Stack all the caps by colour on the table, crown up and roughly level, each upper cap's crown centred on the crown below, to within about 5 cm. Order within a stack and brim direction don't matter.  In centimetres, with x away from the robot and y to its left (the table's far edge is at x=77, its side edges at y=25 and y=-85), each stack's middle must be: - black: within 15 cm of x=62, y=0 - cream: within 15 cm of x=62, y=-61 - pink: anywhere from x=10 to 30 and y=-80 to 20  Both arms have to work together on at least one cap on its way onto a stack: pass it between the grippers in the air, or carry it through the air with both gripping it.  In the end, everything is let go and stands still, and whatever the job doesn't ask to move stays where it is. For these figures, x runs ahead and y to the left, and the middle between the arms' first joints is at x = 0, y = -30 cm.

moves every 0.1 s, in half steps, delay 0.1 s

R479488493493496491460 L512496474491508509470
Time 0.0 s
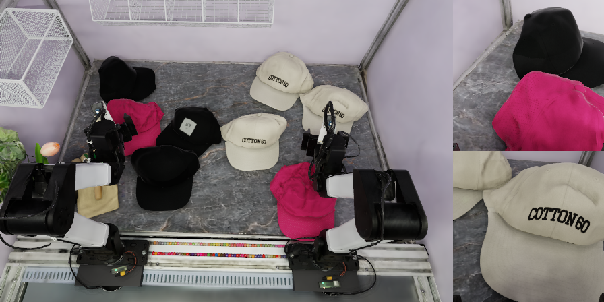C562 R580697371524537590597490478091 L399686380467534588594505533092

R458478485487492480460 L526492449479518519470
R441466477482488471472 L536486427471526528485
R441458475483486465492 L544484424469530532500
R444466469480488460500 L545502420462532535500
R445474463476488456500 L543518416456534536500
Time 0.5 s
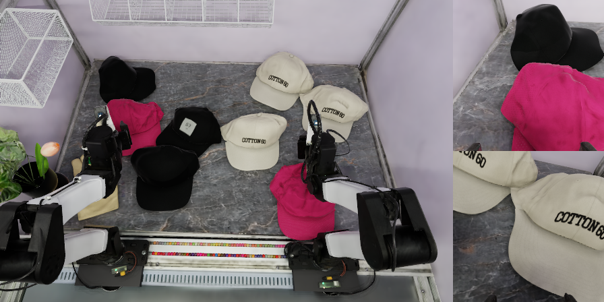C562 R569692368519541589597478489045 L404680371472537588596518523062

R442480457475486454500 L540524413456534538500
R444482455475486452500 L540524411456536538500
R471486467483494463500 L526528435463526529500
R471486465484492461500 L526530435463526529500
R463484462486490459500 L529520432465528531500
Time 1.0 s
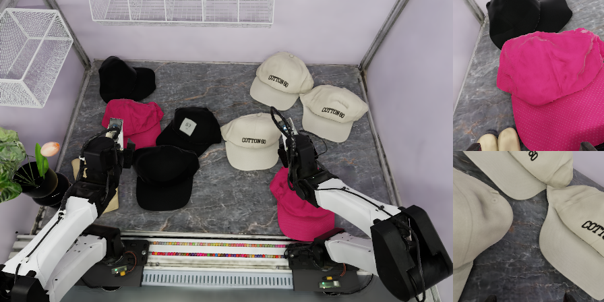C562 R555690360517548586589455508045 L413679358481549585593538499062

R470478473491492468500 L524506447476524525500
R466478470493490469500 L523490445482524526500
R467484465491488464500 L523492441479524529500
R450490456492480458500 L535496431477532533500
R449494454493478456500 L534500424476532535500
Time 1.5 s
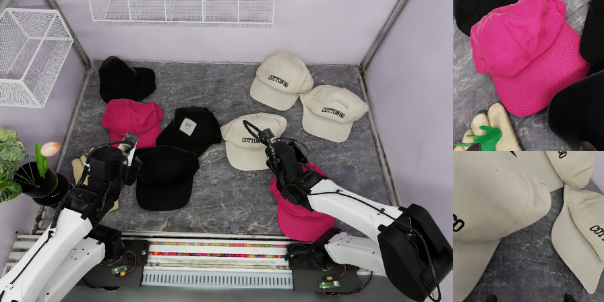C562 R543690352515552584574437526045 L424682347492561579581550470062

R456502455493480454500 L528506423476530537500
R460510455493480452500 L524508425478530537500
R462516458495480453500 L520512426478528537500
R463520462497478453500 L517510430482526536500
R468522473499480455500 L516510434485526534500
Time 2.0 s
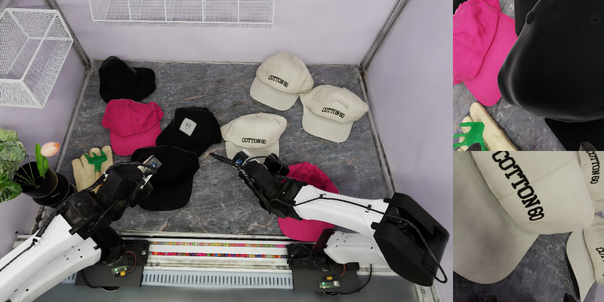C562 R533695342513554583550424542045 L435685334500570572560558444062

R468524483501480458500 L514510437487526532500
R474522496504482464500 L509512441491526531500
R475520504505484470500 L511510445493528529500
R478516513506486477500 L507512453496528528500
R481518515507486479500 L506512458498530526500
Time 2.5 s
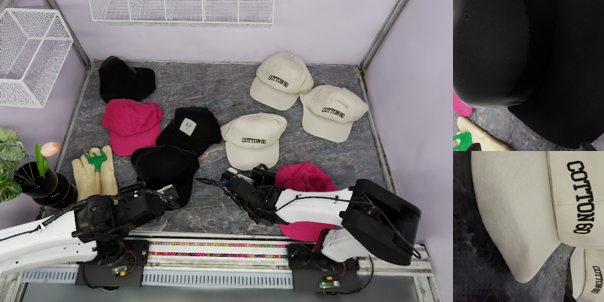C562 R528703338513555583524417551045 L445692320505578563528559425062

R487516516507488481500 L505518468501532522500
R491516517507488483500 L506524475503534523500
R498508512506492487500 L502536486505534523500
R501500508505496491500 L505538495505534521500
R503494507505500495500 L506526501506526515500
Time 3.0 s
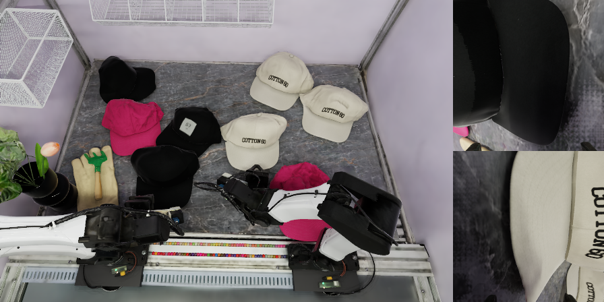C562 R525708340511553584512415552045 L448698313508580559500560420062

R505496505505502495500 L512520504505524509500
R506496503505502495500 L513516506503520507500
R508496503505502495500 L509518505503518507500
R508496503 L507512505501514504500
R506498501 L507510505501514504500
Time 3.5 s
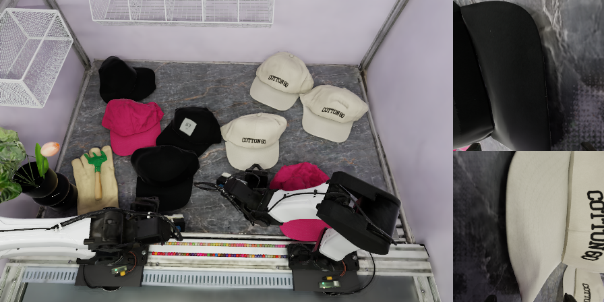C562 R525707341511552585511414551045 L450704312510580560485560422062

R504500501 L507512505501514504500
L505514505501514504500
L505514505501514504500
L505508505502510502500
L506502503502506502500
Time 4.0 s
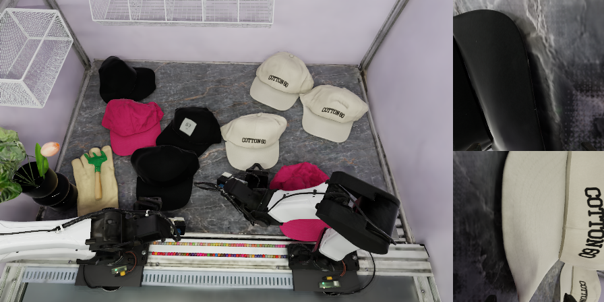C562 R525707341512550586510414549045 L451707313513580559477560424062

L504498503
hold
hold
hold
hold
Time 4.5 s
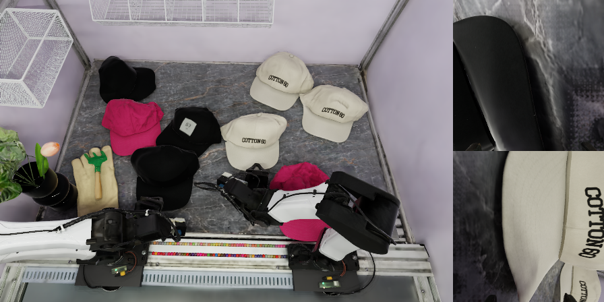C562 R525707341512550586510414549045 L452707313513580559475560424062

R501512504 L501510504
R501522508 L503520509
R503520517 L503520517
R500510524 L507514521
R495498530 L514502524
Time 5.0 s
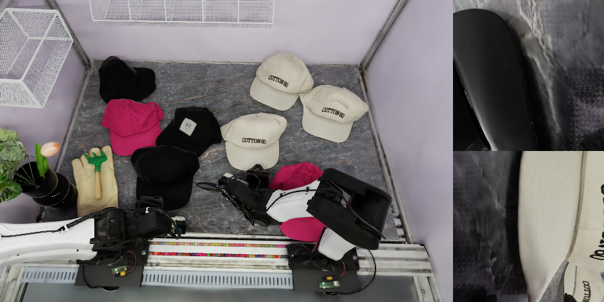C562 R527710342514550585508414550045 L451709315511580559476560424062

R491498531499496506500 L516502525500506498500
R489498531497496504500 L516502525500508498500
R487500530497494504500 L518502525500508498500
R484498522497494506500 L518502515500508498500
R482498522497494506500 L516502515500508498500
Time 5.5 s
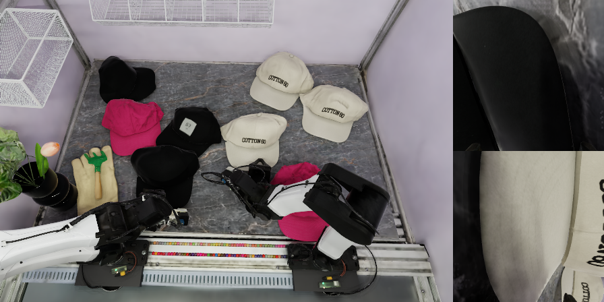C562 R529710348516550585509413549045 L452710321511579560477561424062

R482498522497494506500 L514502512498506498500
R482498524497494506500 L512502516
R482498526497494506500 L511502510
R482498524497494506500 L508502503
R482498526499494506500 L506502499
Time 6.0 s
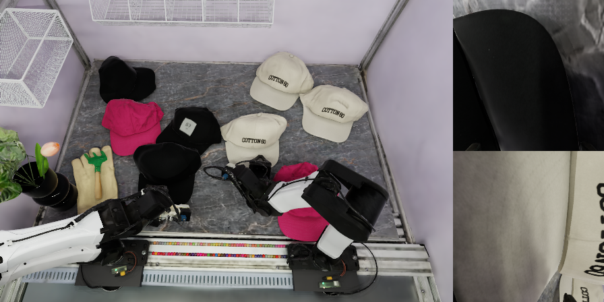C562 R529710350515550585509413549045 L454710323512579560477561424062

R483498520497494504500 L504502499
R482498513497496504500 L504500499
R482498509497496504500 L504500499
R485498508497496506500 L504500499
R485498506497496506500
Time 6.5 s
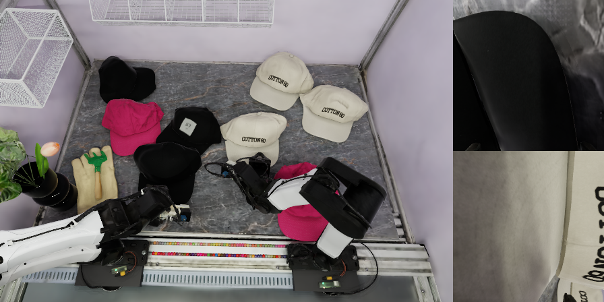C562 R529710352515550585509413549045 L454710323513579560476561424062

R485498506497496506500
R487498506
R491498505
R495498503
hold
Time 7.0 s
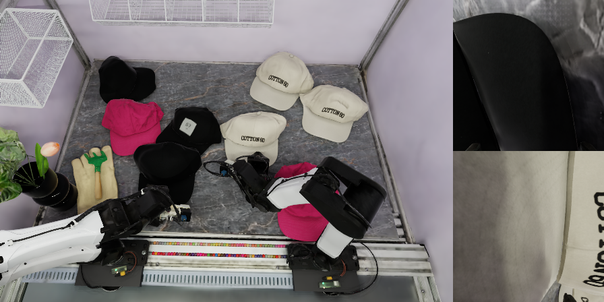C562 R527710353512552585510414551045 L454710323513579559476561424062

hold
hold
hold
R500496500502500500460 L500498498500500500460
R500494500502500500460 L500496498500500500460
R500488500502500500477 L498490502502498500460
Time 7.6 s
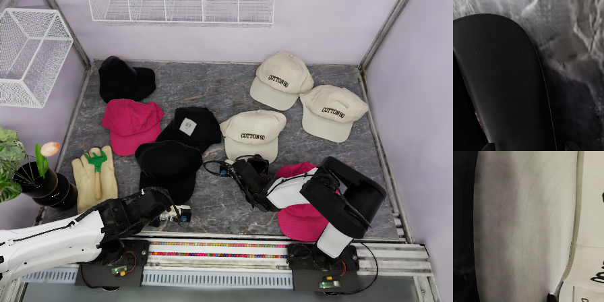C562 R527708354513549586511413548019 L455709324515579560477561424036

R502512484488496500486 L487496494497500508472
R506516473484492496489 L474490482498502514478
R509508469487492494491 L465480476499504518481
R507492467489492494493 L464458474503504521482
R509482467489492490495 L461446476503504521484
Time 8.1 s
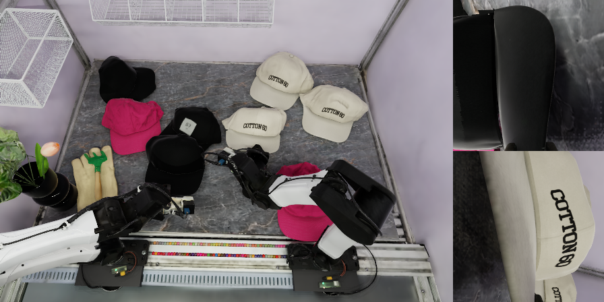C562 R527696358515538591515408536004 L459695327522570568487572431012

R507474469492490489500 L461440478505502523488
R506452477500492488500 L459444477505500523492
R504430484509496491500 L460438482507500521494
R501414492515498494497 L465420493514496514494
R502426498516500498497 L469422503517494509494
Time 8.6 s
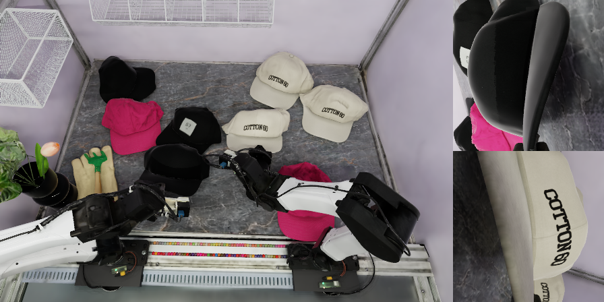C562 R527690354513540591508408539004 L458683323521570569479572433006

R504446501512502500497 L474434508519492505495
R504470499508504499497 L476448510518490503495
R504478499508504501497 L480456511516492502495
R502476500508504503497 L484456514516492498495
R500474500510504504497 L488456514516492498495
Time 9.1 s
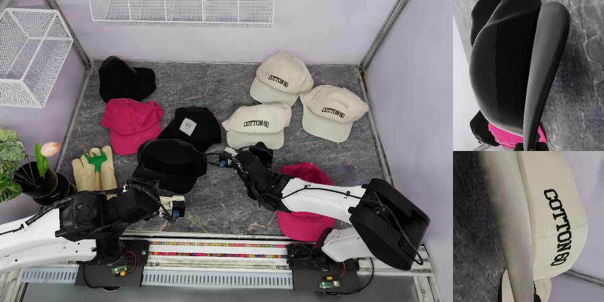C562 R527685354513537592505407537004 L456675322520567571477574437006

R500476500509504505497 L488456512516492498495
R498478502507502505497 L490454513517492497495
R499484504505502505497 L490460513515492496495
R497490504 L488468512512492498495
R498496502 L488472512512492498495
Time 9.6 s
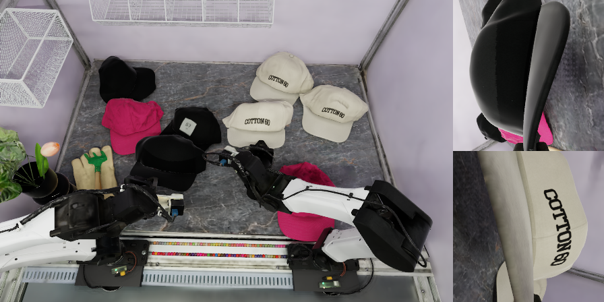C562 R527683354514534593507406533004 L456672322520565573478576438006

L490474511512492498495
L490474511512492498495
L492474511512494498495
L492478511510494498495
L495484509508496499495
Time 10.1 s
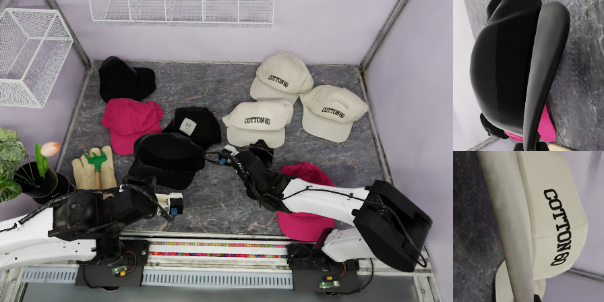C562 R527682354514533593507406533004 L455670322519563575479577440006

L495490505
L497494504
L500496500
hold
hold
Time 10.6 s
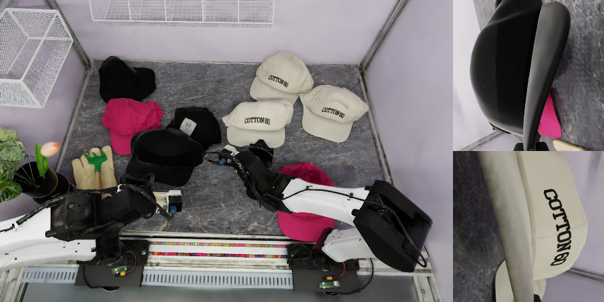C562 R527682354514533593507406533004 L454668323518561577481579442006

hold
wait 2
R512494526506504499497 L495486517504490499495
R522484554512508498497 L488468537513478496495
R525482563512508498497 L485462544515474494495
R525484571513506494497 L484460554520470491495
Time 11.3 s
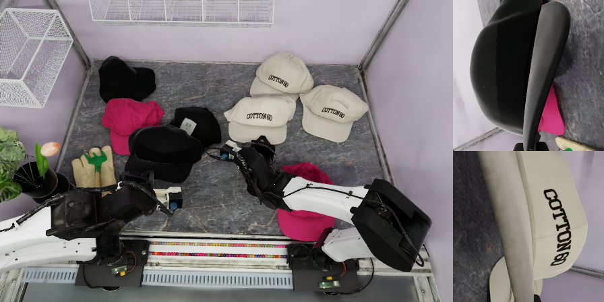C562 R530680358517530594509405529004 L453666326514559579483580443006

R519476576517504495497 L483462560522472491495
R520472582519504495497 L482462564524470492495
R521470586519504495497 L483468572524470492495
R521468586521504495497 L484478576523470493495
R516468581521502495497 L486486577521472495495
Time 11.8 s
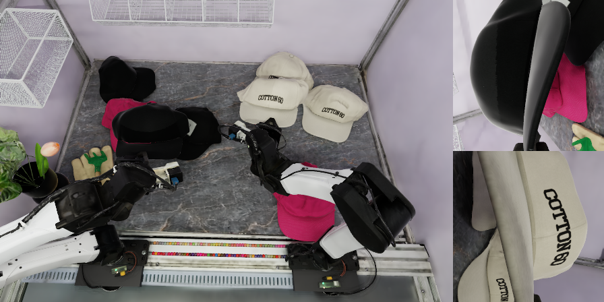C562 R536677372526521594509402519004 L448659338499549587497587451006

R516472577519502495497 L485496581521474497495
R515474575519502493497 L485500587521472495495
R511478560515500494497 L487500573519478495495
R511482558513500494497 L488498575519478495495
R511484558513500494497 L488496579521476493495
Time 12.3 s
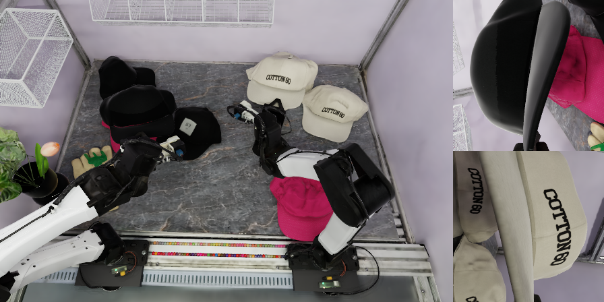C562 R541672386532509594507401508004 L443660353481542589503591458006

R507490548509500495497 L488496563519480493495
R507498544507500495497 L486500567519480495495
R507500544507498495497 L483496572521478495495
R504502539505498495497 L482500564517478497495
R508506542505498495497 L481500570519476497495
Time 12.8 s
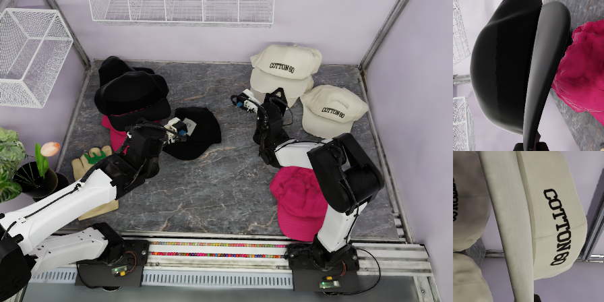C562 R544669394535503594506400501004 L440662366468535588507593465006

R506506541505498495497 L480486576523476493495
R506506539503498494497 L480480576523476493495
R509510546503498494497 L478482579523474493495
R508510550503498494497 L479484582525474496495
R504512541 L482484562521480495495
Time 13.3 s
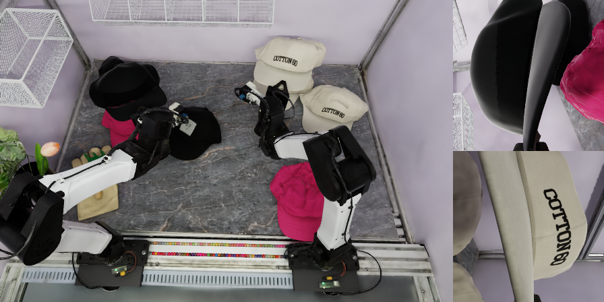C562 R546669402538499593505400497004 L436664382453528583510596473006

R506516541501498494497 L482488554519482497495
R507518544501498494497 L480486550519482497495
R510522554501500496497 L479488555519480497495
R513528557 L480496553514480498495
R514536555499500496497 L479498547512482498495
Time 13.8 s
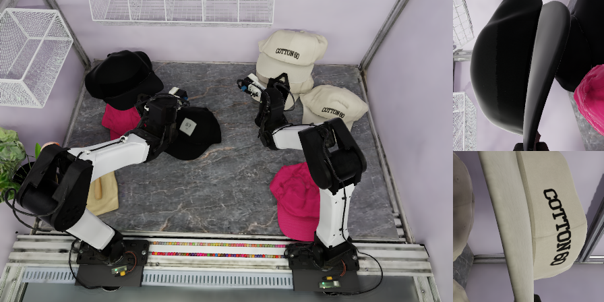C562 R548669410540497592504400495004 L434665391444523580511597480006

R512542554497500495497 L481496546512484498495
R509554548495500495497 L479498545512484498495
R506558541492500497497 L479500545512484500495
R504572527494498497497 L479502545510484500495
R502584516494498497497 L479504545510484500495
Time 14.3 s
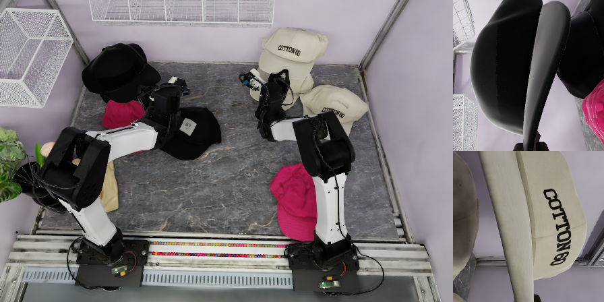C562 R550675418543497590504400495004 L432665400436519575511598485006

R501590508 L481504544508484499495
R501584506 L481506544508484499495
R501566504 L479508543506484501495
R501552504 L479512543506484501495
R501540504 L477514541504486501495
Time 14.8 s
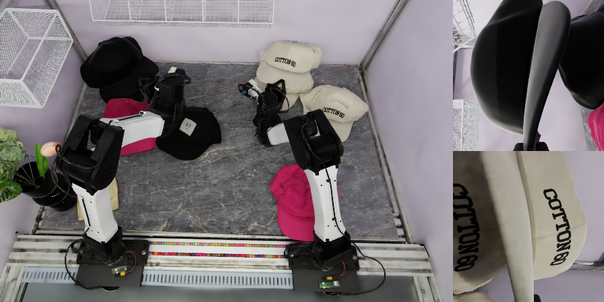C562 R550690419543500590502400498004 L430666410429515568511599490006

R503536505 L479516541504486499495
R503528505 L481514542502486498495
R503522505 L481516542502486498495
R503518505 L480522535500486500495
R503518505 L481528533498488500495
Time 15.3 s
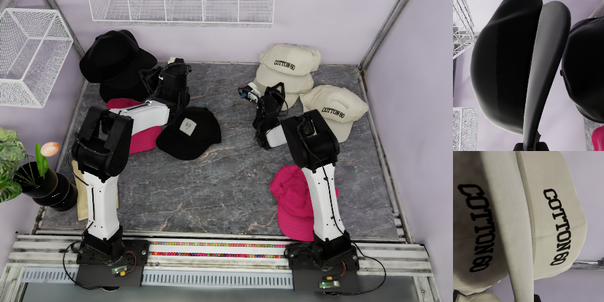C562 R550692419543499590503400497004 L428666417424513564512599494006

R502518502 L481530529496488499495
R500514502 L481528529496488497495
R498506502 L482528526496490497495
L482530524496490497495
L482534522494490497495
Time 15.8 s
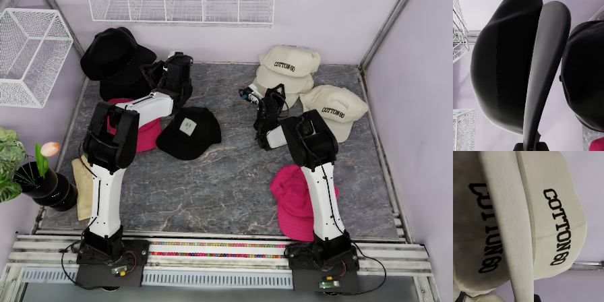C562 R551694419542499591503400497004 L427668424420513558513599494006

L484534522494490497495
L483534520494490497495
L481536517494490499495
L481536517494490499495
L481538515494490499495
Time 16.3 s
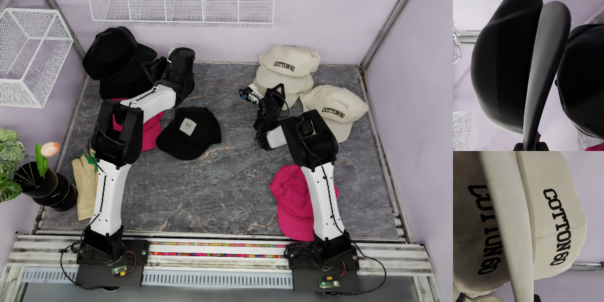C562 R551694420542499591503400497004 L427669428418515555514599494006

L482536513494492499495
L480534511494492499495
L480534509494492499495
L480532509494490497495
L481534507494490497495
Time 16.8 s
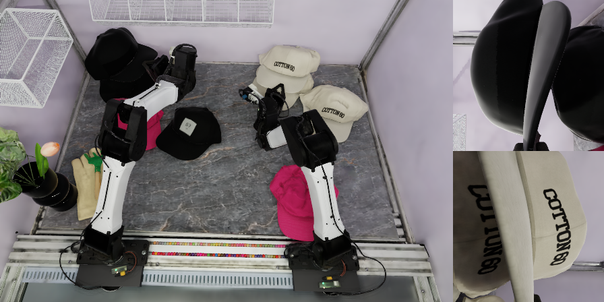C562 R551694420542499591503400497004 L427672432416517552516599493006

L481536505494490499495
L480540501494490501495
L480540501494490501495
L480560499494492501495
L480572497496494501495
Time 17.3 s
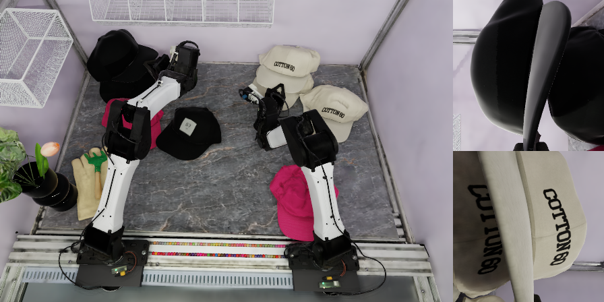C562 R551694420542499591503400497004 L427675433415518550517598493006

L479570495496494501495
L478572497496494501495
L480570497
L480566497
L478554497
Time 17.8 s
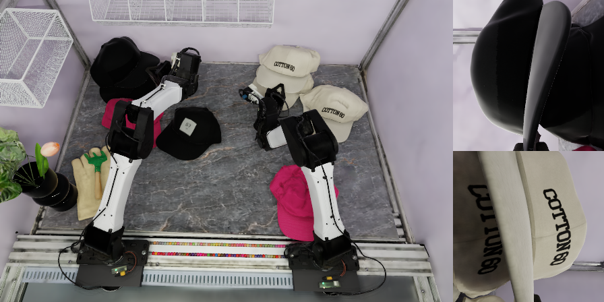C562 R551694420542499591503400497004 L427682433415519549517598491006

L478550497
L481546495
L481550495
L481552495
L481554495
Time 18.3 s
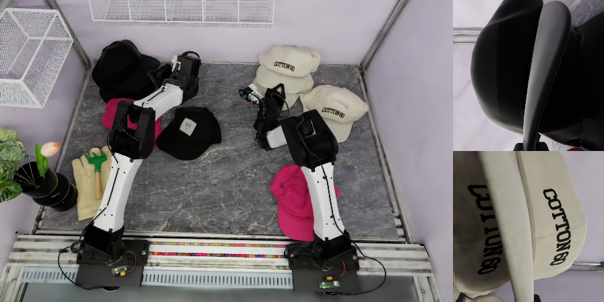C562 R551694420542499591503400497004 L427685434415519549517598492006

L481552493
L479548493
L481544493
L481544495
L483544495
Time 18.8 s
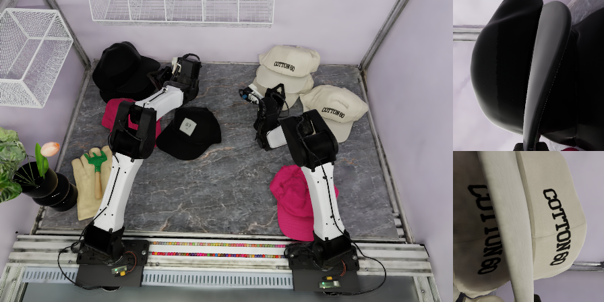C562 R551694420542499591503400497004 L427687433414518548517598493006

L483544495
L483544495
L484542498
L490532500
L497526506499504496495
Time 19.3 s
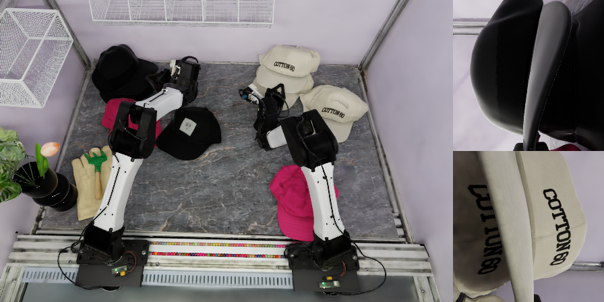C562 R551694420542499591503400497004 L424689432412516545514599493006

L501522506499506494495
L501520508497506493495
L503520509497506493495
L503518509497506493495
L503516509497506493495
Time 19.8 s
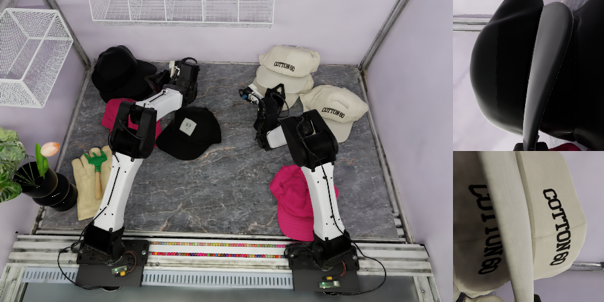C562 R551694420542499591503400497004 L424690431412515545514599494006

L503514507497506493495
L505512507499506496495
L505512507499506496495
L503510505
L502508502
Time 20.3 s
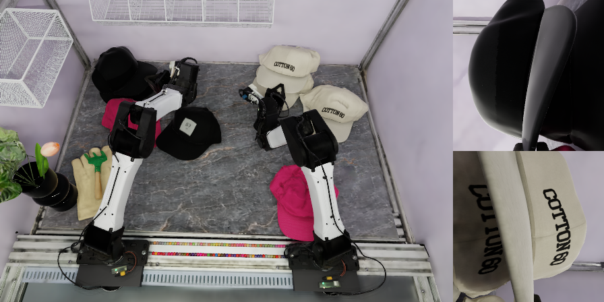C562 R551694420542499591503400497004 L424691432413517546515599493006

L502508502
L502508502
L502508502
L502508500
L502508500
L502508500
L502508500
L500508500
L500508500
R500514500496500501540 L500496500
R500528500491500505540 L500482500500500500494
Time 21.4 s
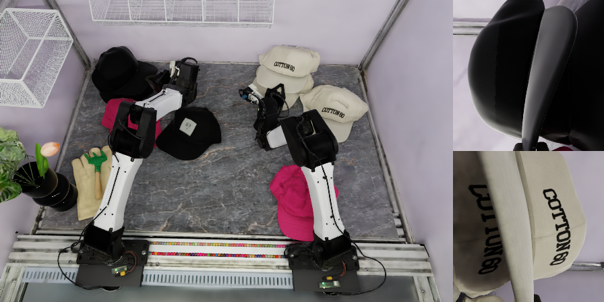C562 R551694420542499591503400497010 L424691432413517546516599493006

R500544500487500506531 L500482500
R500556498483500507507 L500482500
R495550483485500504500 L498482500
R487540468488500502500 L498482498
R478530446490500500500 L498482498
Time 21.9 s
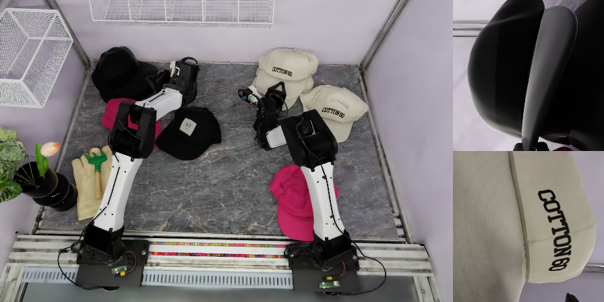C562 R551698419542504591506400501048 L424691432413518547516598492006

R471524427492500501500 L498482498
R465496416 L498484498
R463472413 L500484500
R482460430499504504500 L500484498
R500450449499506506500 L500484498
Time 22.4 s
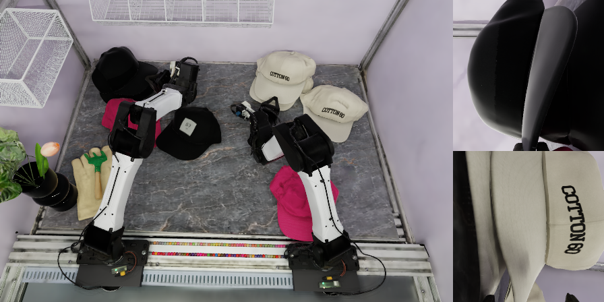C562 R544704406540509591505400508048 L424691432413518547516598492006

R518454462495506507500 L498484500
R528468462489506506500 L498486500
R535484457483504505500 L498486498
R542494454481502505500 L498488498
R548498451477502507500 L498488498
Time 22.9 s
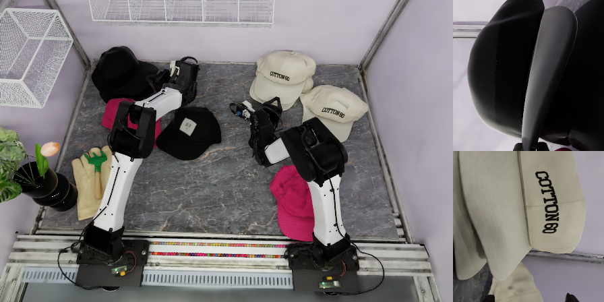C562 R545696400540513591509401510048 L424691433414519547517598492006

R550498449476500508500 L498490498
R555500444474498510500 L498490498
R560504440472496510500 L498490498
R565510433468496511500 L498490498
R565512431466496511500 L498490498
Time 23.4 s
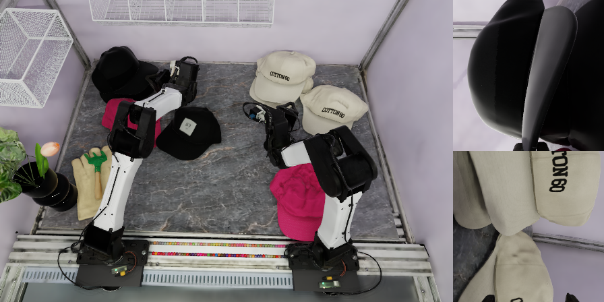C562 R557693392540526588515404522048 L424691433414519547517598492006

R543516444472496508500 L498490498
R543522442470494508500 L498490498
R548530437466492509500 L498492498
R546528436468494509500 L498492498
R556524436470494510500 L498492498
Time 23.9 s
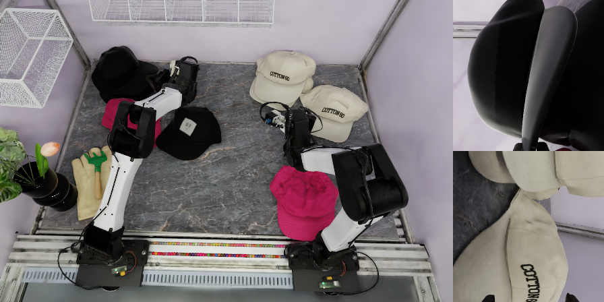C562 R569693384537540583521409535048 L424691433414519547517598492006

R555532434468492509500 L498492498
R547540434466492509500 L500494498
R545548442469492507500 L500494498
R532556452473490506500 L502494498
R523556457477490503500 L500494498
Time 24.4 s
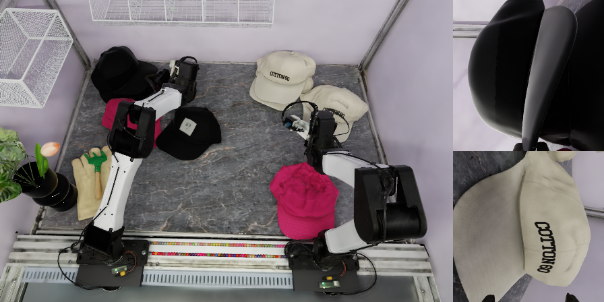C562 R582695376534554577528416547048 L424690433414519547517598492006

R516554464482490501500 L500496498
R508548473486490500500 L500496498
R505544479490492500500 L500496498
R505542483492494501500
R502536484492494499500
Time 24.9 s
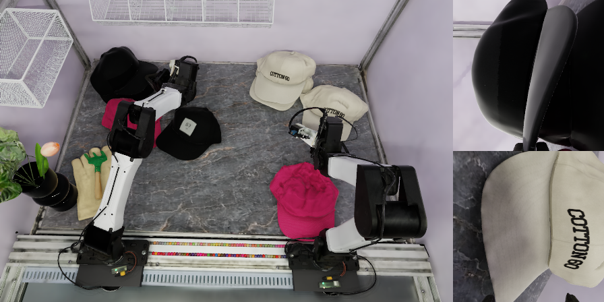C562 R586701373532558574528419551048 L424690433414519547517598493006

R502534486494496499500
R500528486494496499500
R500530484494496499500
R502530484494496499500 L500496498
R503532482494496499500 L500496498
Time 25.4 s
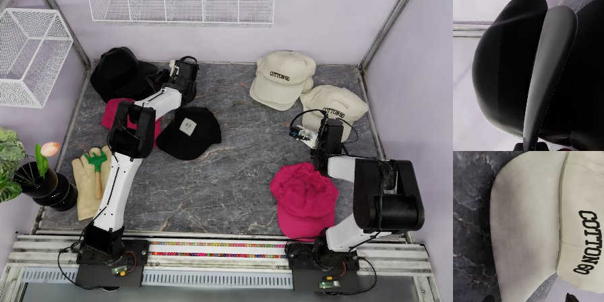C562 R586704374532558575528419552048 L424690433414519547517598492006

R501530482492496499500 L500496498
R499522482494496499500 L500496498
R497518483494498499500 L500496500
R497518483494498499500 L500496500
R497520481492498499500
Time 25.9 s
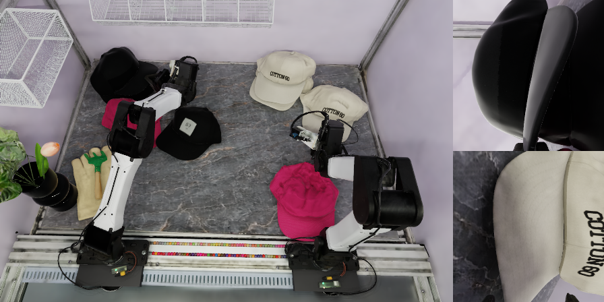C562 R587705374531558575527419551048 L424690433414519547517598492006

R497520481492498499500
R499518482492498499500
R498512488
R497506493
R499504496
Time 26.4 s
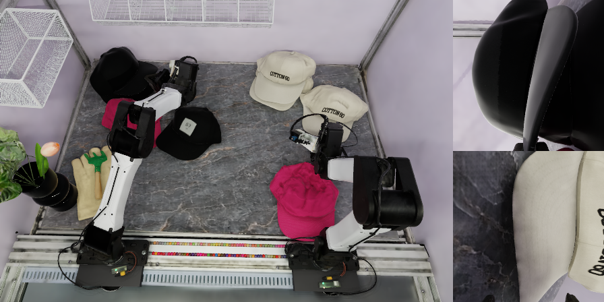C562 R587707372531560574527420554048 L424690432414518547516598492006

R499504496
hold
hold
hold
hold
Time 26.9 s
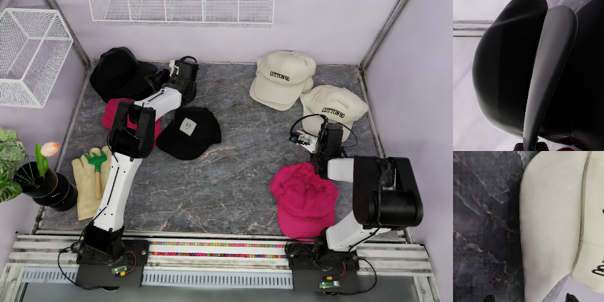C562 R587708371531561573527421555048 L424690432414518547516598492006

hold
R501510504 L502498500500500500540
R503520509 L502498500500500500540
R507520517 L506500499500500500534
R508512526 L509502497500502500508
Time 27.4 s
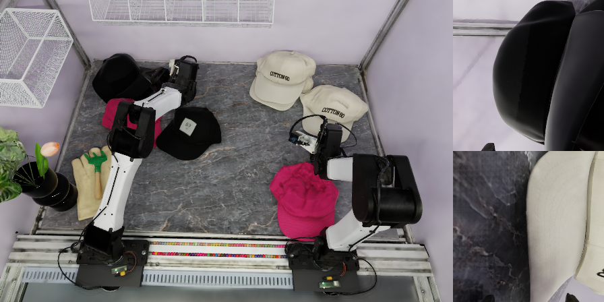C562 R587710372531561573527421555048 L424689432413517546516598493046

R512504530 L522502489
R513504532 L533502481
R513506532 L551500469
R513506530 L569496462
R512506530 L556496466496504497500
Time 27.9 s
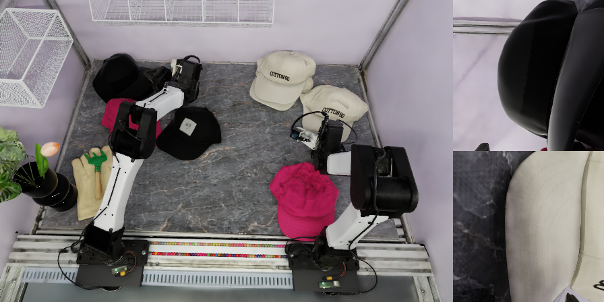C562 R589710377531560574527420554048 L428687431413517547516599495051

R512506530 L533508471492506499500
R513506530 L506528473484508500500
R513506530 L495524477484512500500
R511506522 L500512484486516496500
R506506513 L505504491489520492500
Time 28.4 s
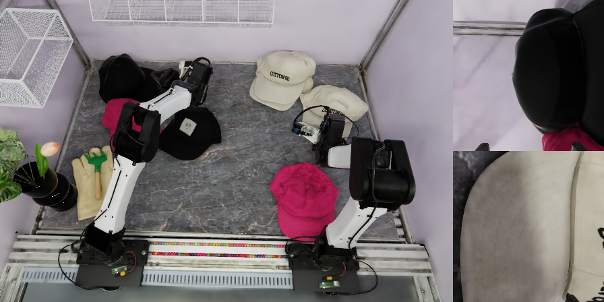C562 R591710382531560574527420553048 L434684425415518550516598493051

R503506507 L509502493491524491500
R503506507 L512508490489528490500
R503506507 L512514486487530490500
R503506505 L517516484487532490500
R502506502 L517518480487536490500
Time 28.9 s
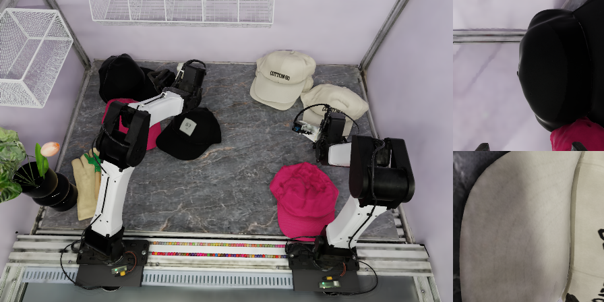C562 R591710383531560574526420554048 L434680420422523558519597487051

R500506500 L518520474487538492500
R500506498 L520520473487540492500
R501506496 L523520471489542490500
R501506496 L523522469489544490500
R501506496 L524526465489544492500
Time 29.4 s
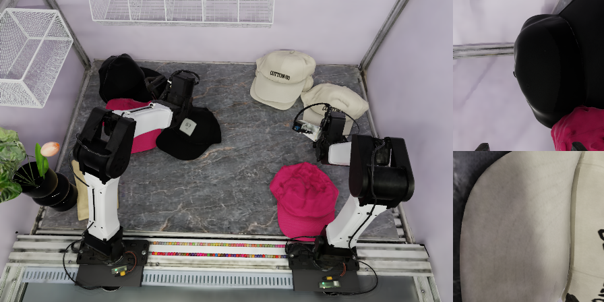C562 R591710384531560574526420554048 L434679412435529570519596478051

R501506496 L526528464489546492500
R501506496 L528528462487546494500
R501506496 L527530456487550494500
R501506496 L526532449487552494500
R501506496 L526536439484556496500
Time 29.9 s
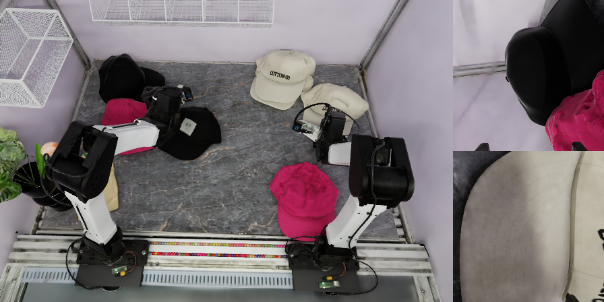C562 R591710384531560574526420554048 L436680401453535581516594469051

R501506496 L525538433484560496500
R499506496 L525538429484564496500
R499506496 L528538425484566496500
R499506496 L532540424482568497500
R499506496 L537544421482570499500
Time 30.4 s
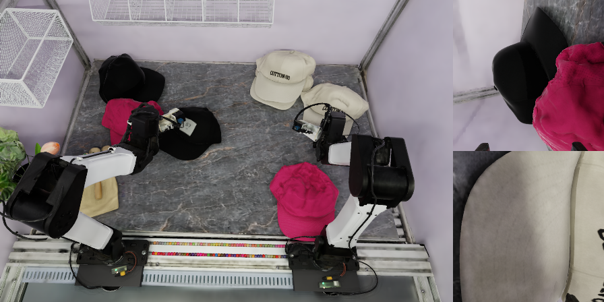C562 R591710384531560574527420554048 L436681387476540588508591460051

R499504496 L539550419480572501500
R501504496 L540558413477572503500
R501504496 L542564411477572505500
R499504496 L545572408475574504500
R499504496 L550582413475574506500
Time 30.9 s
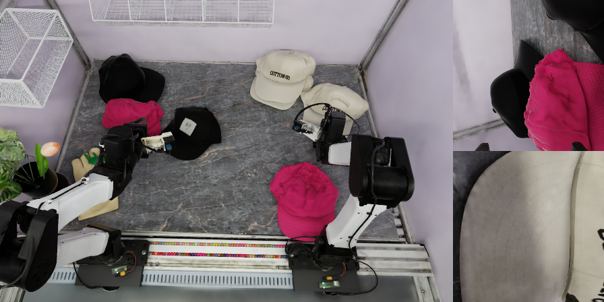C562 R591710384531560574527420554048 L438682372505543590493590457051

R501504496 L553586417473572506500
R501504496 L557590430475568504500
R501504496 L558586440477564503500
R499504496 L554582452482556499500
R501504496 L553576460484550498500
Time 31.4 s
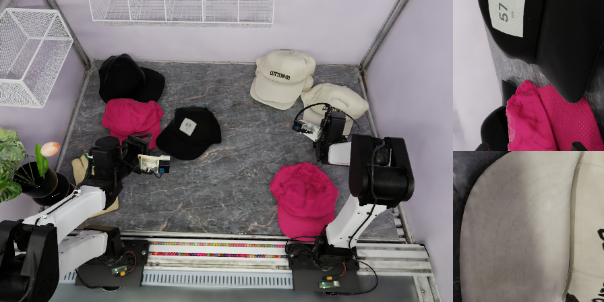C562 R591710384531560574527420554048 L443692361530551581474586455051

R501504496 L548564467488544496500
R501504496 L544550475491538495500
R500504498 L536538477493530493500
L534536477493528493500
L530534478493526493500
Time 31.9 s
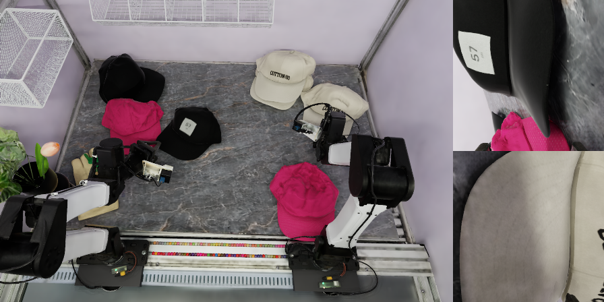C562 R591710384531560574527420554048 L448699359542555573465584457051

L530538478491524493500
L527538480491524493500
L527536480491524493500
L527534482493524493500
L525526482493520493500
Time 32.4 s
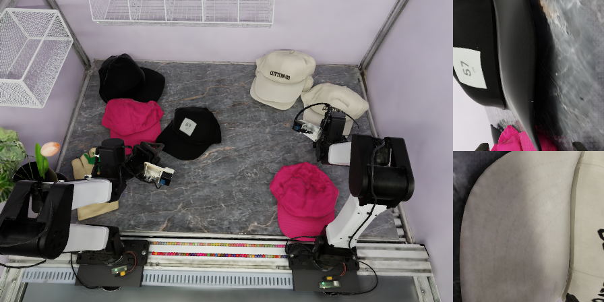C562 R591710384531560574527420554048 L450703358547555569462583459051

L523518483493518493500
L521514483493514491500
L519516481491514491500
L518520478491512493500
L518522478489512492500
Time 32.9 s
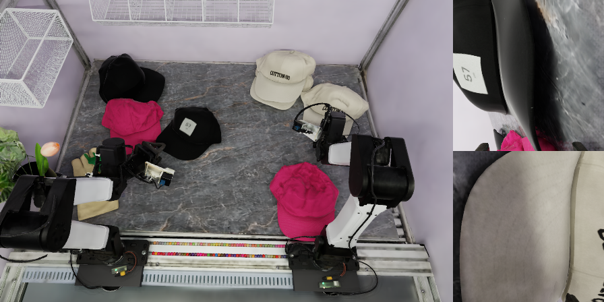C562 R591710384531560574527420554048 L451703359549554568461584462051

L515518480491512493500
L513512484493510495500
L508506487497506495500
L505506491
L501506492
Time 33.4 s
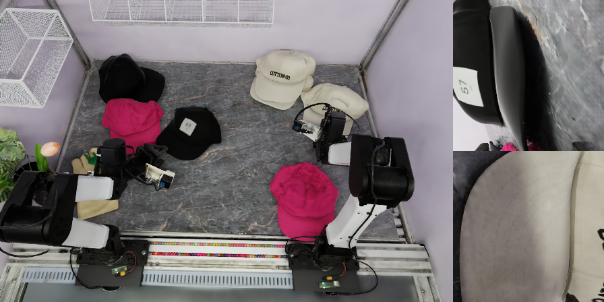C562 R591710384531560574527420554048 L453704357554555564462584461051

L499508494
L499506496
hold
hold
hold
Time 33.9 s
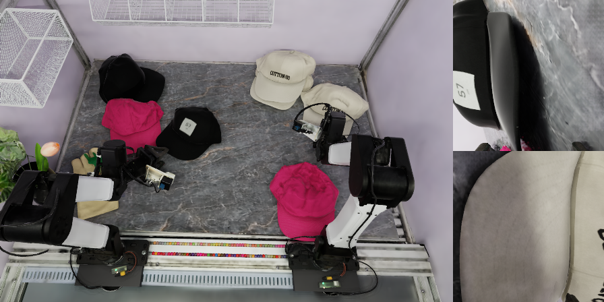C562 R591710384531560574527420554048 L453705356555555563462584461051

hold
R500500498500500500460 L501512504
R500498498500500500460 L503524507
R501482506504500499471 L510522514
R497494495496500501475 L515508521
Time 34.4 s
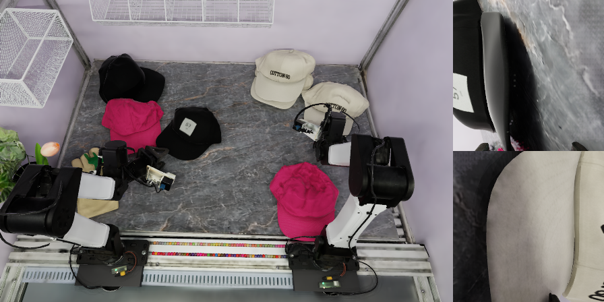C562 R592709385532557576526418551024 L453707356555555563462584461051

R496480489494498501478 L517508521
R494462487494498499479 L519508523493496503500
R494442485496498499481 L517510523493496503500
R493438481492498499485 L515510523493496503500
R490476472482496497492 L510510516493494503500
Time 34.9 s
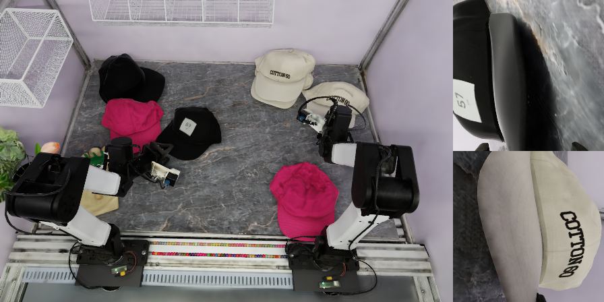C562 R593696387534548581527413540008 L457707360556553564462585463051

R488480472480494497495 L512510516493494503500
R489454480489494494500 L513510518493496503500
R490456484491494493500 L510510516493496503500
R491438493497494491496 L510510516493496503500
R492426501503494492496 L510510514493496503500
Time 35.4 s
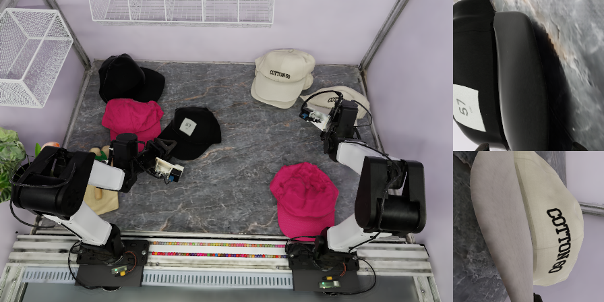C562 R593691383534553578528415546005 L459707364555553564462585463051

R491412505507494491496 L512510516493496503500
R491418509511494492496 L508510511493496503500
R492412515515496492496 L503510505493496503500
R493406519519496493496 L502510502493496503500
R495400521522496491496 L502510502493496503500
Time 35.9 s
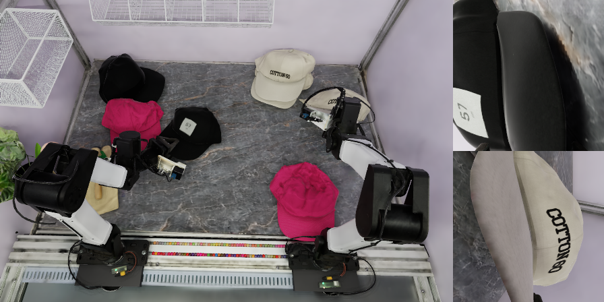C562 R592688381533558575526419552005 L460707365555553564462585463051

R497396522526496492496 L502510502493496503500
R496394526528498492496 L502510502493496503500
R496390528530498492496 L500510500495498503500
R497386532531498493496 L498510498
R497382532534498491496 L499510496
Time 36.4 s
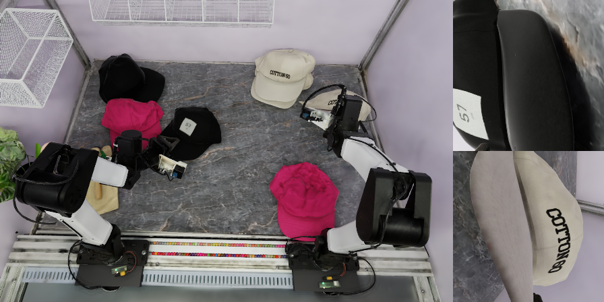C562 R592687379533561573526420555005 L461707366554554565462584462051

R499382534536498491496 L499510496
R499384534538498492496 L499510496
R498384536537500494496 L499510496
R498386536537500494496 L499510496
R498386536537500494496 L499508494
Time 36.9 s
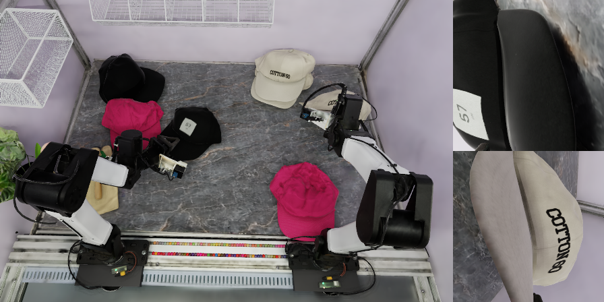C562 R592686379533561572524421556005 L461707366554554565462584462051

R498386536539500494496 L499508494
R498386536539500494496 L499508494
R501394535537500494496 L499508494
R502418529529500494496 L499506496
R503454521519500497496 L499506496
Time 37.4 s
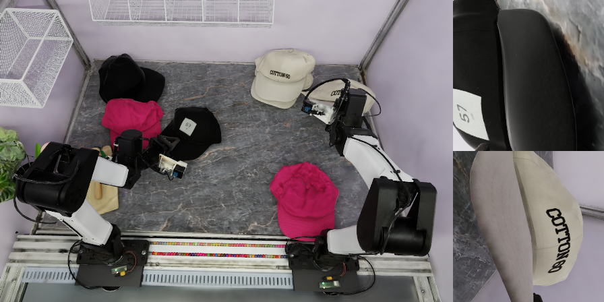C562 R592676382533553578523415548005 L461707366554554565462584462051

R500482512510500500496 L499506496
R501496506 L499506496
L499506496
R500504502 L499506496
R500508500 L499506496
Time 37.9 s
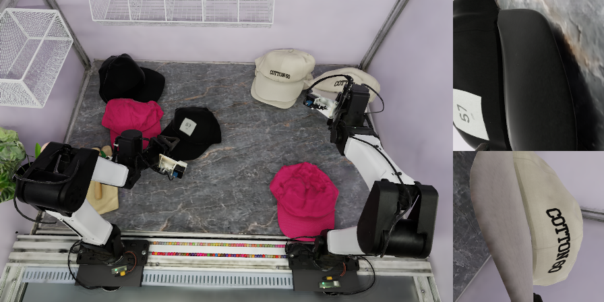C562 R592671384534547582522412542005 L461707366554554565462584462051

R500510498 L499506496
R500510498 L499506496
R500510498 L499506496
R500510498 L499506496
R500508498 L499506496
R500510498 L499506496
R498484486507502497496 L499502496498500500460
R498458471517506495496 L499498496498500500460
R490434472528508492496 L500482500502500498468
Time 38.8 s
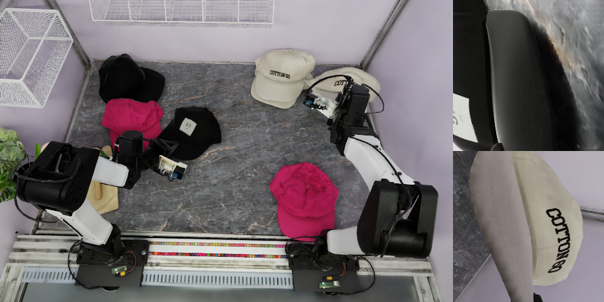C562 R592671383534546582522411541005 L461707367554553565463584461026

R485408481538508492496 L494502487493500505482
R475410506542508490496 L490508474489500506489
R471426520540508490496 L486526459481500503500
R465450531532506491496 L486500461488500498500
R464464539528504492496 L487476468493500493500
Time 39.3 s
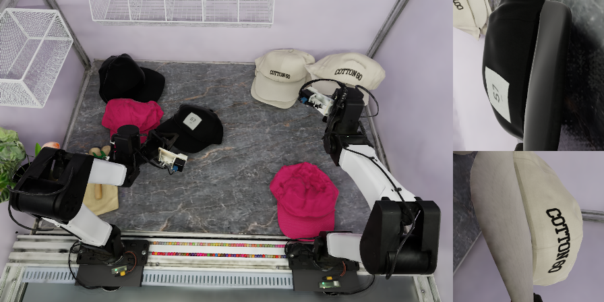C562 R585658384537526589516404521005 L462697369557543570466590472004

R465480543522502491496 L492452476500500488496
R462480547520500491496 L494430487507500483496
R462476547520500491496 L499438494509500483496
R460470550520500491496 L502444502512502486496
R458466552522498491496 L505446507516504488496
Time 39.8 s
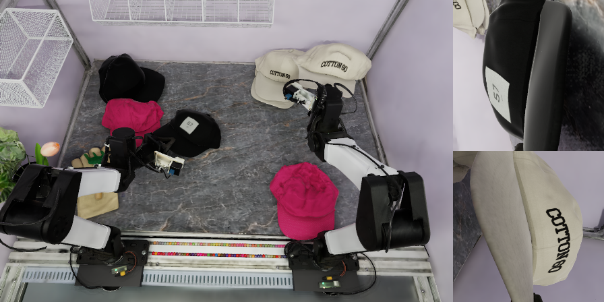C562 R577662391536520591512402517005 L460695365556546568468589466004

R458468552519498493496 L505446509516504488496
R458472550517498493496 L505446509516504488496
R458476548517498493496 L505446509516504488496
R456478548517498493496 L505448509518504491496
R456482550515496492496 L504456511517504493496
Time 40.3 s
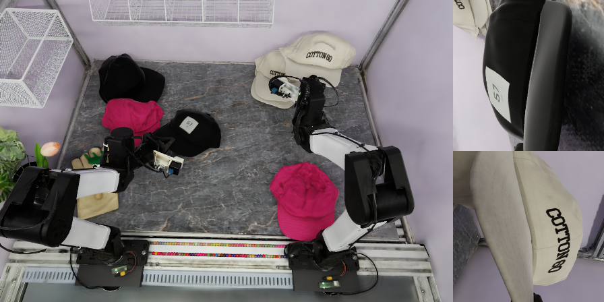C562 R566663402532512594507401511005 L460692364558544568471590466004

R454482550515496492496 L504466511515502496496
R458480548515496494496 L502476510510500498496
R468478534513498496496 L501482508508500499496
R475480529513500496496 L501488506506500499496
R478480525511500496496 L501492504
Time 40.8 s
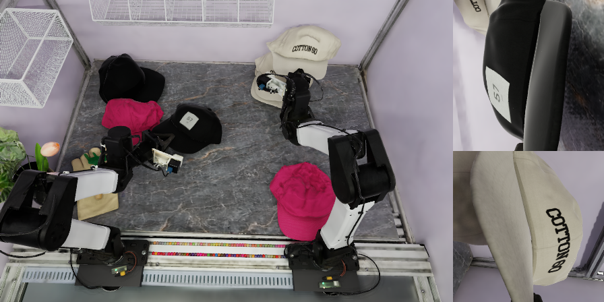C562 R559664409528508596503400507005 L461689365560540570473592471004

R478484527511500496496 L499496504
R482486522509500497496
R485486518509502497496
R487484516508502499496
R487484518508500499496
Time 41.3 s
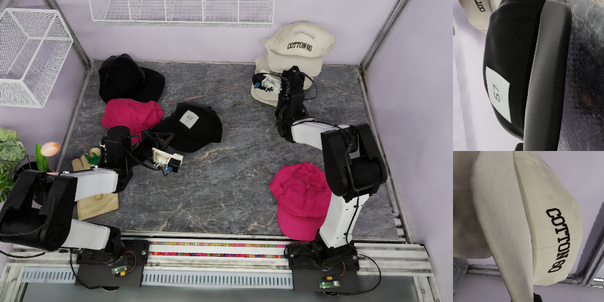C562 R555665413527505596501400505005 L461688365560538570473592473004

R485488518506500499496
R485490518506500499496
R485490516
R488488510
R493486509
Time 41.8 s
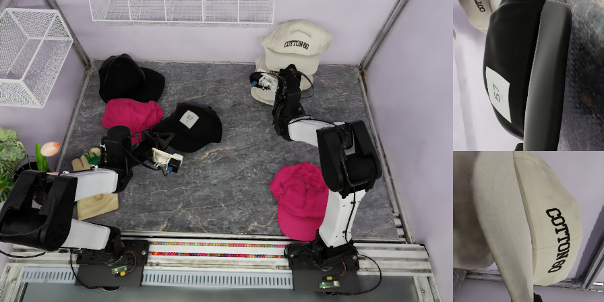C562 R553666415526504596501400504005 L461688365560538570473592473004

R495484507
R497484508
R497486506
R497486506
R497488506
R497492504
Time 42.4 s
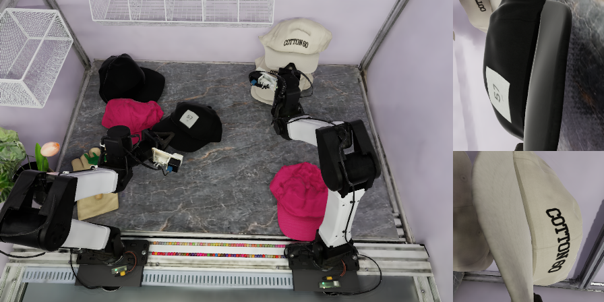C562 R553665416527503596501400502005 L461688366560538570473592473004

hold
hold
hold
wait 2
R500530500 L498476516504484501496
R500558500 L495450532510470500496
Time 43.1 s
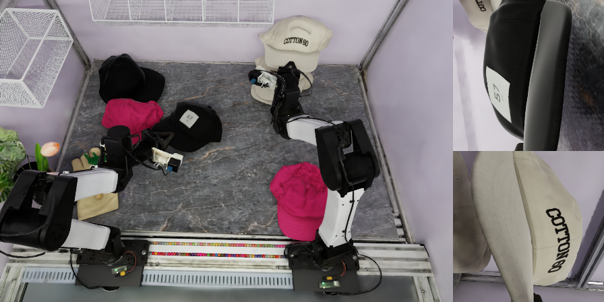C562 R553664416527501596501400501005 L461688366559538571473592473004

R500558500 L493450531510468500496
R501570494 L483440542512462498496
R502570490 L470444552510452498496
R504570490 L458448564512444498496
R504572490 L451448569513440496496
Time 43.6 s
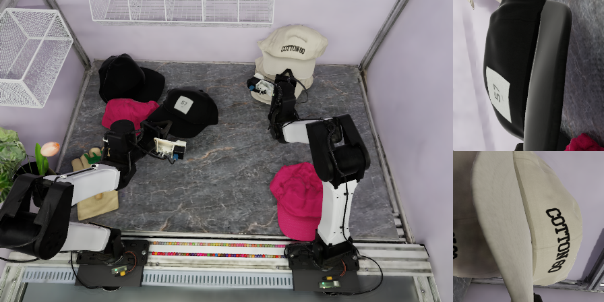C562 R552676417527501596501400501005 L458678376542533585478594474004

R504562490 L442460574513438496496
R504548490 L438466575513438496496
R504536490 L438466571515438496496
R502534490 L441462568517440497496
R502530488 L446460562519446497496
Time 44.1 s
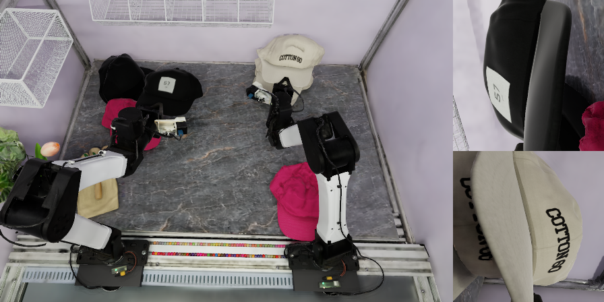C562 R553683417528500596501400500005 L448675391511530595486595471004

R502526488 L449460557517450497496
R502524488 L454464546517456497496
R502522490 L460466538515460496496
R502522490494498499496 L467472529512464498496
R502522490494498499496 L472476526512468498496
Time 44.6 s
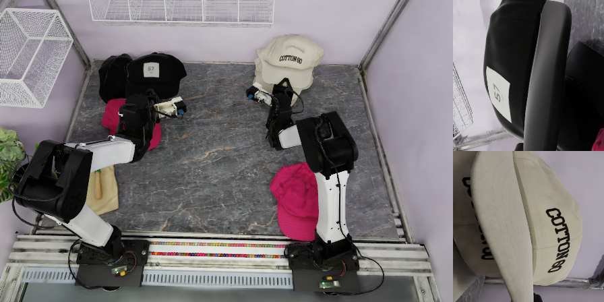C562 R553684417528499596501400499005 L440672401489525596491596474004

R501520492 L477478521510472498496
R499512496 L479480519510474498496
R500506498 L481480517510476498496
R500504500 L481482517510478498496
L481484517509478497496
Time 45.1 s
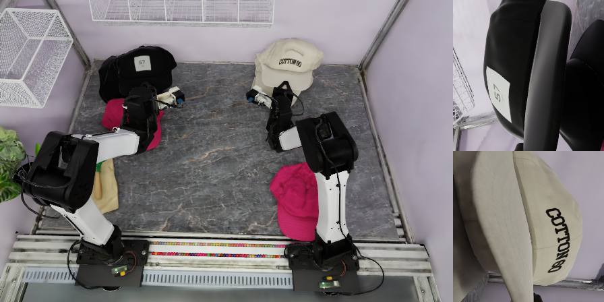C562 R553686416527501596500400501005 L436670407476523594493597475004

L481484517509478497496
L481482517509476497496
L479486515507476497496
L477492515505476497496
L478496513502476498496
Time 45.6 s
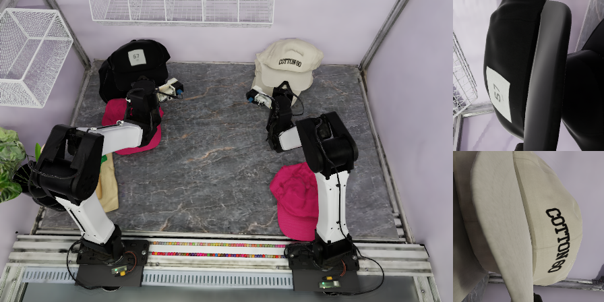C562 R553686416527501596501400501005 L432667412465519592496598478004

L478500513502476498496
L478502513502476498496
L478502513502476498496
L478502513500476498496
L478500511500476498496
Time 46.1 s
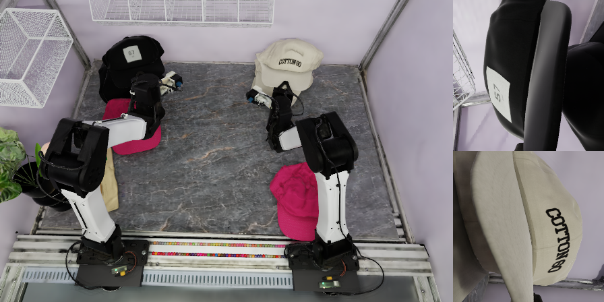C562 R553686416527501596501400501005 L430667416457519588499598478004

L476500510501476496496
L474502508501476496496
L472504510500474498496
L472506510500474498496
L470506510500474498496
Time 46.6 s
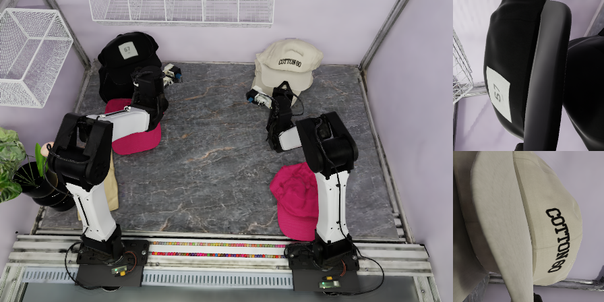C562 R553686416527501596501400501005 L427666420449519584502598479004

L470506508498474498496
L471502506500474498496
L471502506500474498496
L471504506500474498496
L471504506500474498496
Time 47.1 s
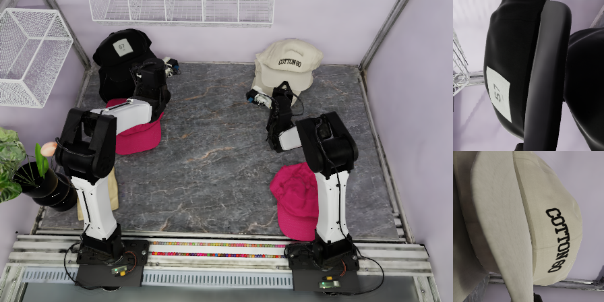C562 R553686416527501596501400501005 L423666425440520578506598480004

L473502506500474498496
L473500506500474498496
L473500506500474500496
L473500502500474500496
L474504500498474502496
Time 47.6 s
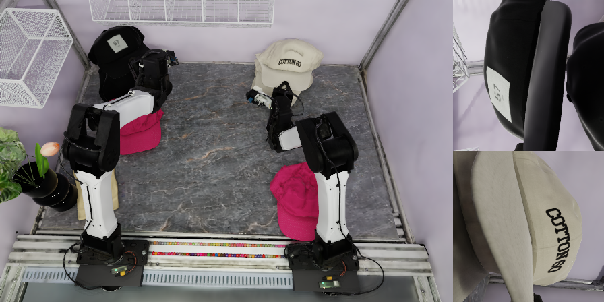C562 R553686416527501596501400501005 L420664429433520571510598482004

L476504496498478502496
L476504496498478502496
L476502496500478502496
L478502499500480502496
L483504495500482502496
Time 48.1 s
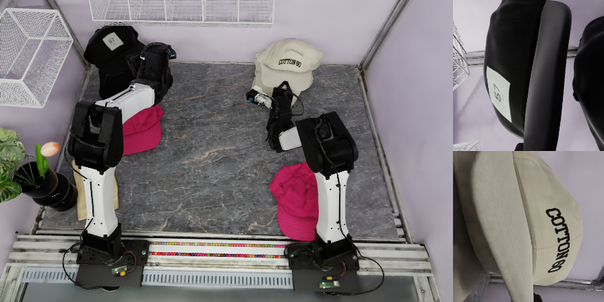C562 R553686416527501596501400501005 L417663431428520566511598483004

L485508490498486502496
L490508488498488502496
L490508488500490502496
L490504488500490502496
L491504491500490502496
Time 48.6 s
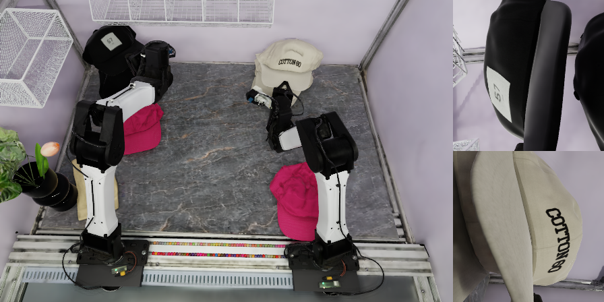C562 R553686416527501596501400501005 L416663431426520564512598483004

L491504491500492502496
L495504495500494502496
L498502498
hold
hold
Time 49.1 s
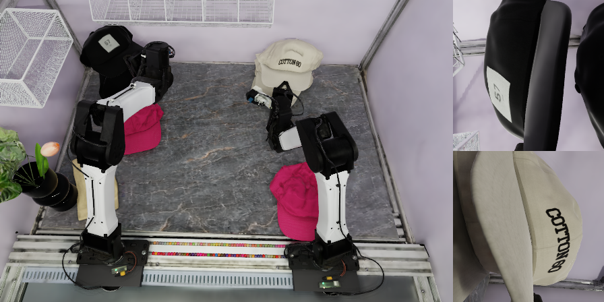C562 R553686416527501596501400501005 L415664430423519561511598484004

hold
hold
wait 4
R500516500494500501540 L502514500500504500496
R500530500490500502540 L502530500500508500496
R500542500487500504526 L502554500500508500496
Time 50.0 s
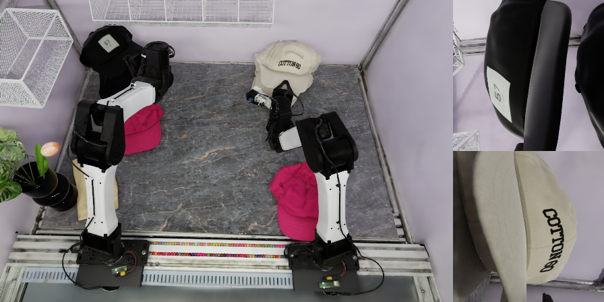C562 R553688416527504596500400504043 L415664430423519561512598485004

R500546500487500506500 L502576500498508500496
R494534485489500504500 L501578504500506500496
R490518470495500505500 L501576504
R486506447 L500560502
R478490432503500505500 L500548502
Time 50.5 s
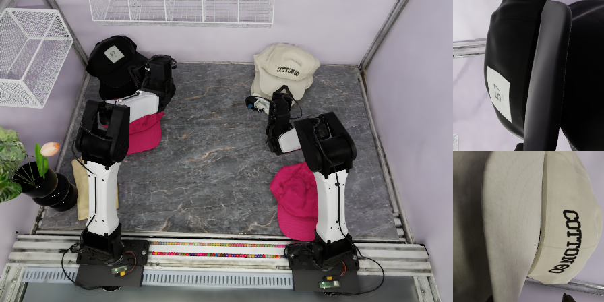C562 R553697413527513595500401513044 L415676429424519562511598483004

R473456425511500506500 L500534502
R473424427519502509500 L500530502
R472412445524500528500 L500524500
R471420463524500544500 L498520498
R467436475522498554500 L498516498
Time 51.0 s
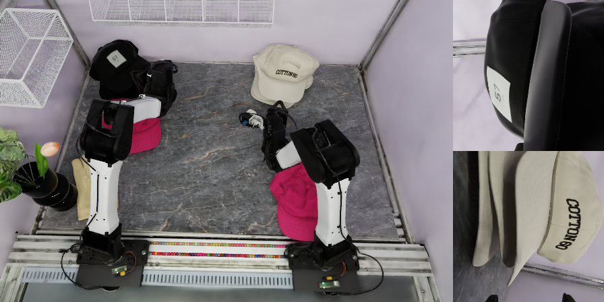C562 R547696398525516596502401516044 L415681430424518562512598485004

R460454473517496559500 L498516498
R450468472511494560500 L498516498496504501496
R444474471509492562500 L498516498496504501496
R441474473508494564500 L498512500
R440478472508494564500 L500506500
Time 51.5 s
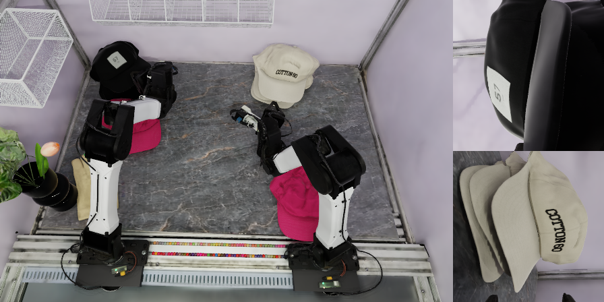C562 R539693393518516597532406510044 L415682429424519563511598484004

R435482474506494566500
R433482473504494565500
R433480473504496565500
R431478473504496567500
R429474477504498567500
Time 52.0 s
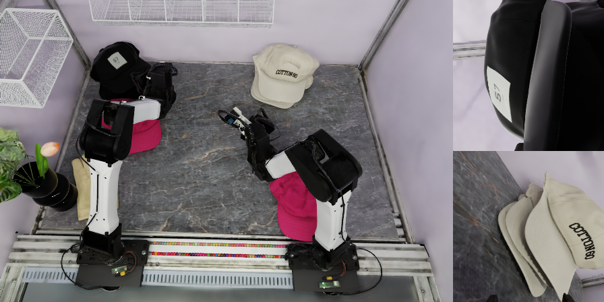C562 R524695387506522597563424513044 L415683429425519563511598484004

R428472479502500567500
R428470483502500567500
R428470483501500569500
R428474483499502569500
R426478482496502566500
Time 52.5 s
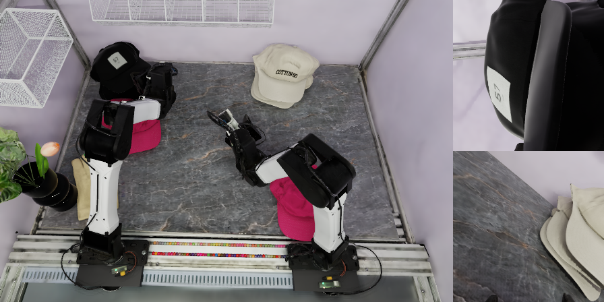C562 R511696383497525597584448516044 L415683429425519563511598484004

R424482482494502566500
R424492480492502564500
R426500480488502563500
R426506478487504561500
R426506478485504560500
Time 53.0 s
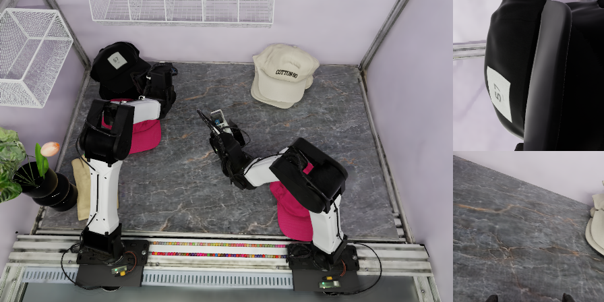C562 R495696377486527595597485518044 L415683429425519563511598484004

R424502478483504560500
R424504480483504560500
R424506480481504560500
R422508478479504557500
R421508476477504557500
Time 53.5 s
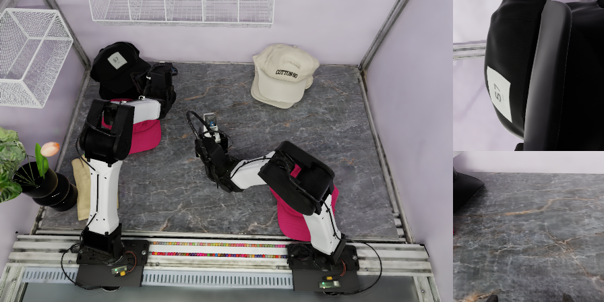C562 R481697373479531593597516517044 L415683429425519563511598484004

R419506475477502557500
R419508475477502557500
R421512476475502557500
R419512473473502555500
R419510473471504554500
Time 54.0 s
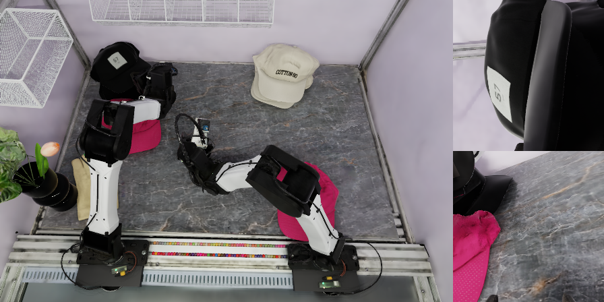C562 R466699369470534589587548511044 L415683429425519563511598484004

R419510473469504554500
R421512474469504554500
R423516474468504552500
R423518474466504549500
R423518474466504549500
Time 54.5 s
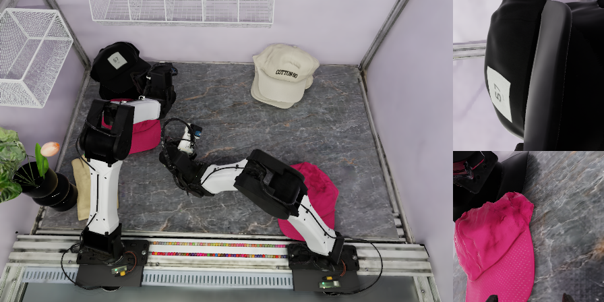C562 R451701364461537584567574498044 L415683429425519563511598484004

R427518475466504547500
R435520476467504543500
R454516481475502533500
R460516484475502529500
R462514486478502527500
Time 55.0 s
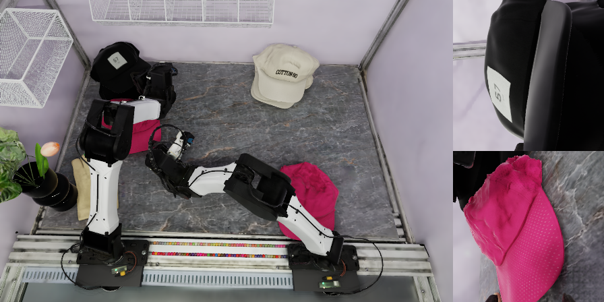C562 R440704361454541579546587482044 L415683429425519563511598484004

R463510488480502523500
R466510487482502522500
R469512489483500520500
R471512491485500518500
R477508492488500514500
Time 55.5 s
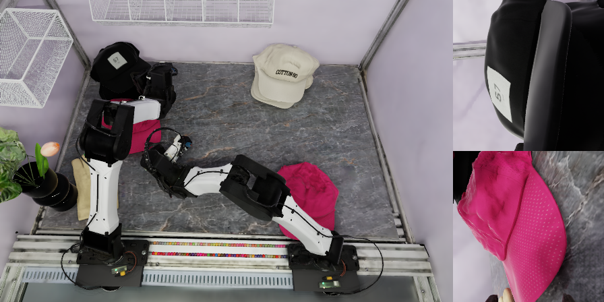C562 R435706360451543576534590471044 L415683429425519563511598484004

R477508492488500514500
R477508492488500514500
R475510492485500516500
R479510493488500514500
R483506493493498509500
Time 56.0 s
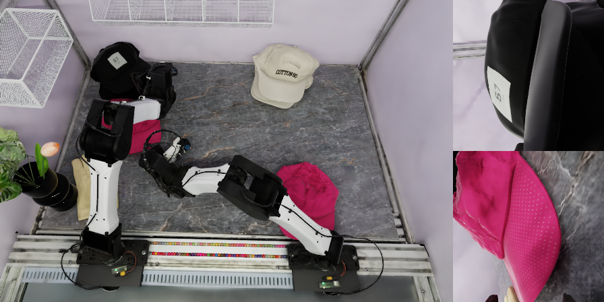C562 R433708360449544574525590463044 L415683429425519563511598484004

R485502494495498505500
R487498494
R486498496
R487498494
R489500494
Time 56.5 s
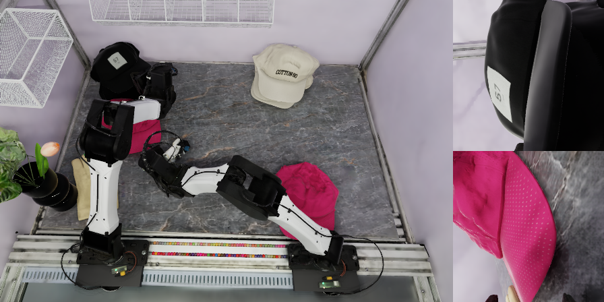C562 R432708359448545573523589462044 L415683429425519563511598484004

R493500495
R496502497
hold
hold
hold
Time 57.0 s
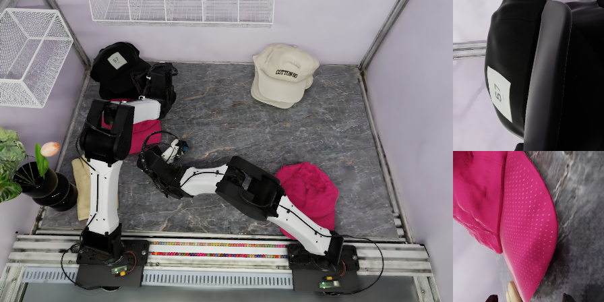C562 R431708359447545572523589462044 L415683429425519563511598484004

hold
hold
L500500500498500498540
L500502500497500495540
L500500502497500495533
L502496502497502495508
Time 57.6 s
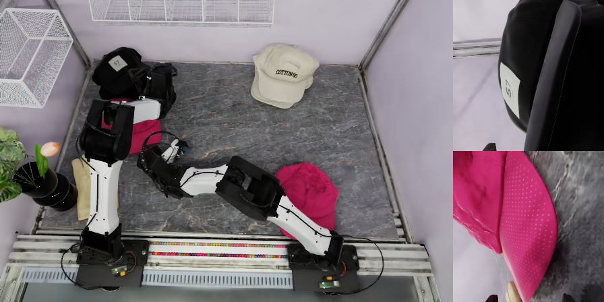C562 R431708359447545572523589462044 L415684429425520563512598483044

L513490494
L526486486
L541484470
L558480454
L567466444
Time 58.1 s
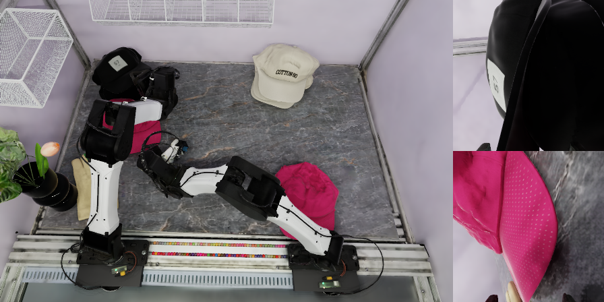C562 R431708359447545572523589462044 L419688425425523562512597479050

L568450442505500497500
L542434450515498482500
L519426456521498469500
L498426461525498457500
L489432466526500451500
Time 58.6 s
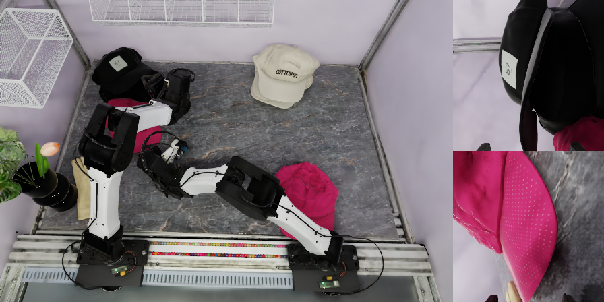C562 R431709359447545572523589462044 L429679417428525564520597485050

L487440470524502447500
L482450473523504445500
L478452474519502444500
L478452472519502442500
R499508506 L480450473517502442500
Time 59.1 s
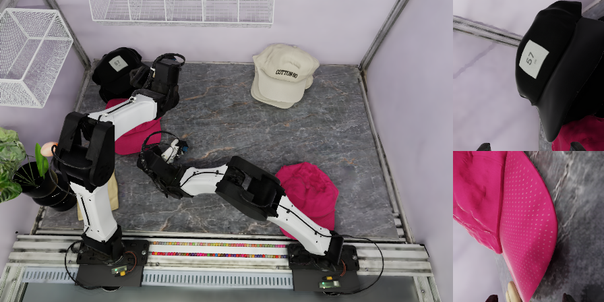C562 R431709359447545572523589462044 L424666412435534568549587502050

R498516512 L482448473517500442500
R493516519 L482446471515498442500
R488510522498500500500 L484444473515498440500
R486504528 L484436473515496440500
R488506526 L484432473516496438500
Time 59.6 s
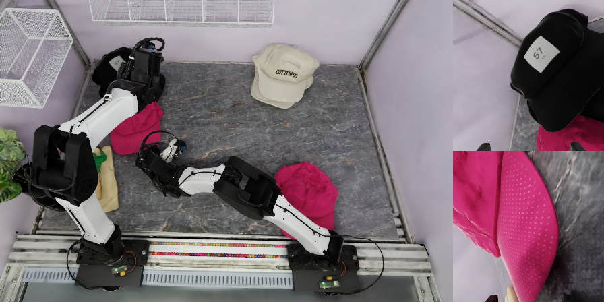C562 R429710361447544572522590462044 L418658407446547570574566513050

R488508522 L484430471513494439500
R489512521 L485434469510494439500
R489512519 L485436465508492438500
R491510519 L485438463505490440500
R496510514 L486442461503490444500
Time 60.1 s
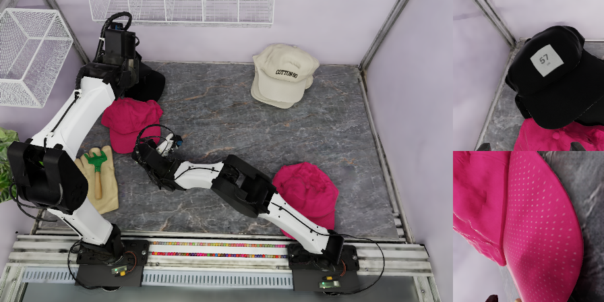C562 R425710366447544572521590461044 L411647403458557571590535525050

R501508508 L490448462502490450500
R502508502 L494456463501492456500
R502508500 L501470468499498469500
R502506500 L502474472498498473500
R502506500 L502474476499498478500
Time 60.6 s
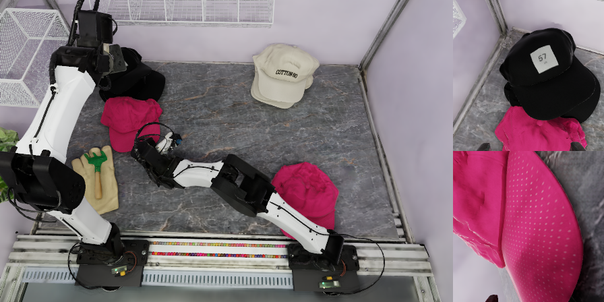C562 R425710367447545572522589461044 L407641399468565569593511534050

R502506500 L497468477501498478500
R502506502 L495470481501498480500
R502506500 L497474481499498482500
R502506500 L497474483499498482500
R502504500 L500480486498500484500
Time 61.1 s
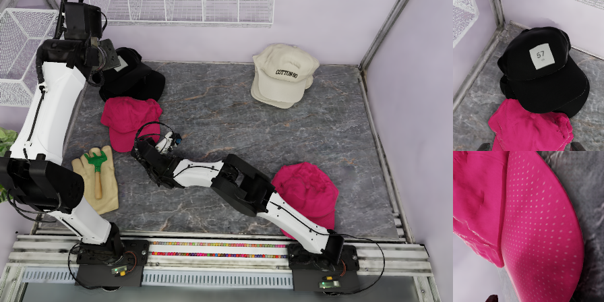C562 R425710367447545572523589461044 L406636396472567568593500538050

R502504500 L500496490496502487500
R502504500 L503506492495502491500
R502504500 L505506495495504495500
R502504500 L505504497497504495500
R502504500 L504502499496504497500
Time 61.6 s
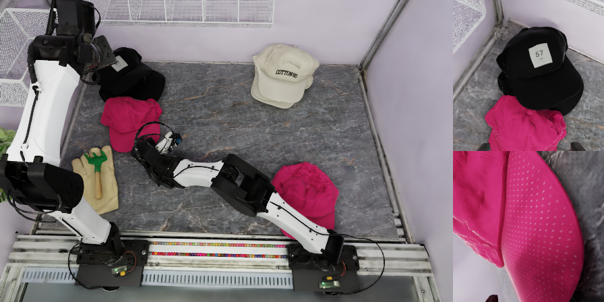C562 R425710367447545572523589461044 L405635395474569568592495540050

R502504500
R502504500
R502504500
R502504500
R502504500
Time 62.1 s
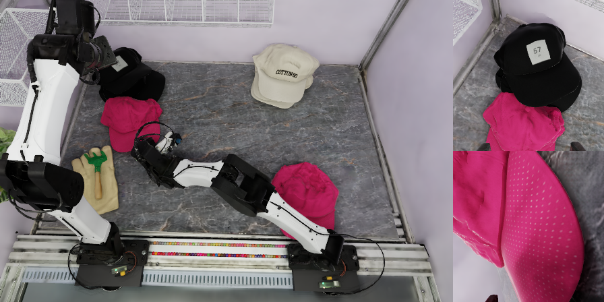C562 R425710367447545572523589461044 L406635395476570567592494539050

R502504500
R502504500
R502504500
R502504500
R502502500500500500460
R502498500500500500460
R500488500502500502478
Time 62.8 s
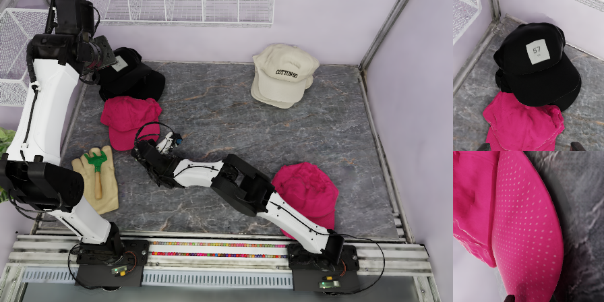C562 R425710367447545572522589461017 L406635395476570567592494538050

R501494492499498496490
R504494490499498494490
R504490486499498494490
R514478476
R522468465499498494490
R536450449501498496490
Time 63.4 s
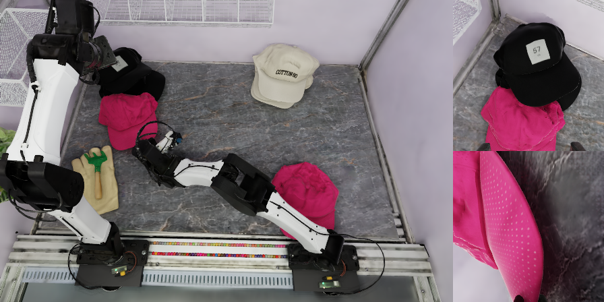C562 R425709368447544572521590461011 L406635395476570567592494538050

R546432438
R552418427504500501490
R551404421508500503491
R551388429511500508491
R550374439512500512492
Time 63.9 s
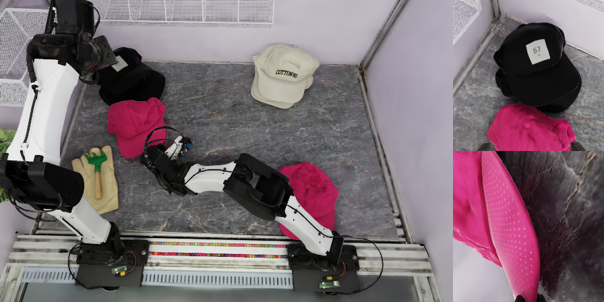C562 R436703357448546572525589461009 L406635395476570567592494538050

R549362455514502514492
R550352467516502517493
R531376481514502516493
R516406486512502514495
R504436490508502511500
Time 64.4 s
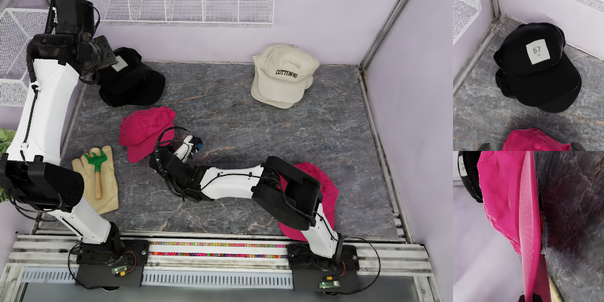C562 R445687350447542573523591464005 L406635395476570567592494538050

R504452490507502509500
R504450490507502509500
R504450490507502509497
R501452492507500509497
R499454496507500509497
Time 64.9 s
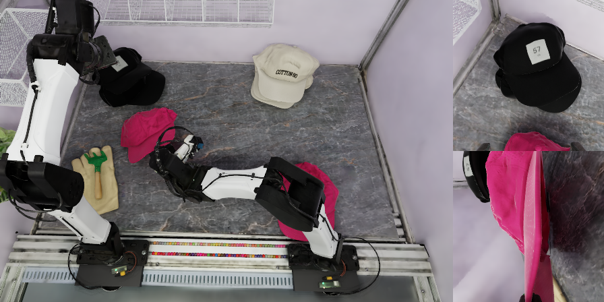C562 R445685349447541574522591465004 L406635395476570567592494538050

R498464502505500509497
R498480502503500507497
R496492501
hold
hold
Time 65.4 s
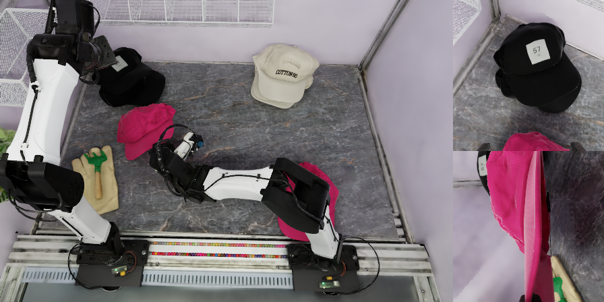C562 R445680349445538575519592467004 L406635395476570567592494538050

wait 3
R500504500
R500504500
R500506500
R500504500
R500504500
R508502501502502500497 L521514485511496492494
R516500504502504502497 L541528468521490481494
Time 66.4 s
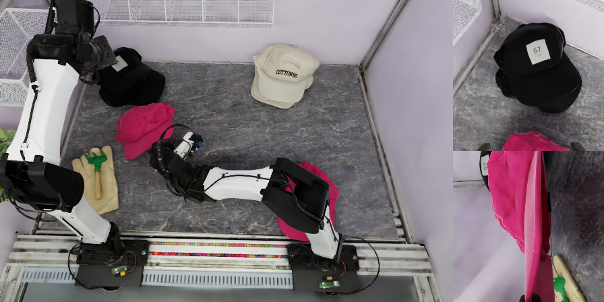C562 R445680349445537575519593467004 L406635395476570567592494539049

R517500505502506502497 L542526464521490481500
R521488509505508507497 L554504464532490475500
R524476512506510511497 L558492468541486470500
R522472512506510511497 L549502469535488473500
R526468514506510511497 L554506468535488469500
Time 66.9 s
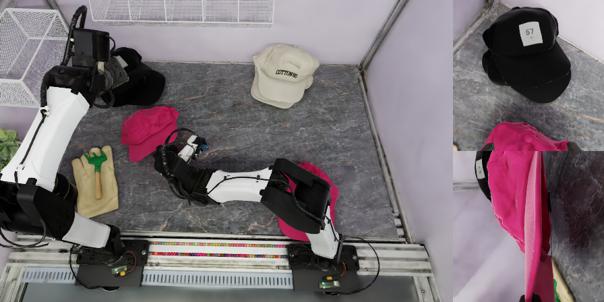C562 R448683349446537576519593468004 L413645386479566572589481542044

R530466517508512513497 L554508468538486465500
R530472517506512511497 L547508469531488470500
R533474519506514511497 L550506467533488467500
R535472520508514513497 L552508466536486463500
R532474517506512511497 L543510468529490468500
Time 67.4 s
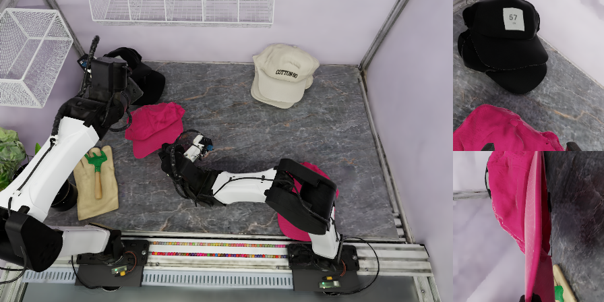C562 R452682350448533579514594470004 L423651379485556581581461543044

R537472520508514513497 L548510465530490464500
R541470521510516516497 L550510465533488459500
R536472518508514513497 L544512466528492466500
R545470523510516516497 L546514465528492462500
R553466524511518518497 L548512465531492456500
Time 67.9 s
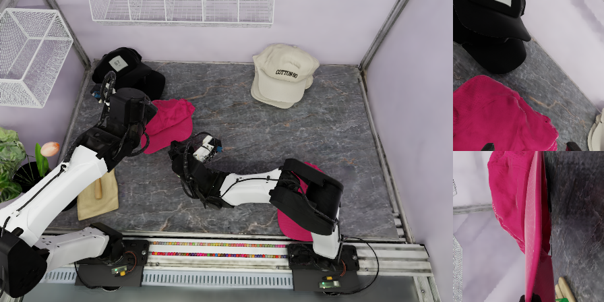C562 R459680352452527583507596473004 L433658372491546588569439538044

R547470521510516516497 L539512468524494463500
R559466525513520518497 L544512464524494461500
R569464527517522521497 L546510463527494456500
R559468523514518516497 L538512465522496463500
R566464529515520519497 L535514469520496463500
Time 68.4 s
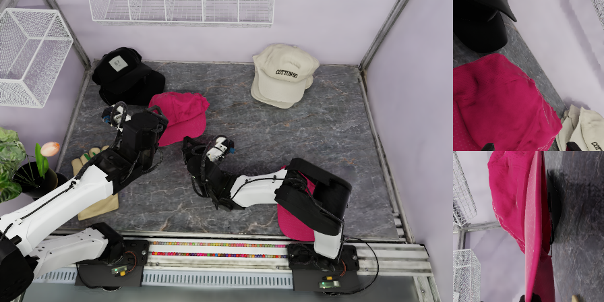C562 R470679355458520589499597478004 L443664365498537593556424531044

R571458527519522521497 L535506473523494459500
R575462526519522519497 L537514469520498461500
R581464529521524519497 L546520463521500457500
R583460529523524522497 L548520463522500451500
R561464522517518519497 L537514473516500460500
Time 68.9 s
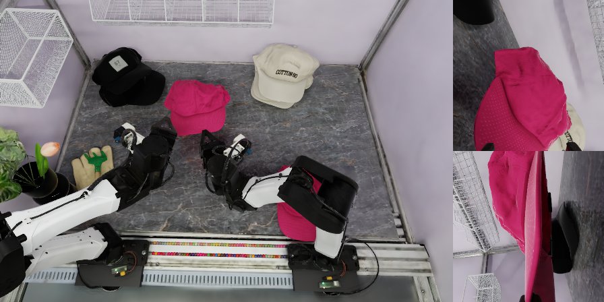C562 R483677360468508594489599487004 L451670360504526596539411523044

R534470513512510514497 L538514478517500458500
R511476506509504509497 L542510480518500452500
R504484501505502505497 L538514480514502462500
R502492500 L536512487514504460500
L531500495517504458500
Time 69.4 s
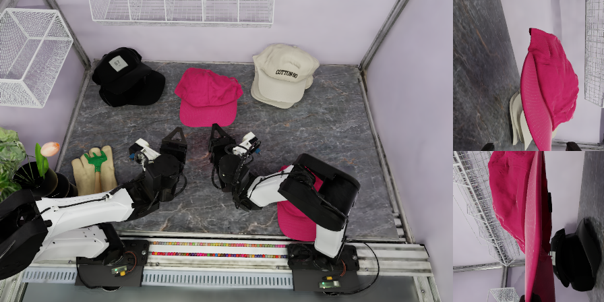C562 R490673363474500597481598495004 L461676356510517598520403515044

L535504495514506460500
L525500494511506469500
L521492497511508471500
L516492500510508475500
L518502503507510479500
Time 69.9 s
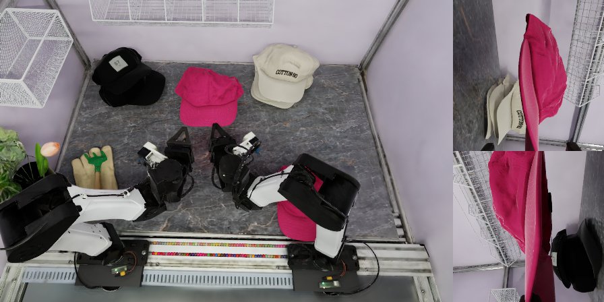C562 R490672363475500597481598495004 L466677358512508599502400507044

L518506503505510481500
L518504503505512481500
L518502503505512481500
L518502503504510484500
L514500498504510488500
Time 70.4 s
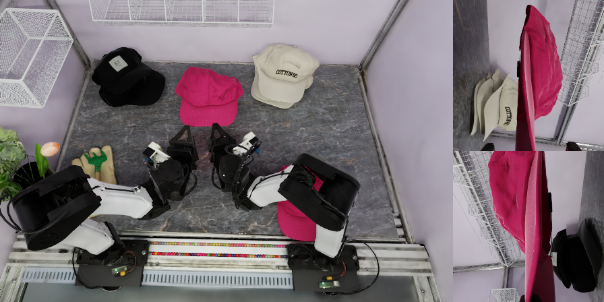C562 R490672363475500597481598495004 L469678360514503599492400504044

L511498496501510492500
L509496495501508494500
L507498495501508496500
L507498495501508496500
L507500495501506496500
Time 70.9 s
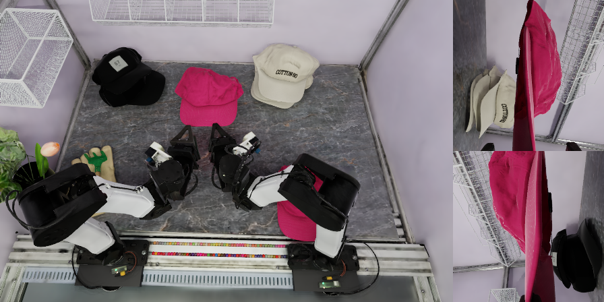C562 R490672363475500597481598495004 L470678360516502599489401503044

L503502494
L501502496
L499504496
hold
hold
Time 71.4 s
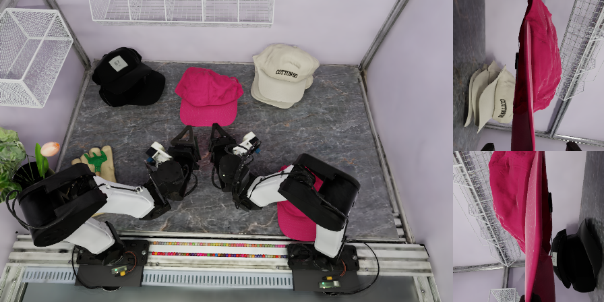C562 R490672363475500597481598495004 L471678360518501598487401504044

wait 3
L503496517
L505494533502498502500
L509494546
L513498549
L514504541
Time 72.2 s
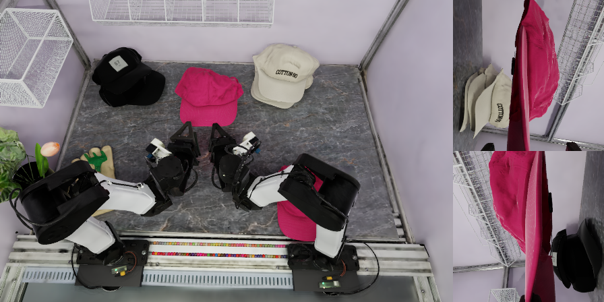C562 R490672363475500597481598495004 L471677364517500599486401503044

L513504532
L514504528
L512504526
L510506526
L510508528
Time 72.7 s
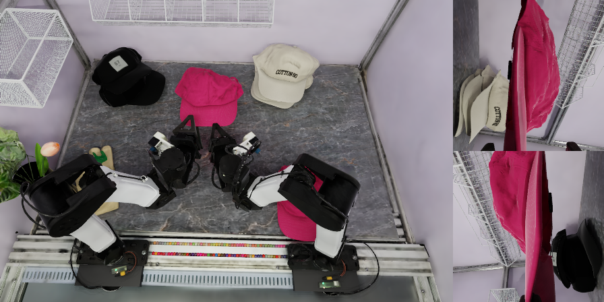C562 R490672363475500597481598495004 L472677369517500599486401502044

L510508526
L509508520
L508508513
L506508511497500506500
L504508511497500506500
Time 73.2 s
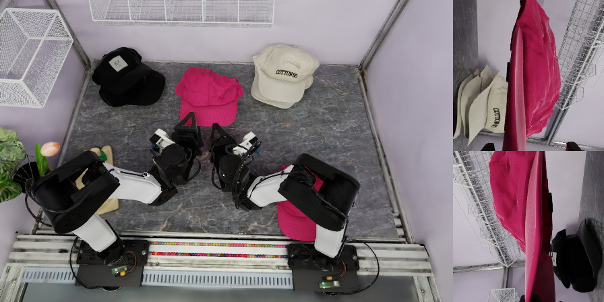C562 R490672363475500597481598495004 L473677371518500598485401502044

L504508511497500506500
L504508511497500506500
L505510509
L503510505
L502508502
hold
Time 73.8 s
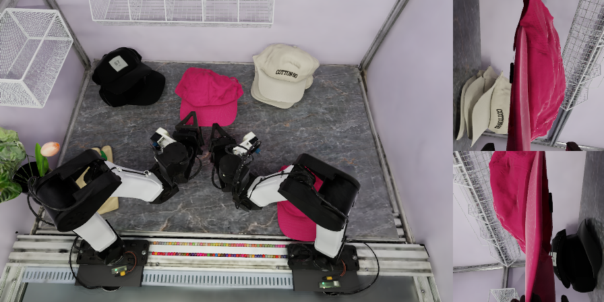C562 R490672363475500597481598495004 L473678372518501598487401504044

hold
hold
hold
L500498500500500500460
L500498500500500500460
L500498500500500500478
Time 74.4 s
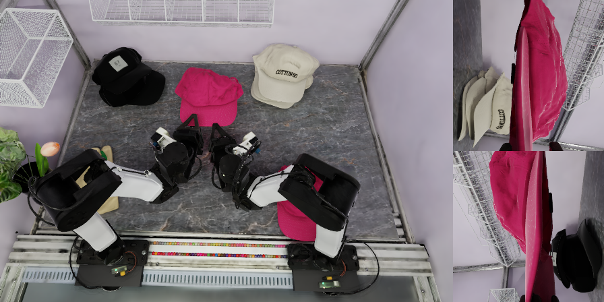C562 R490672363475500597481598495004 L473678372518502598488401504014

L498500500502498502495
L496502497
L496504497
L498504498
R498504500 L498504498
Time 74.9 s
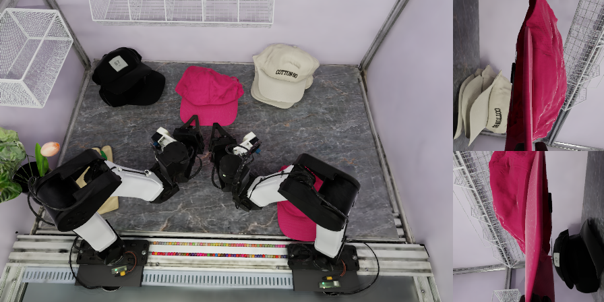C562 R490672363475499597479598496004 L474677373518501598486401504005

R498504500 L498504498
R500504500 L498506498
R500504500 L498506498
R500504500 L498506498
R500504500 L498506498
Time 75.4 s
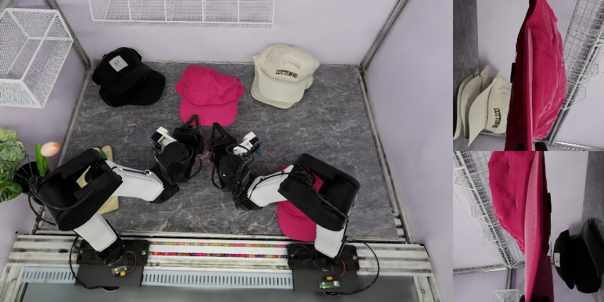C562 R490672363475499597479598496004 L474677373518500598486401503005

R500504500 L496506499
R498504500 L496506499
R498504500 L496506499
R500504500 L498506498
R500504500 L498506500
R500504500 L498506500
R502504500 L498506500
L500506500
L500504500
L500504500
L500504500
L500504500
L500504500
L500504500
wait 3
R500502500500500498540
R500502500500500498540
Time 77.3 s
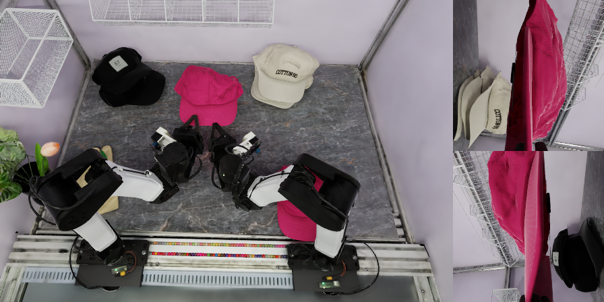C562 R490673363475500597483598495011 L473677373517501598489401503004

R500492500501500508532 L500498500499500492497
R502484500501500518508 L504476503504502476497
R502480500503500523500 L504472503506502475497
R502480500503500523500 L506470501506502473497
R500482498503500519500 L506470501506502475497
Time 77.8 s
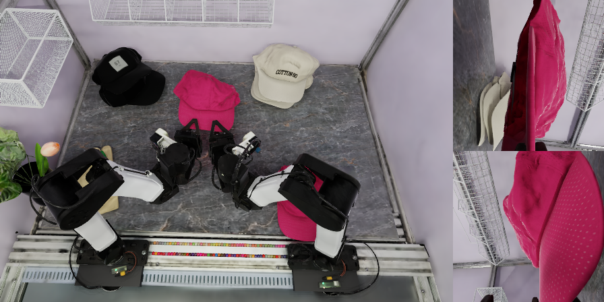C562 R489674363474503597489599494050 L472681372517506598498400506004

R500488498502500512500 L506472501505502479497
R503496494501500508500 L504476501505502483497
R505500493 L504478501506502489497
R510504473 L504482501505502493497
R511504455 L504486501
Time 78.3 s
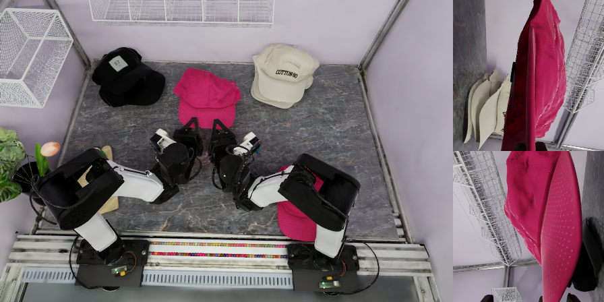C562 R490672362474499597481598496050 L472679372517503599489401505004

R515502431 L502490500
R518500420 L502494500
R534480438495498495500 L502496500
R546460463491496495500
R556448489487492492500
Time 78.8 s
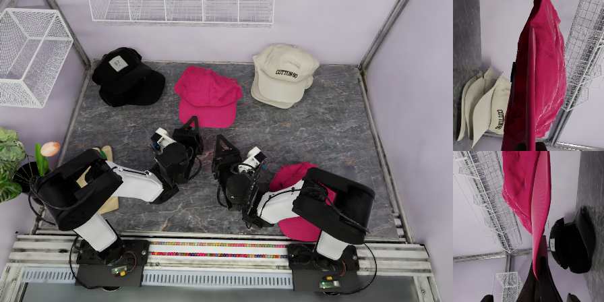C562 R494670348471499596479598494050 L473678372518501598488401503004

R559464501482488485500
R556494507475482476500
R551510508472478469500
R526532502474480470500
R520532501474478472500 L521500479498510502497
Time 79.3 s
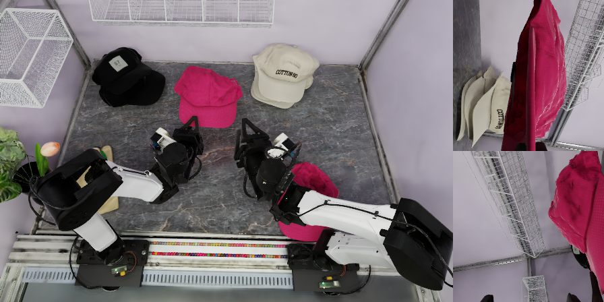C562 R510652350469501595475596491050 L473678372518501598487401503004

R522524503474476474500 L545500458498520502497
R527506506477480478500 L550502451496524501497
R534480505482480485500 L558512440493530503497
R532478505480476485500 L556524438491532507497
R534484505478474482500 L557530434491532509497
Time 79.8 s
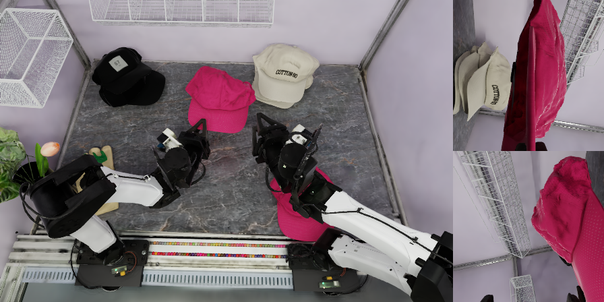C562 R520649352462513592484596479050 L483674365531499595486401503004

R538480504478474482500 L563530431491534509497
R535480499479470481500 L564528429491534507497
R533482497479470481500 L561528431491534507497
R533478495478470482500 L559526430491534507497
R533476495478468482500 L560526428491534509497
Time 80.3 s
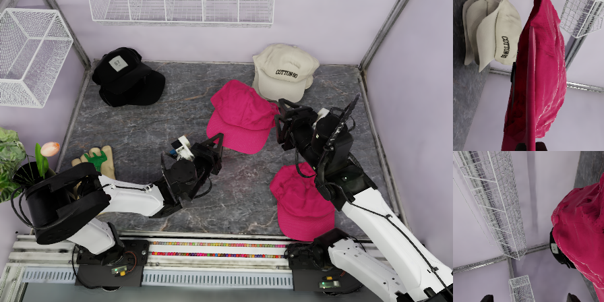C562 R533641356459522588489595471050 L496674354550501587488401507004

R531476495480468485500 L559526430491534509497
R525484496480470485500 L562524429491534507497
R519492493480470487500 L563520431491536505497
R517492493481472489500 L565514433491534505497
R505498491487476492500 L569512432493534505497
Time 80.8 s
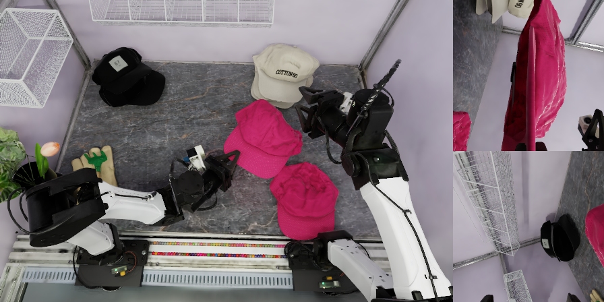C562 R544633358453532582497593462050 L508675341568505573494401512004

R492504489491480495500 L570514430493536505497
R483510489495484495500 L567518432493536505497
R487506494497488495500 L567526432493534509497
R490502498499490496500 L565532435492532511497
R492500501499492496500 L558532440492530511497
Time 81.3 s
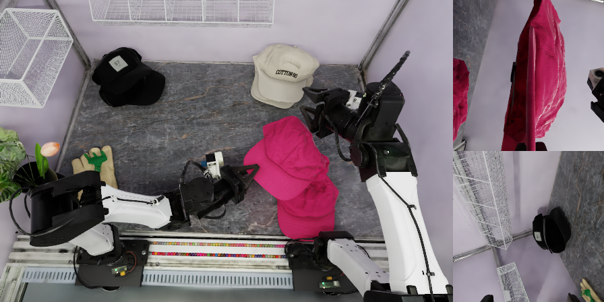C562 R545633356448536578500591458050 L522673329582505557496401514004

R494498501500494498500 L548532451493526509497
R496496501 L539532459493520509497
L534532465495518509497
L529530468495514507497
L524530473495512507497
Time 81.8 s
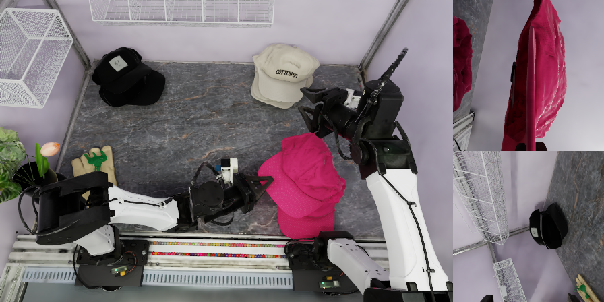C562 R544633356446537576503591458050 L530673321589507545500401516004

L522528475495510507497
L519526479495510507497
L519526479495510507497
L519528479495510507497
L517530482495508507497
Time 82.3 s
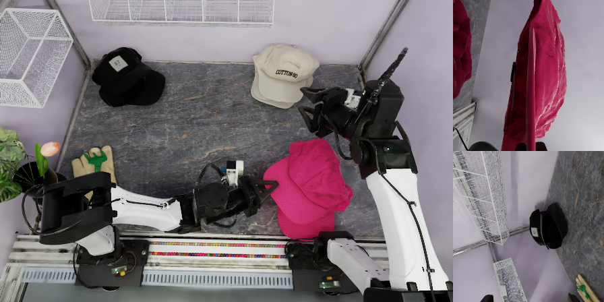C562 R544633356446537576503591458050 L533673318592507540501401516004

L512530486495506507497
L509528491495502507497
L507528493497502508497
L507526493497502506497
L507526493497502506497
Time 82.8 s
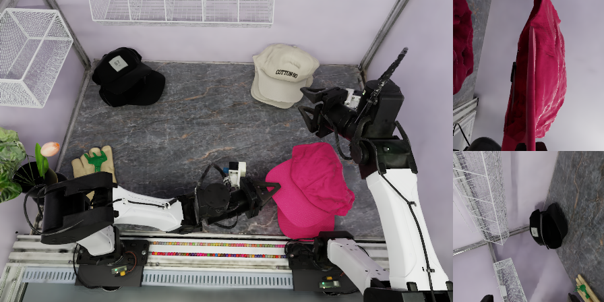C562 R544633356446537576503591458050 L534674316592508537502401516004

L505522493497502506497
L503512496
hold
hold
hold
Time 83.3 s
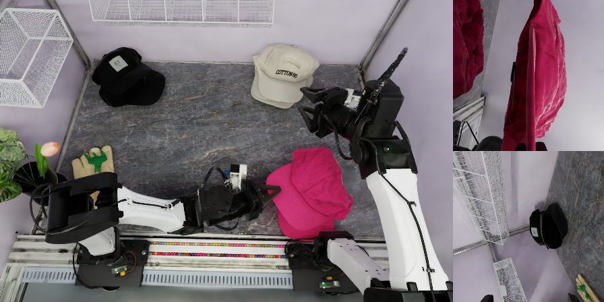C562 R544633356446537576503591458050 L535677315592511536505402518004

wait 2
L500532502
L498560502
L498554502
L492554501
L492538501501498492497
L491526503502498490497
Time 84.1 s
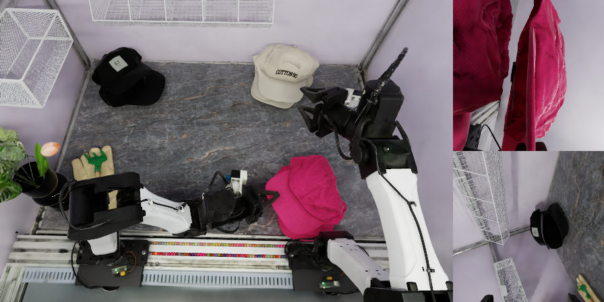C562 R544633356446537576503591458050 L535688315592515536508402519004

L490530502501498492497
L490522502501498492497
L490520502501498492497
L488514502501498494497
L488510502503498494497
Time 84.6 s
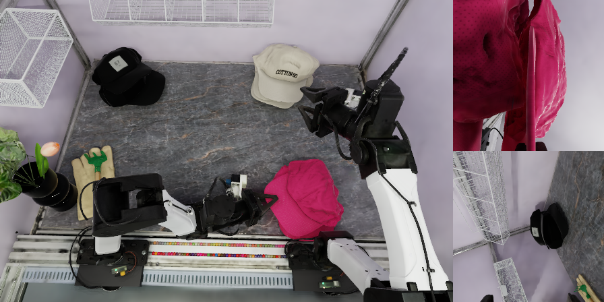C562 R544633356446537576503591458050 L535695315592514536507402519004

L490508502503498494497
L490514502
L488518502
L488516500
L488514502
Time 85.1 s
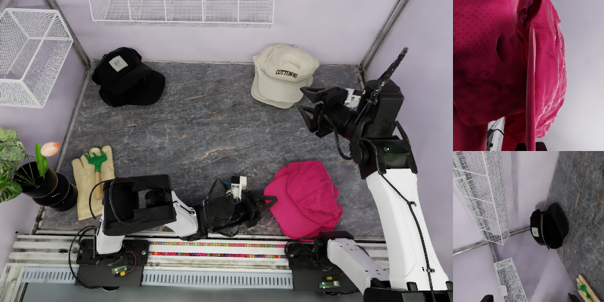C562 R544633356446537576503591458050 L536698315592512536506402519004

L488512502
L488508502
L488504502
L488502500
L488504500
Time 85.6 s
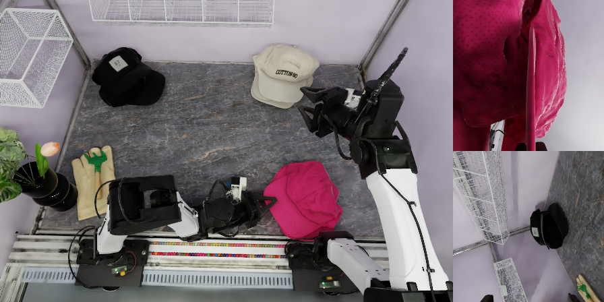C562 R544633356446537576503591458050 L536699315592511536505402519004

L490504500
L494502501
L495500503
hold
hold
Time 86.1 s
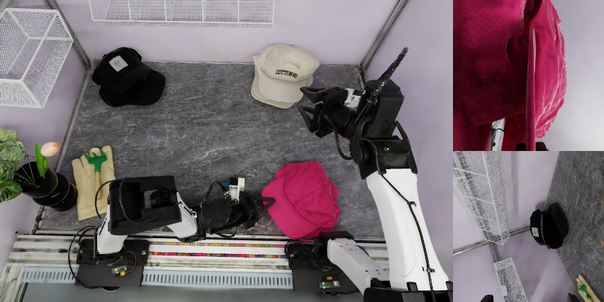C562 R544633356446537576503591458050 L534700315593511536504402518004

hold
hold
L500520500497500506540
L500538500496500510540
L500558500494500515533
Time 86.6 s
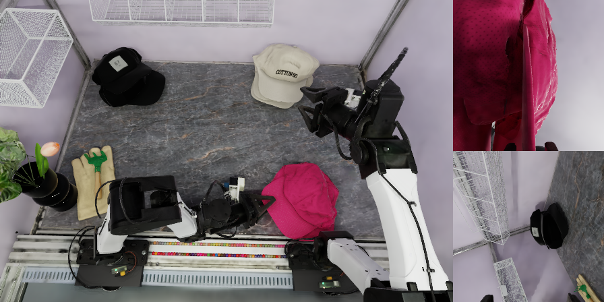C562 R544633356446537576503591458050 L534700315593511536505402518029

L500568500491500517508
L487548494494500513500
L474526488495500507500
L452512480495500503500
L437504474
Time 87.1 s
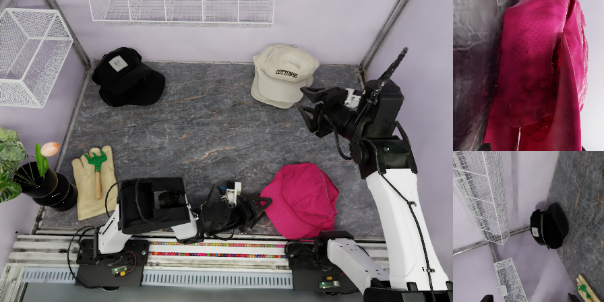C562 R544633356446537576503591458050 L530710314591519536513403520049

L432482469
L432466467
L455466479499498494500
L479462493499496494500
L492466499499496496500
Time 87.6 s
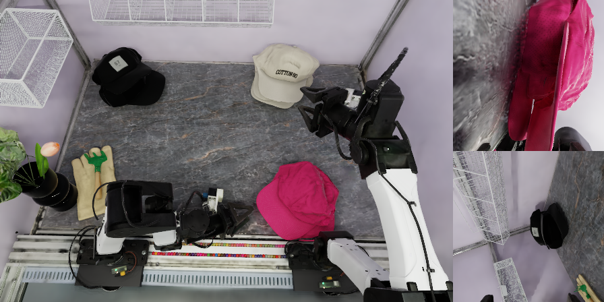C562 R544633356446537576503591458050 L517709308592521535514403520049

L490468498
L488474496
L487482494495498505500
L487484494495498507500
L483486493495498507500
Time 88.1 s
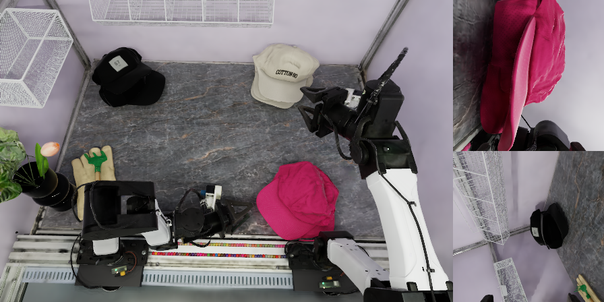C562 R544633356446537576503591458050 L517700308592515535509402519049

L483484493495498509500
L481486493495498509500
L481484491494498511500
L485500494494498511500
L488514496494498513500
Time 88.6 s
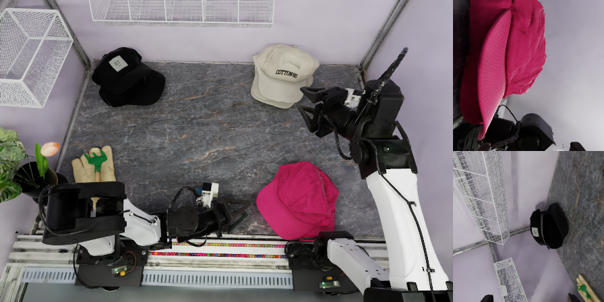C562 R544633356446537576503591458050 L515692307593513535507402519049

L490528498494498513500
L492526499496498512500
L494518499496498510500
L494516499497498508500
L494514497497498506500
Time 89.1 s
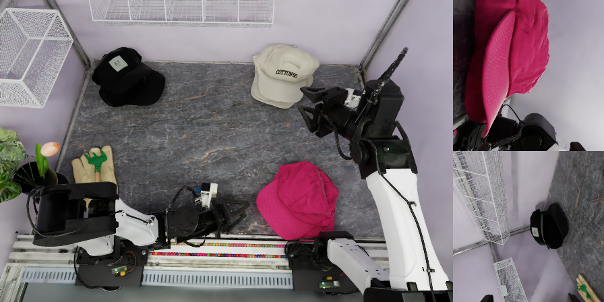C562 R544633356446537576503591458050 L514693307592517535510403520049

L496506497
hold
hold
L500496500
L500496500
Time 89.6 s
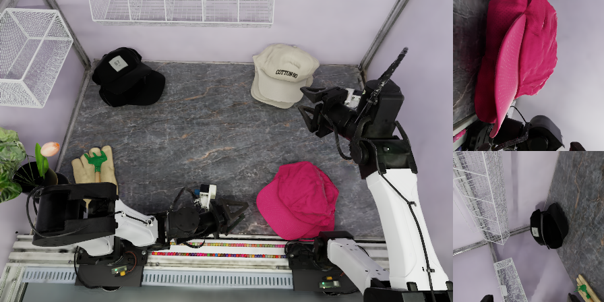C562 R544633356446537576503591458050 L513695307591520536513403521049

hold
hold
hold
hold
hold
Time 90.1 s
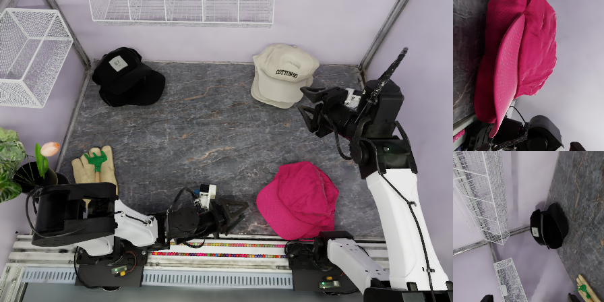C562 R544633356446537576503591458050 L513695307591519536512403521049

hold
hold
hold
hold
hold
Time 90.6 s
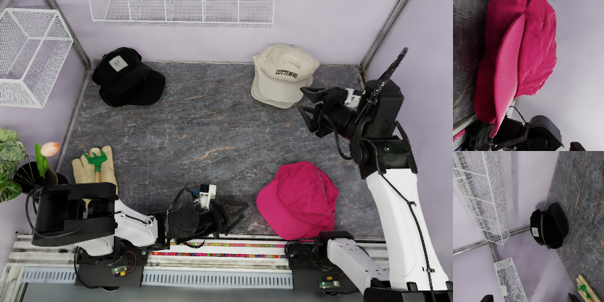C562 R544633356446537576503591458050 L513695307591519536512403521049

hold
hold
hold
hold
hold
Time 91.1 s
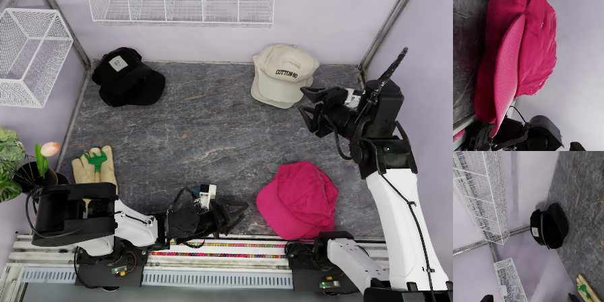C562 R544633356446537576503591458050 L513695307591519536512403521049

done
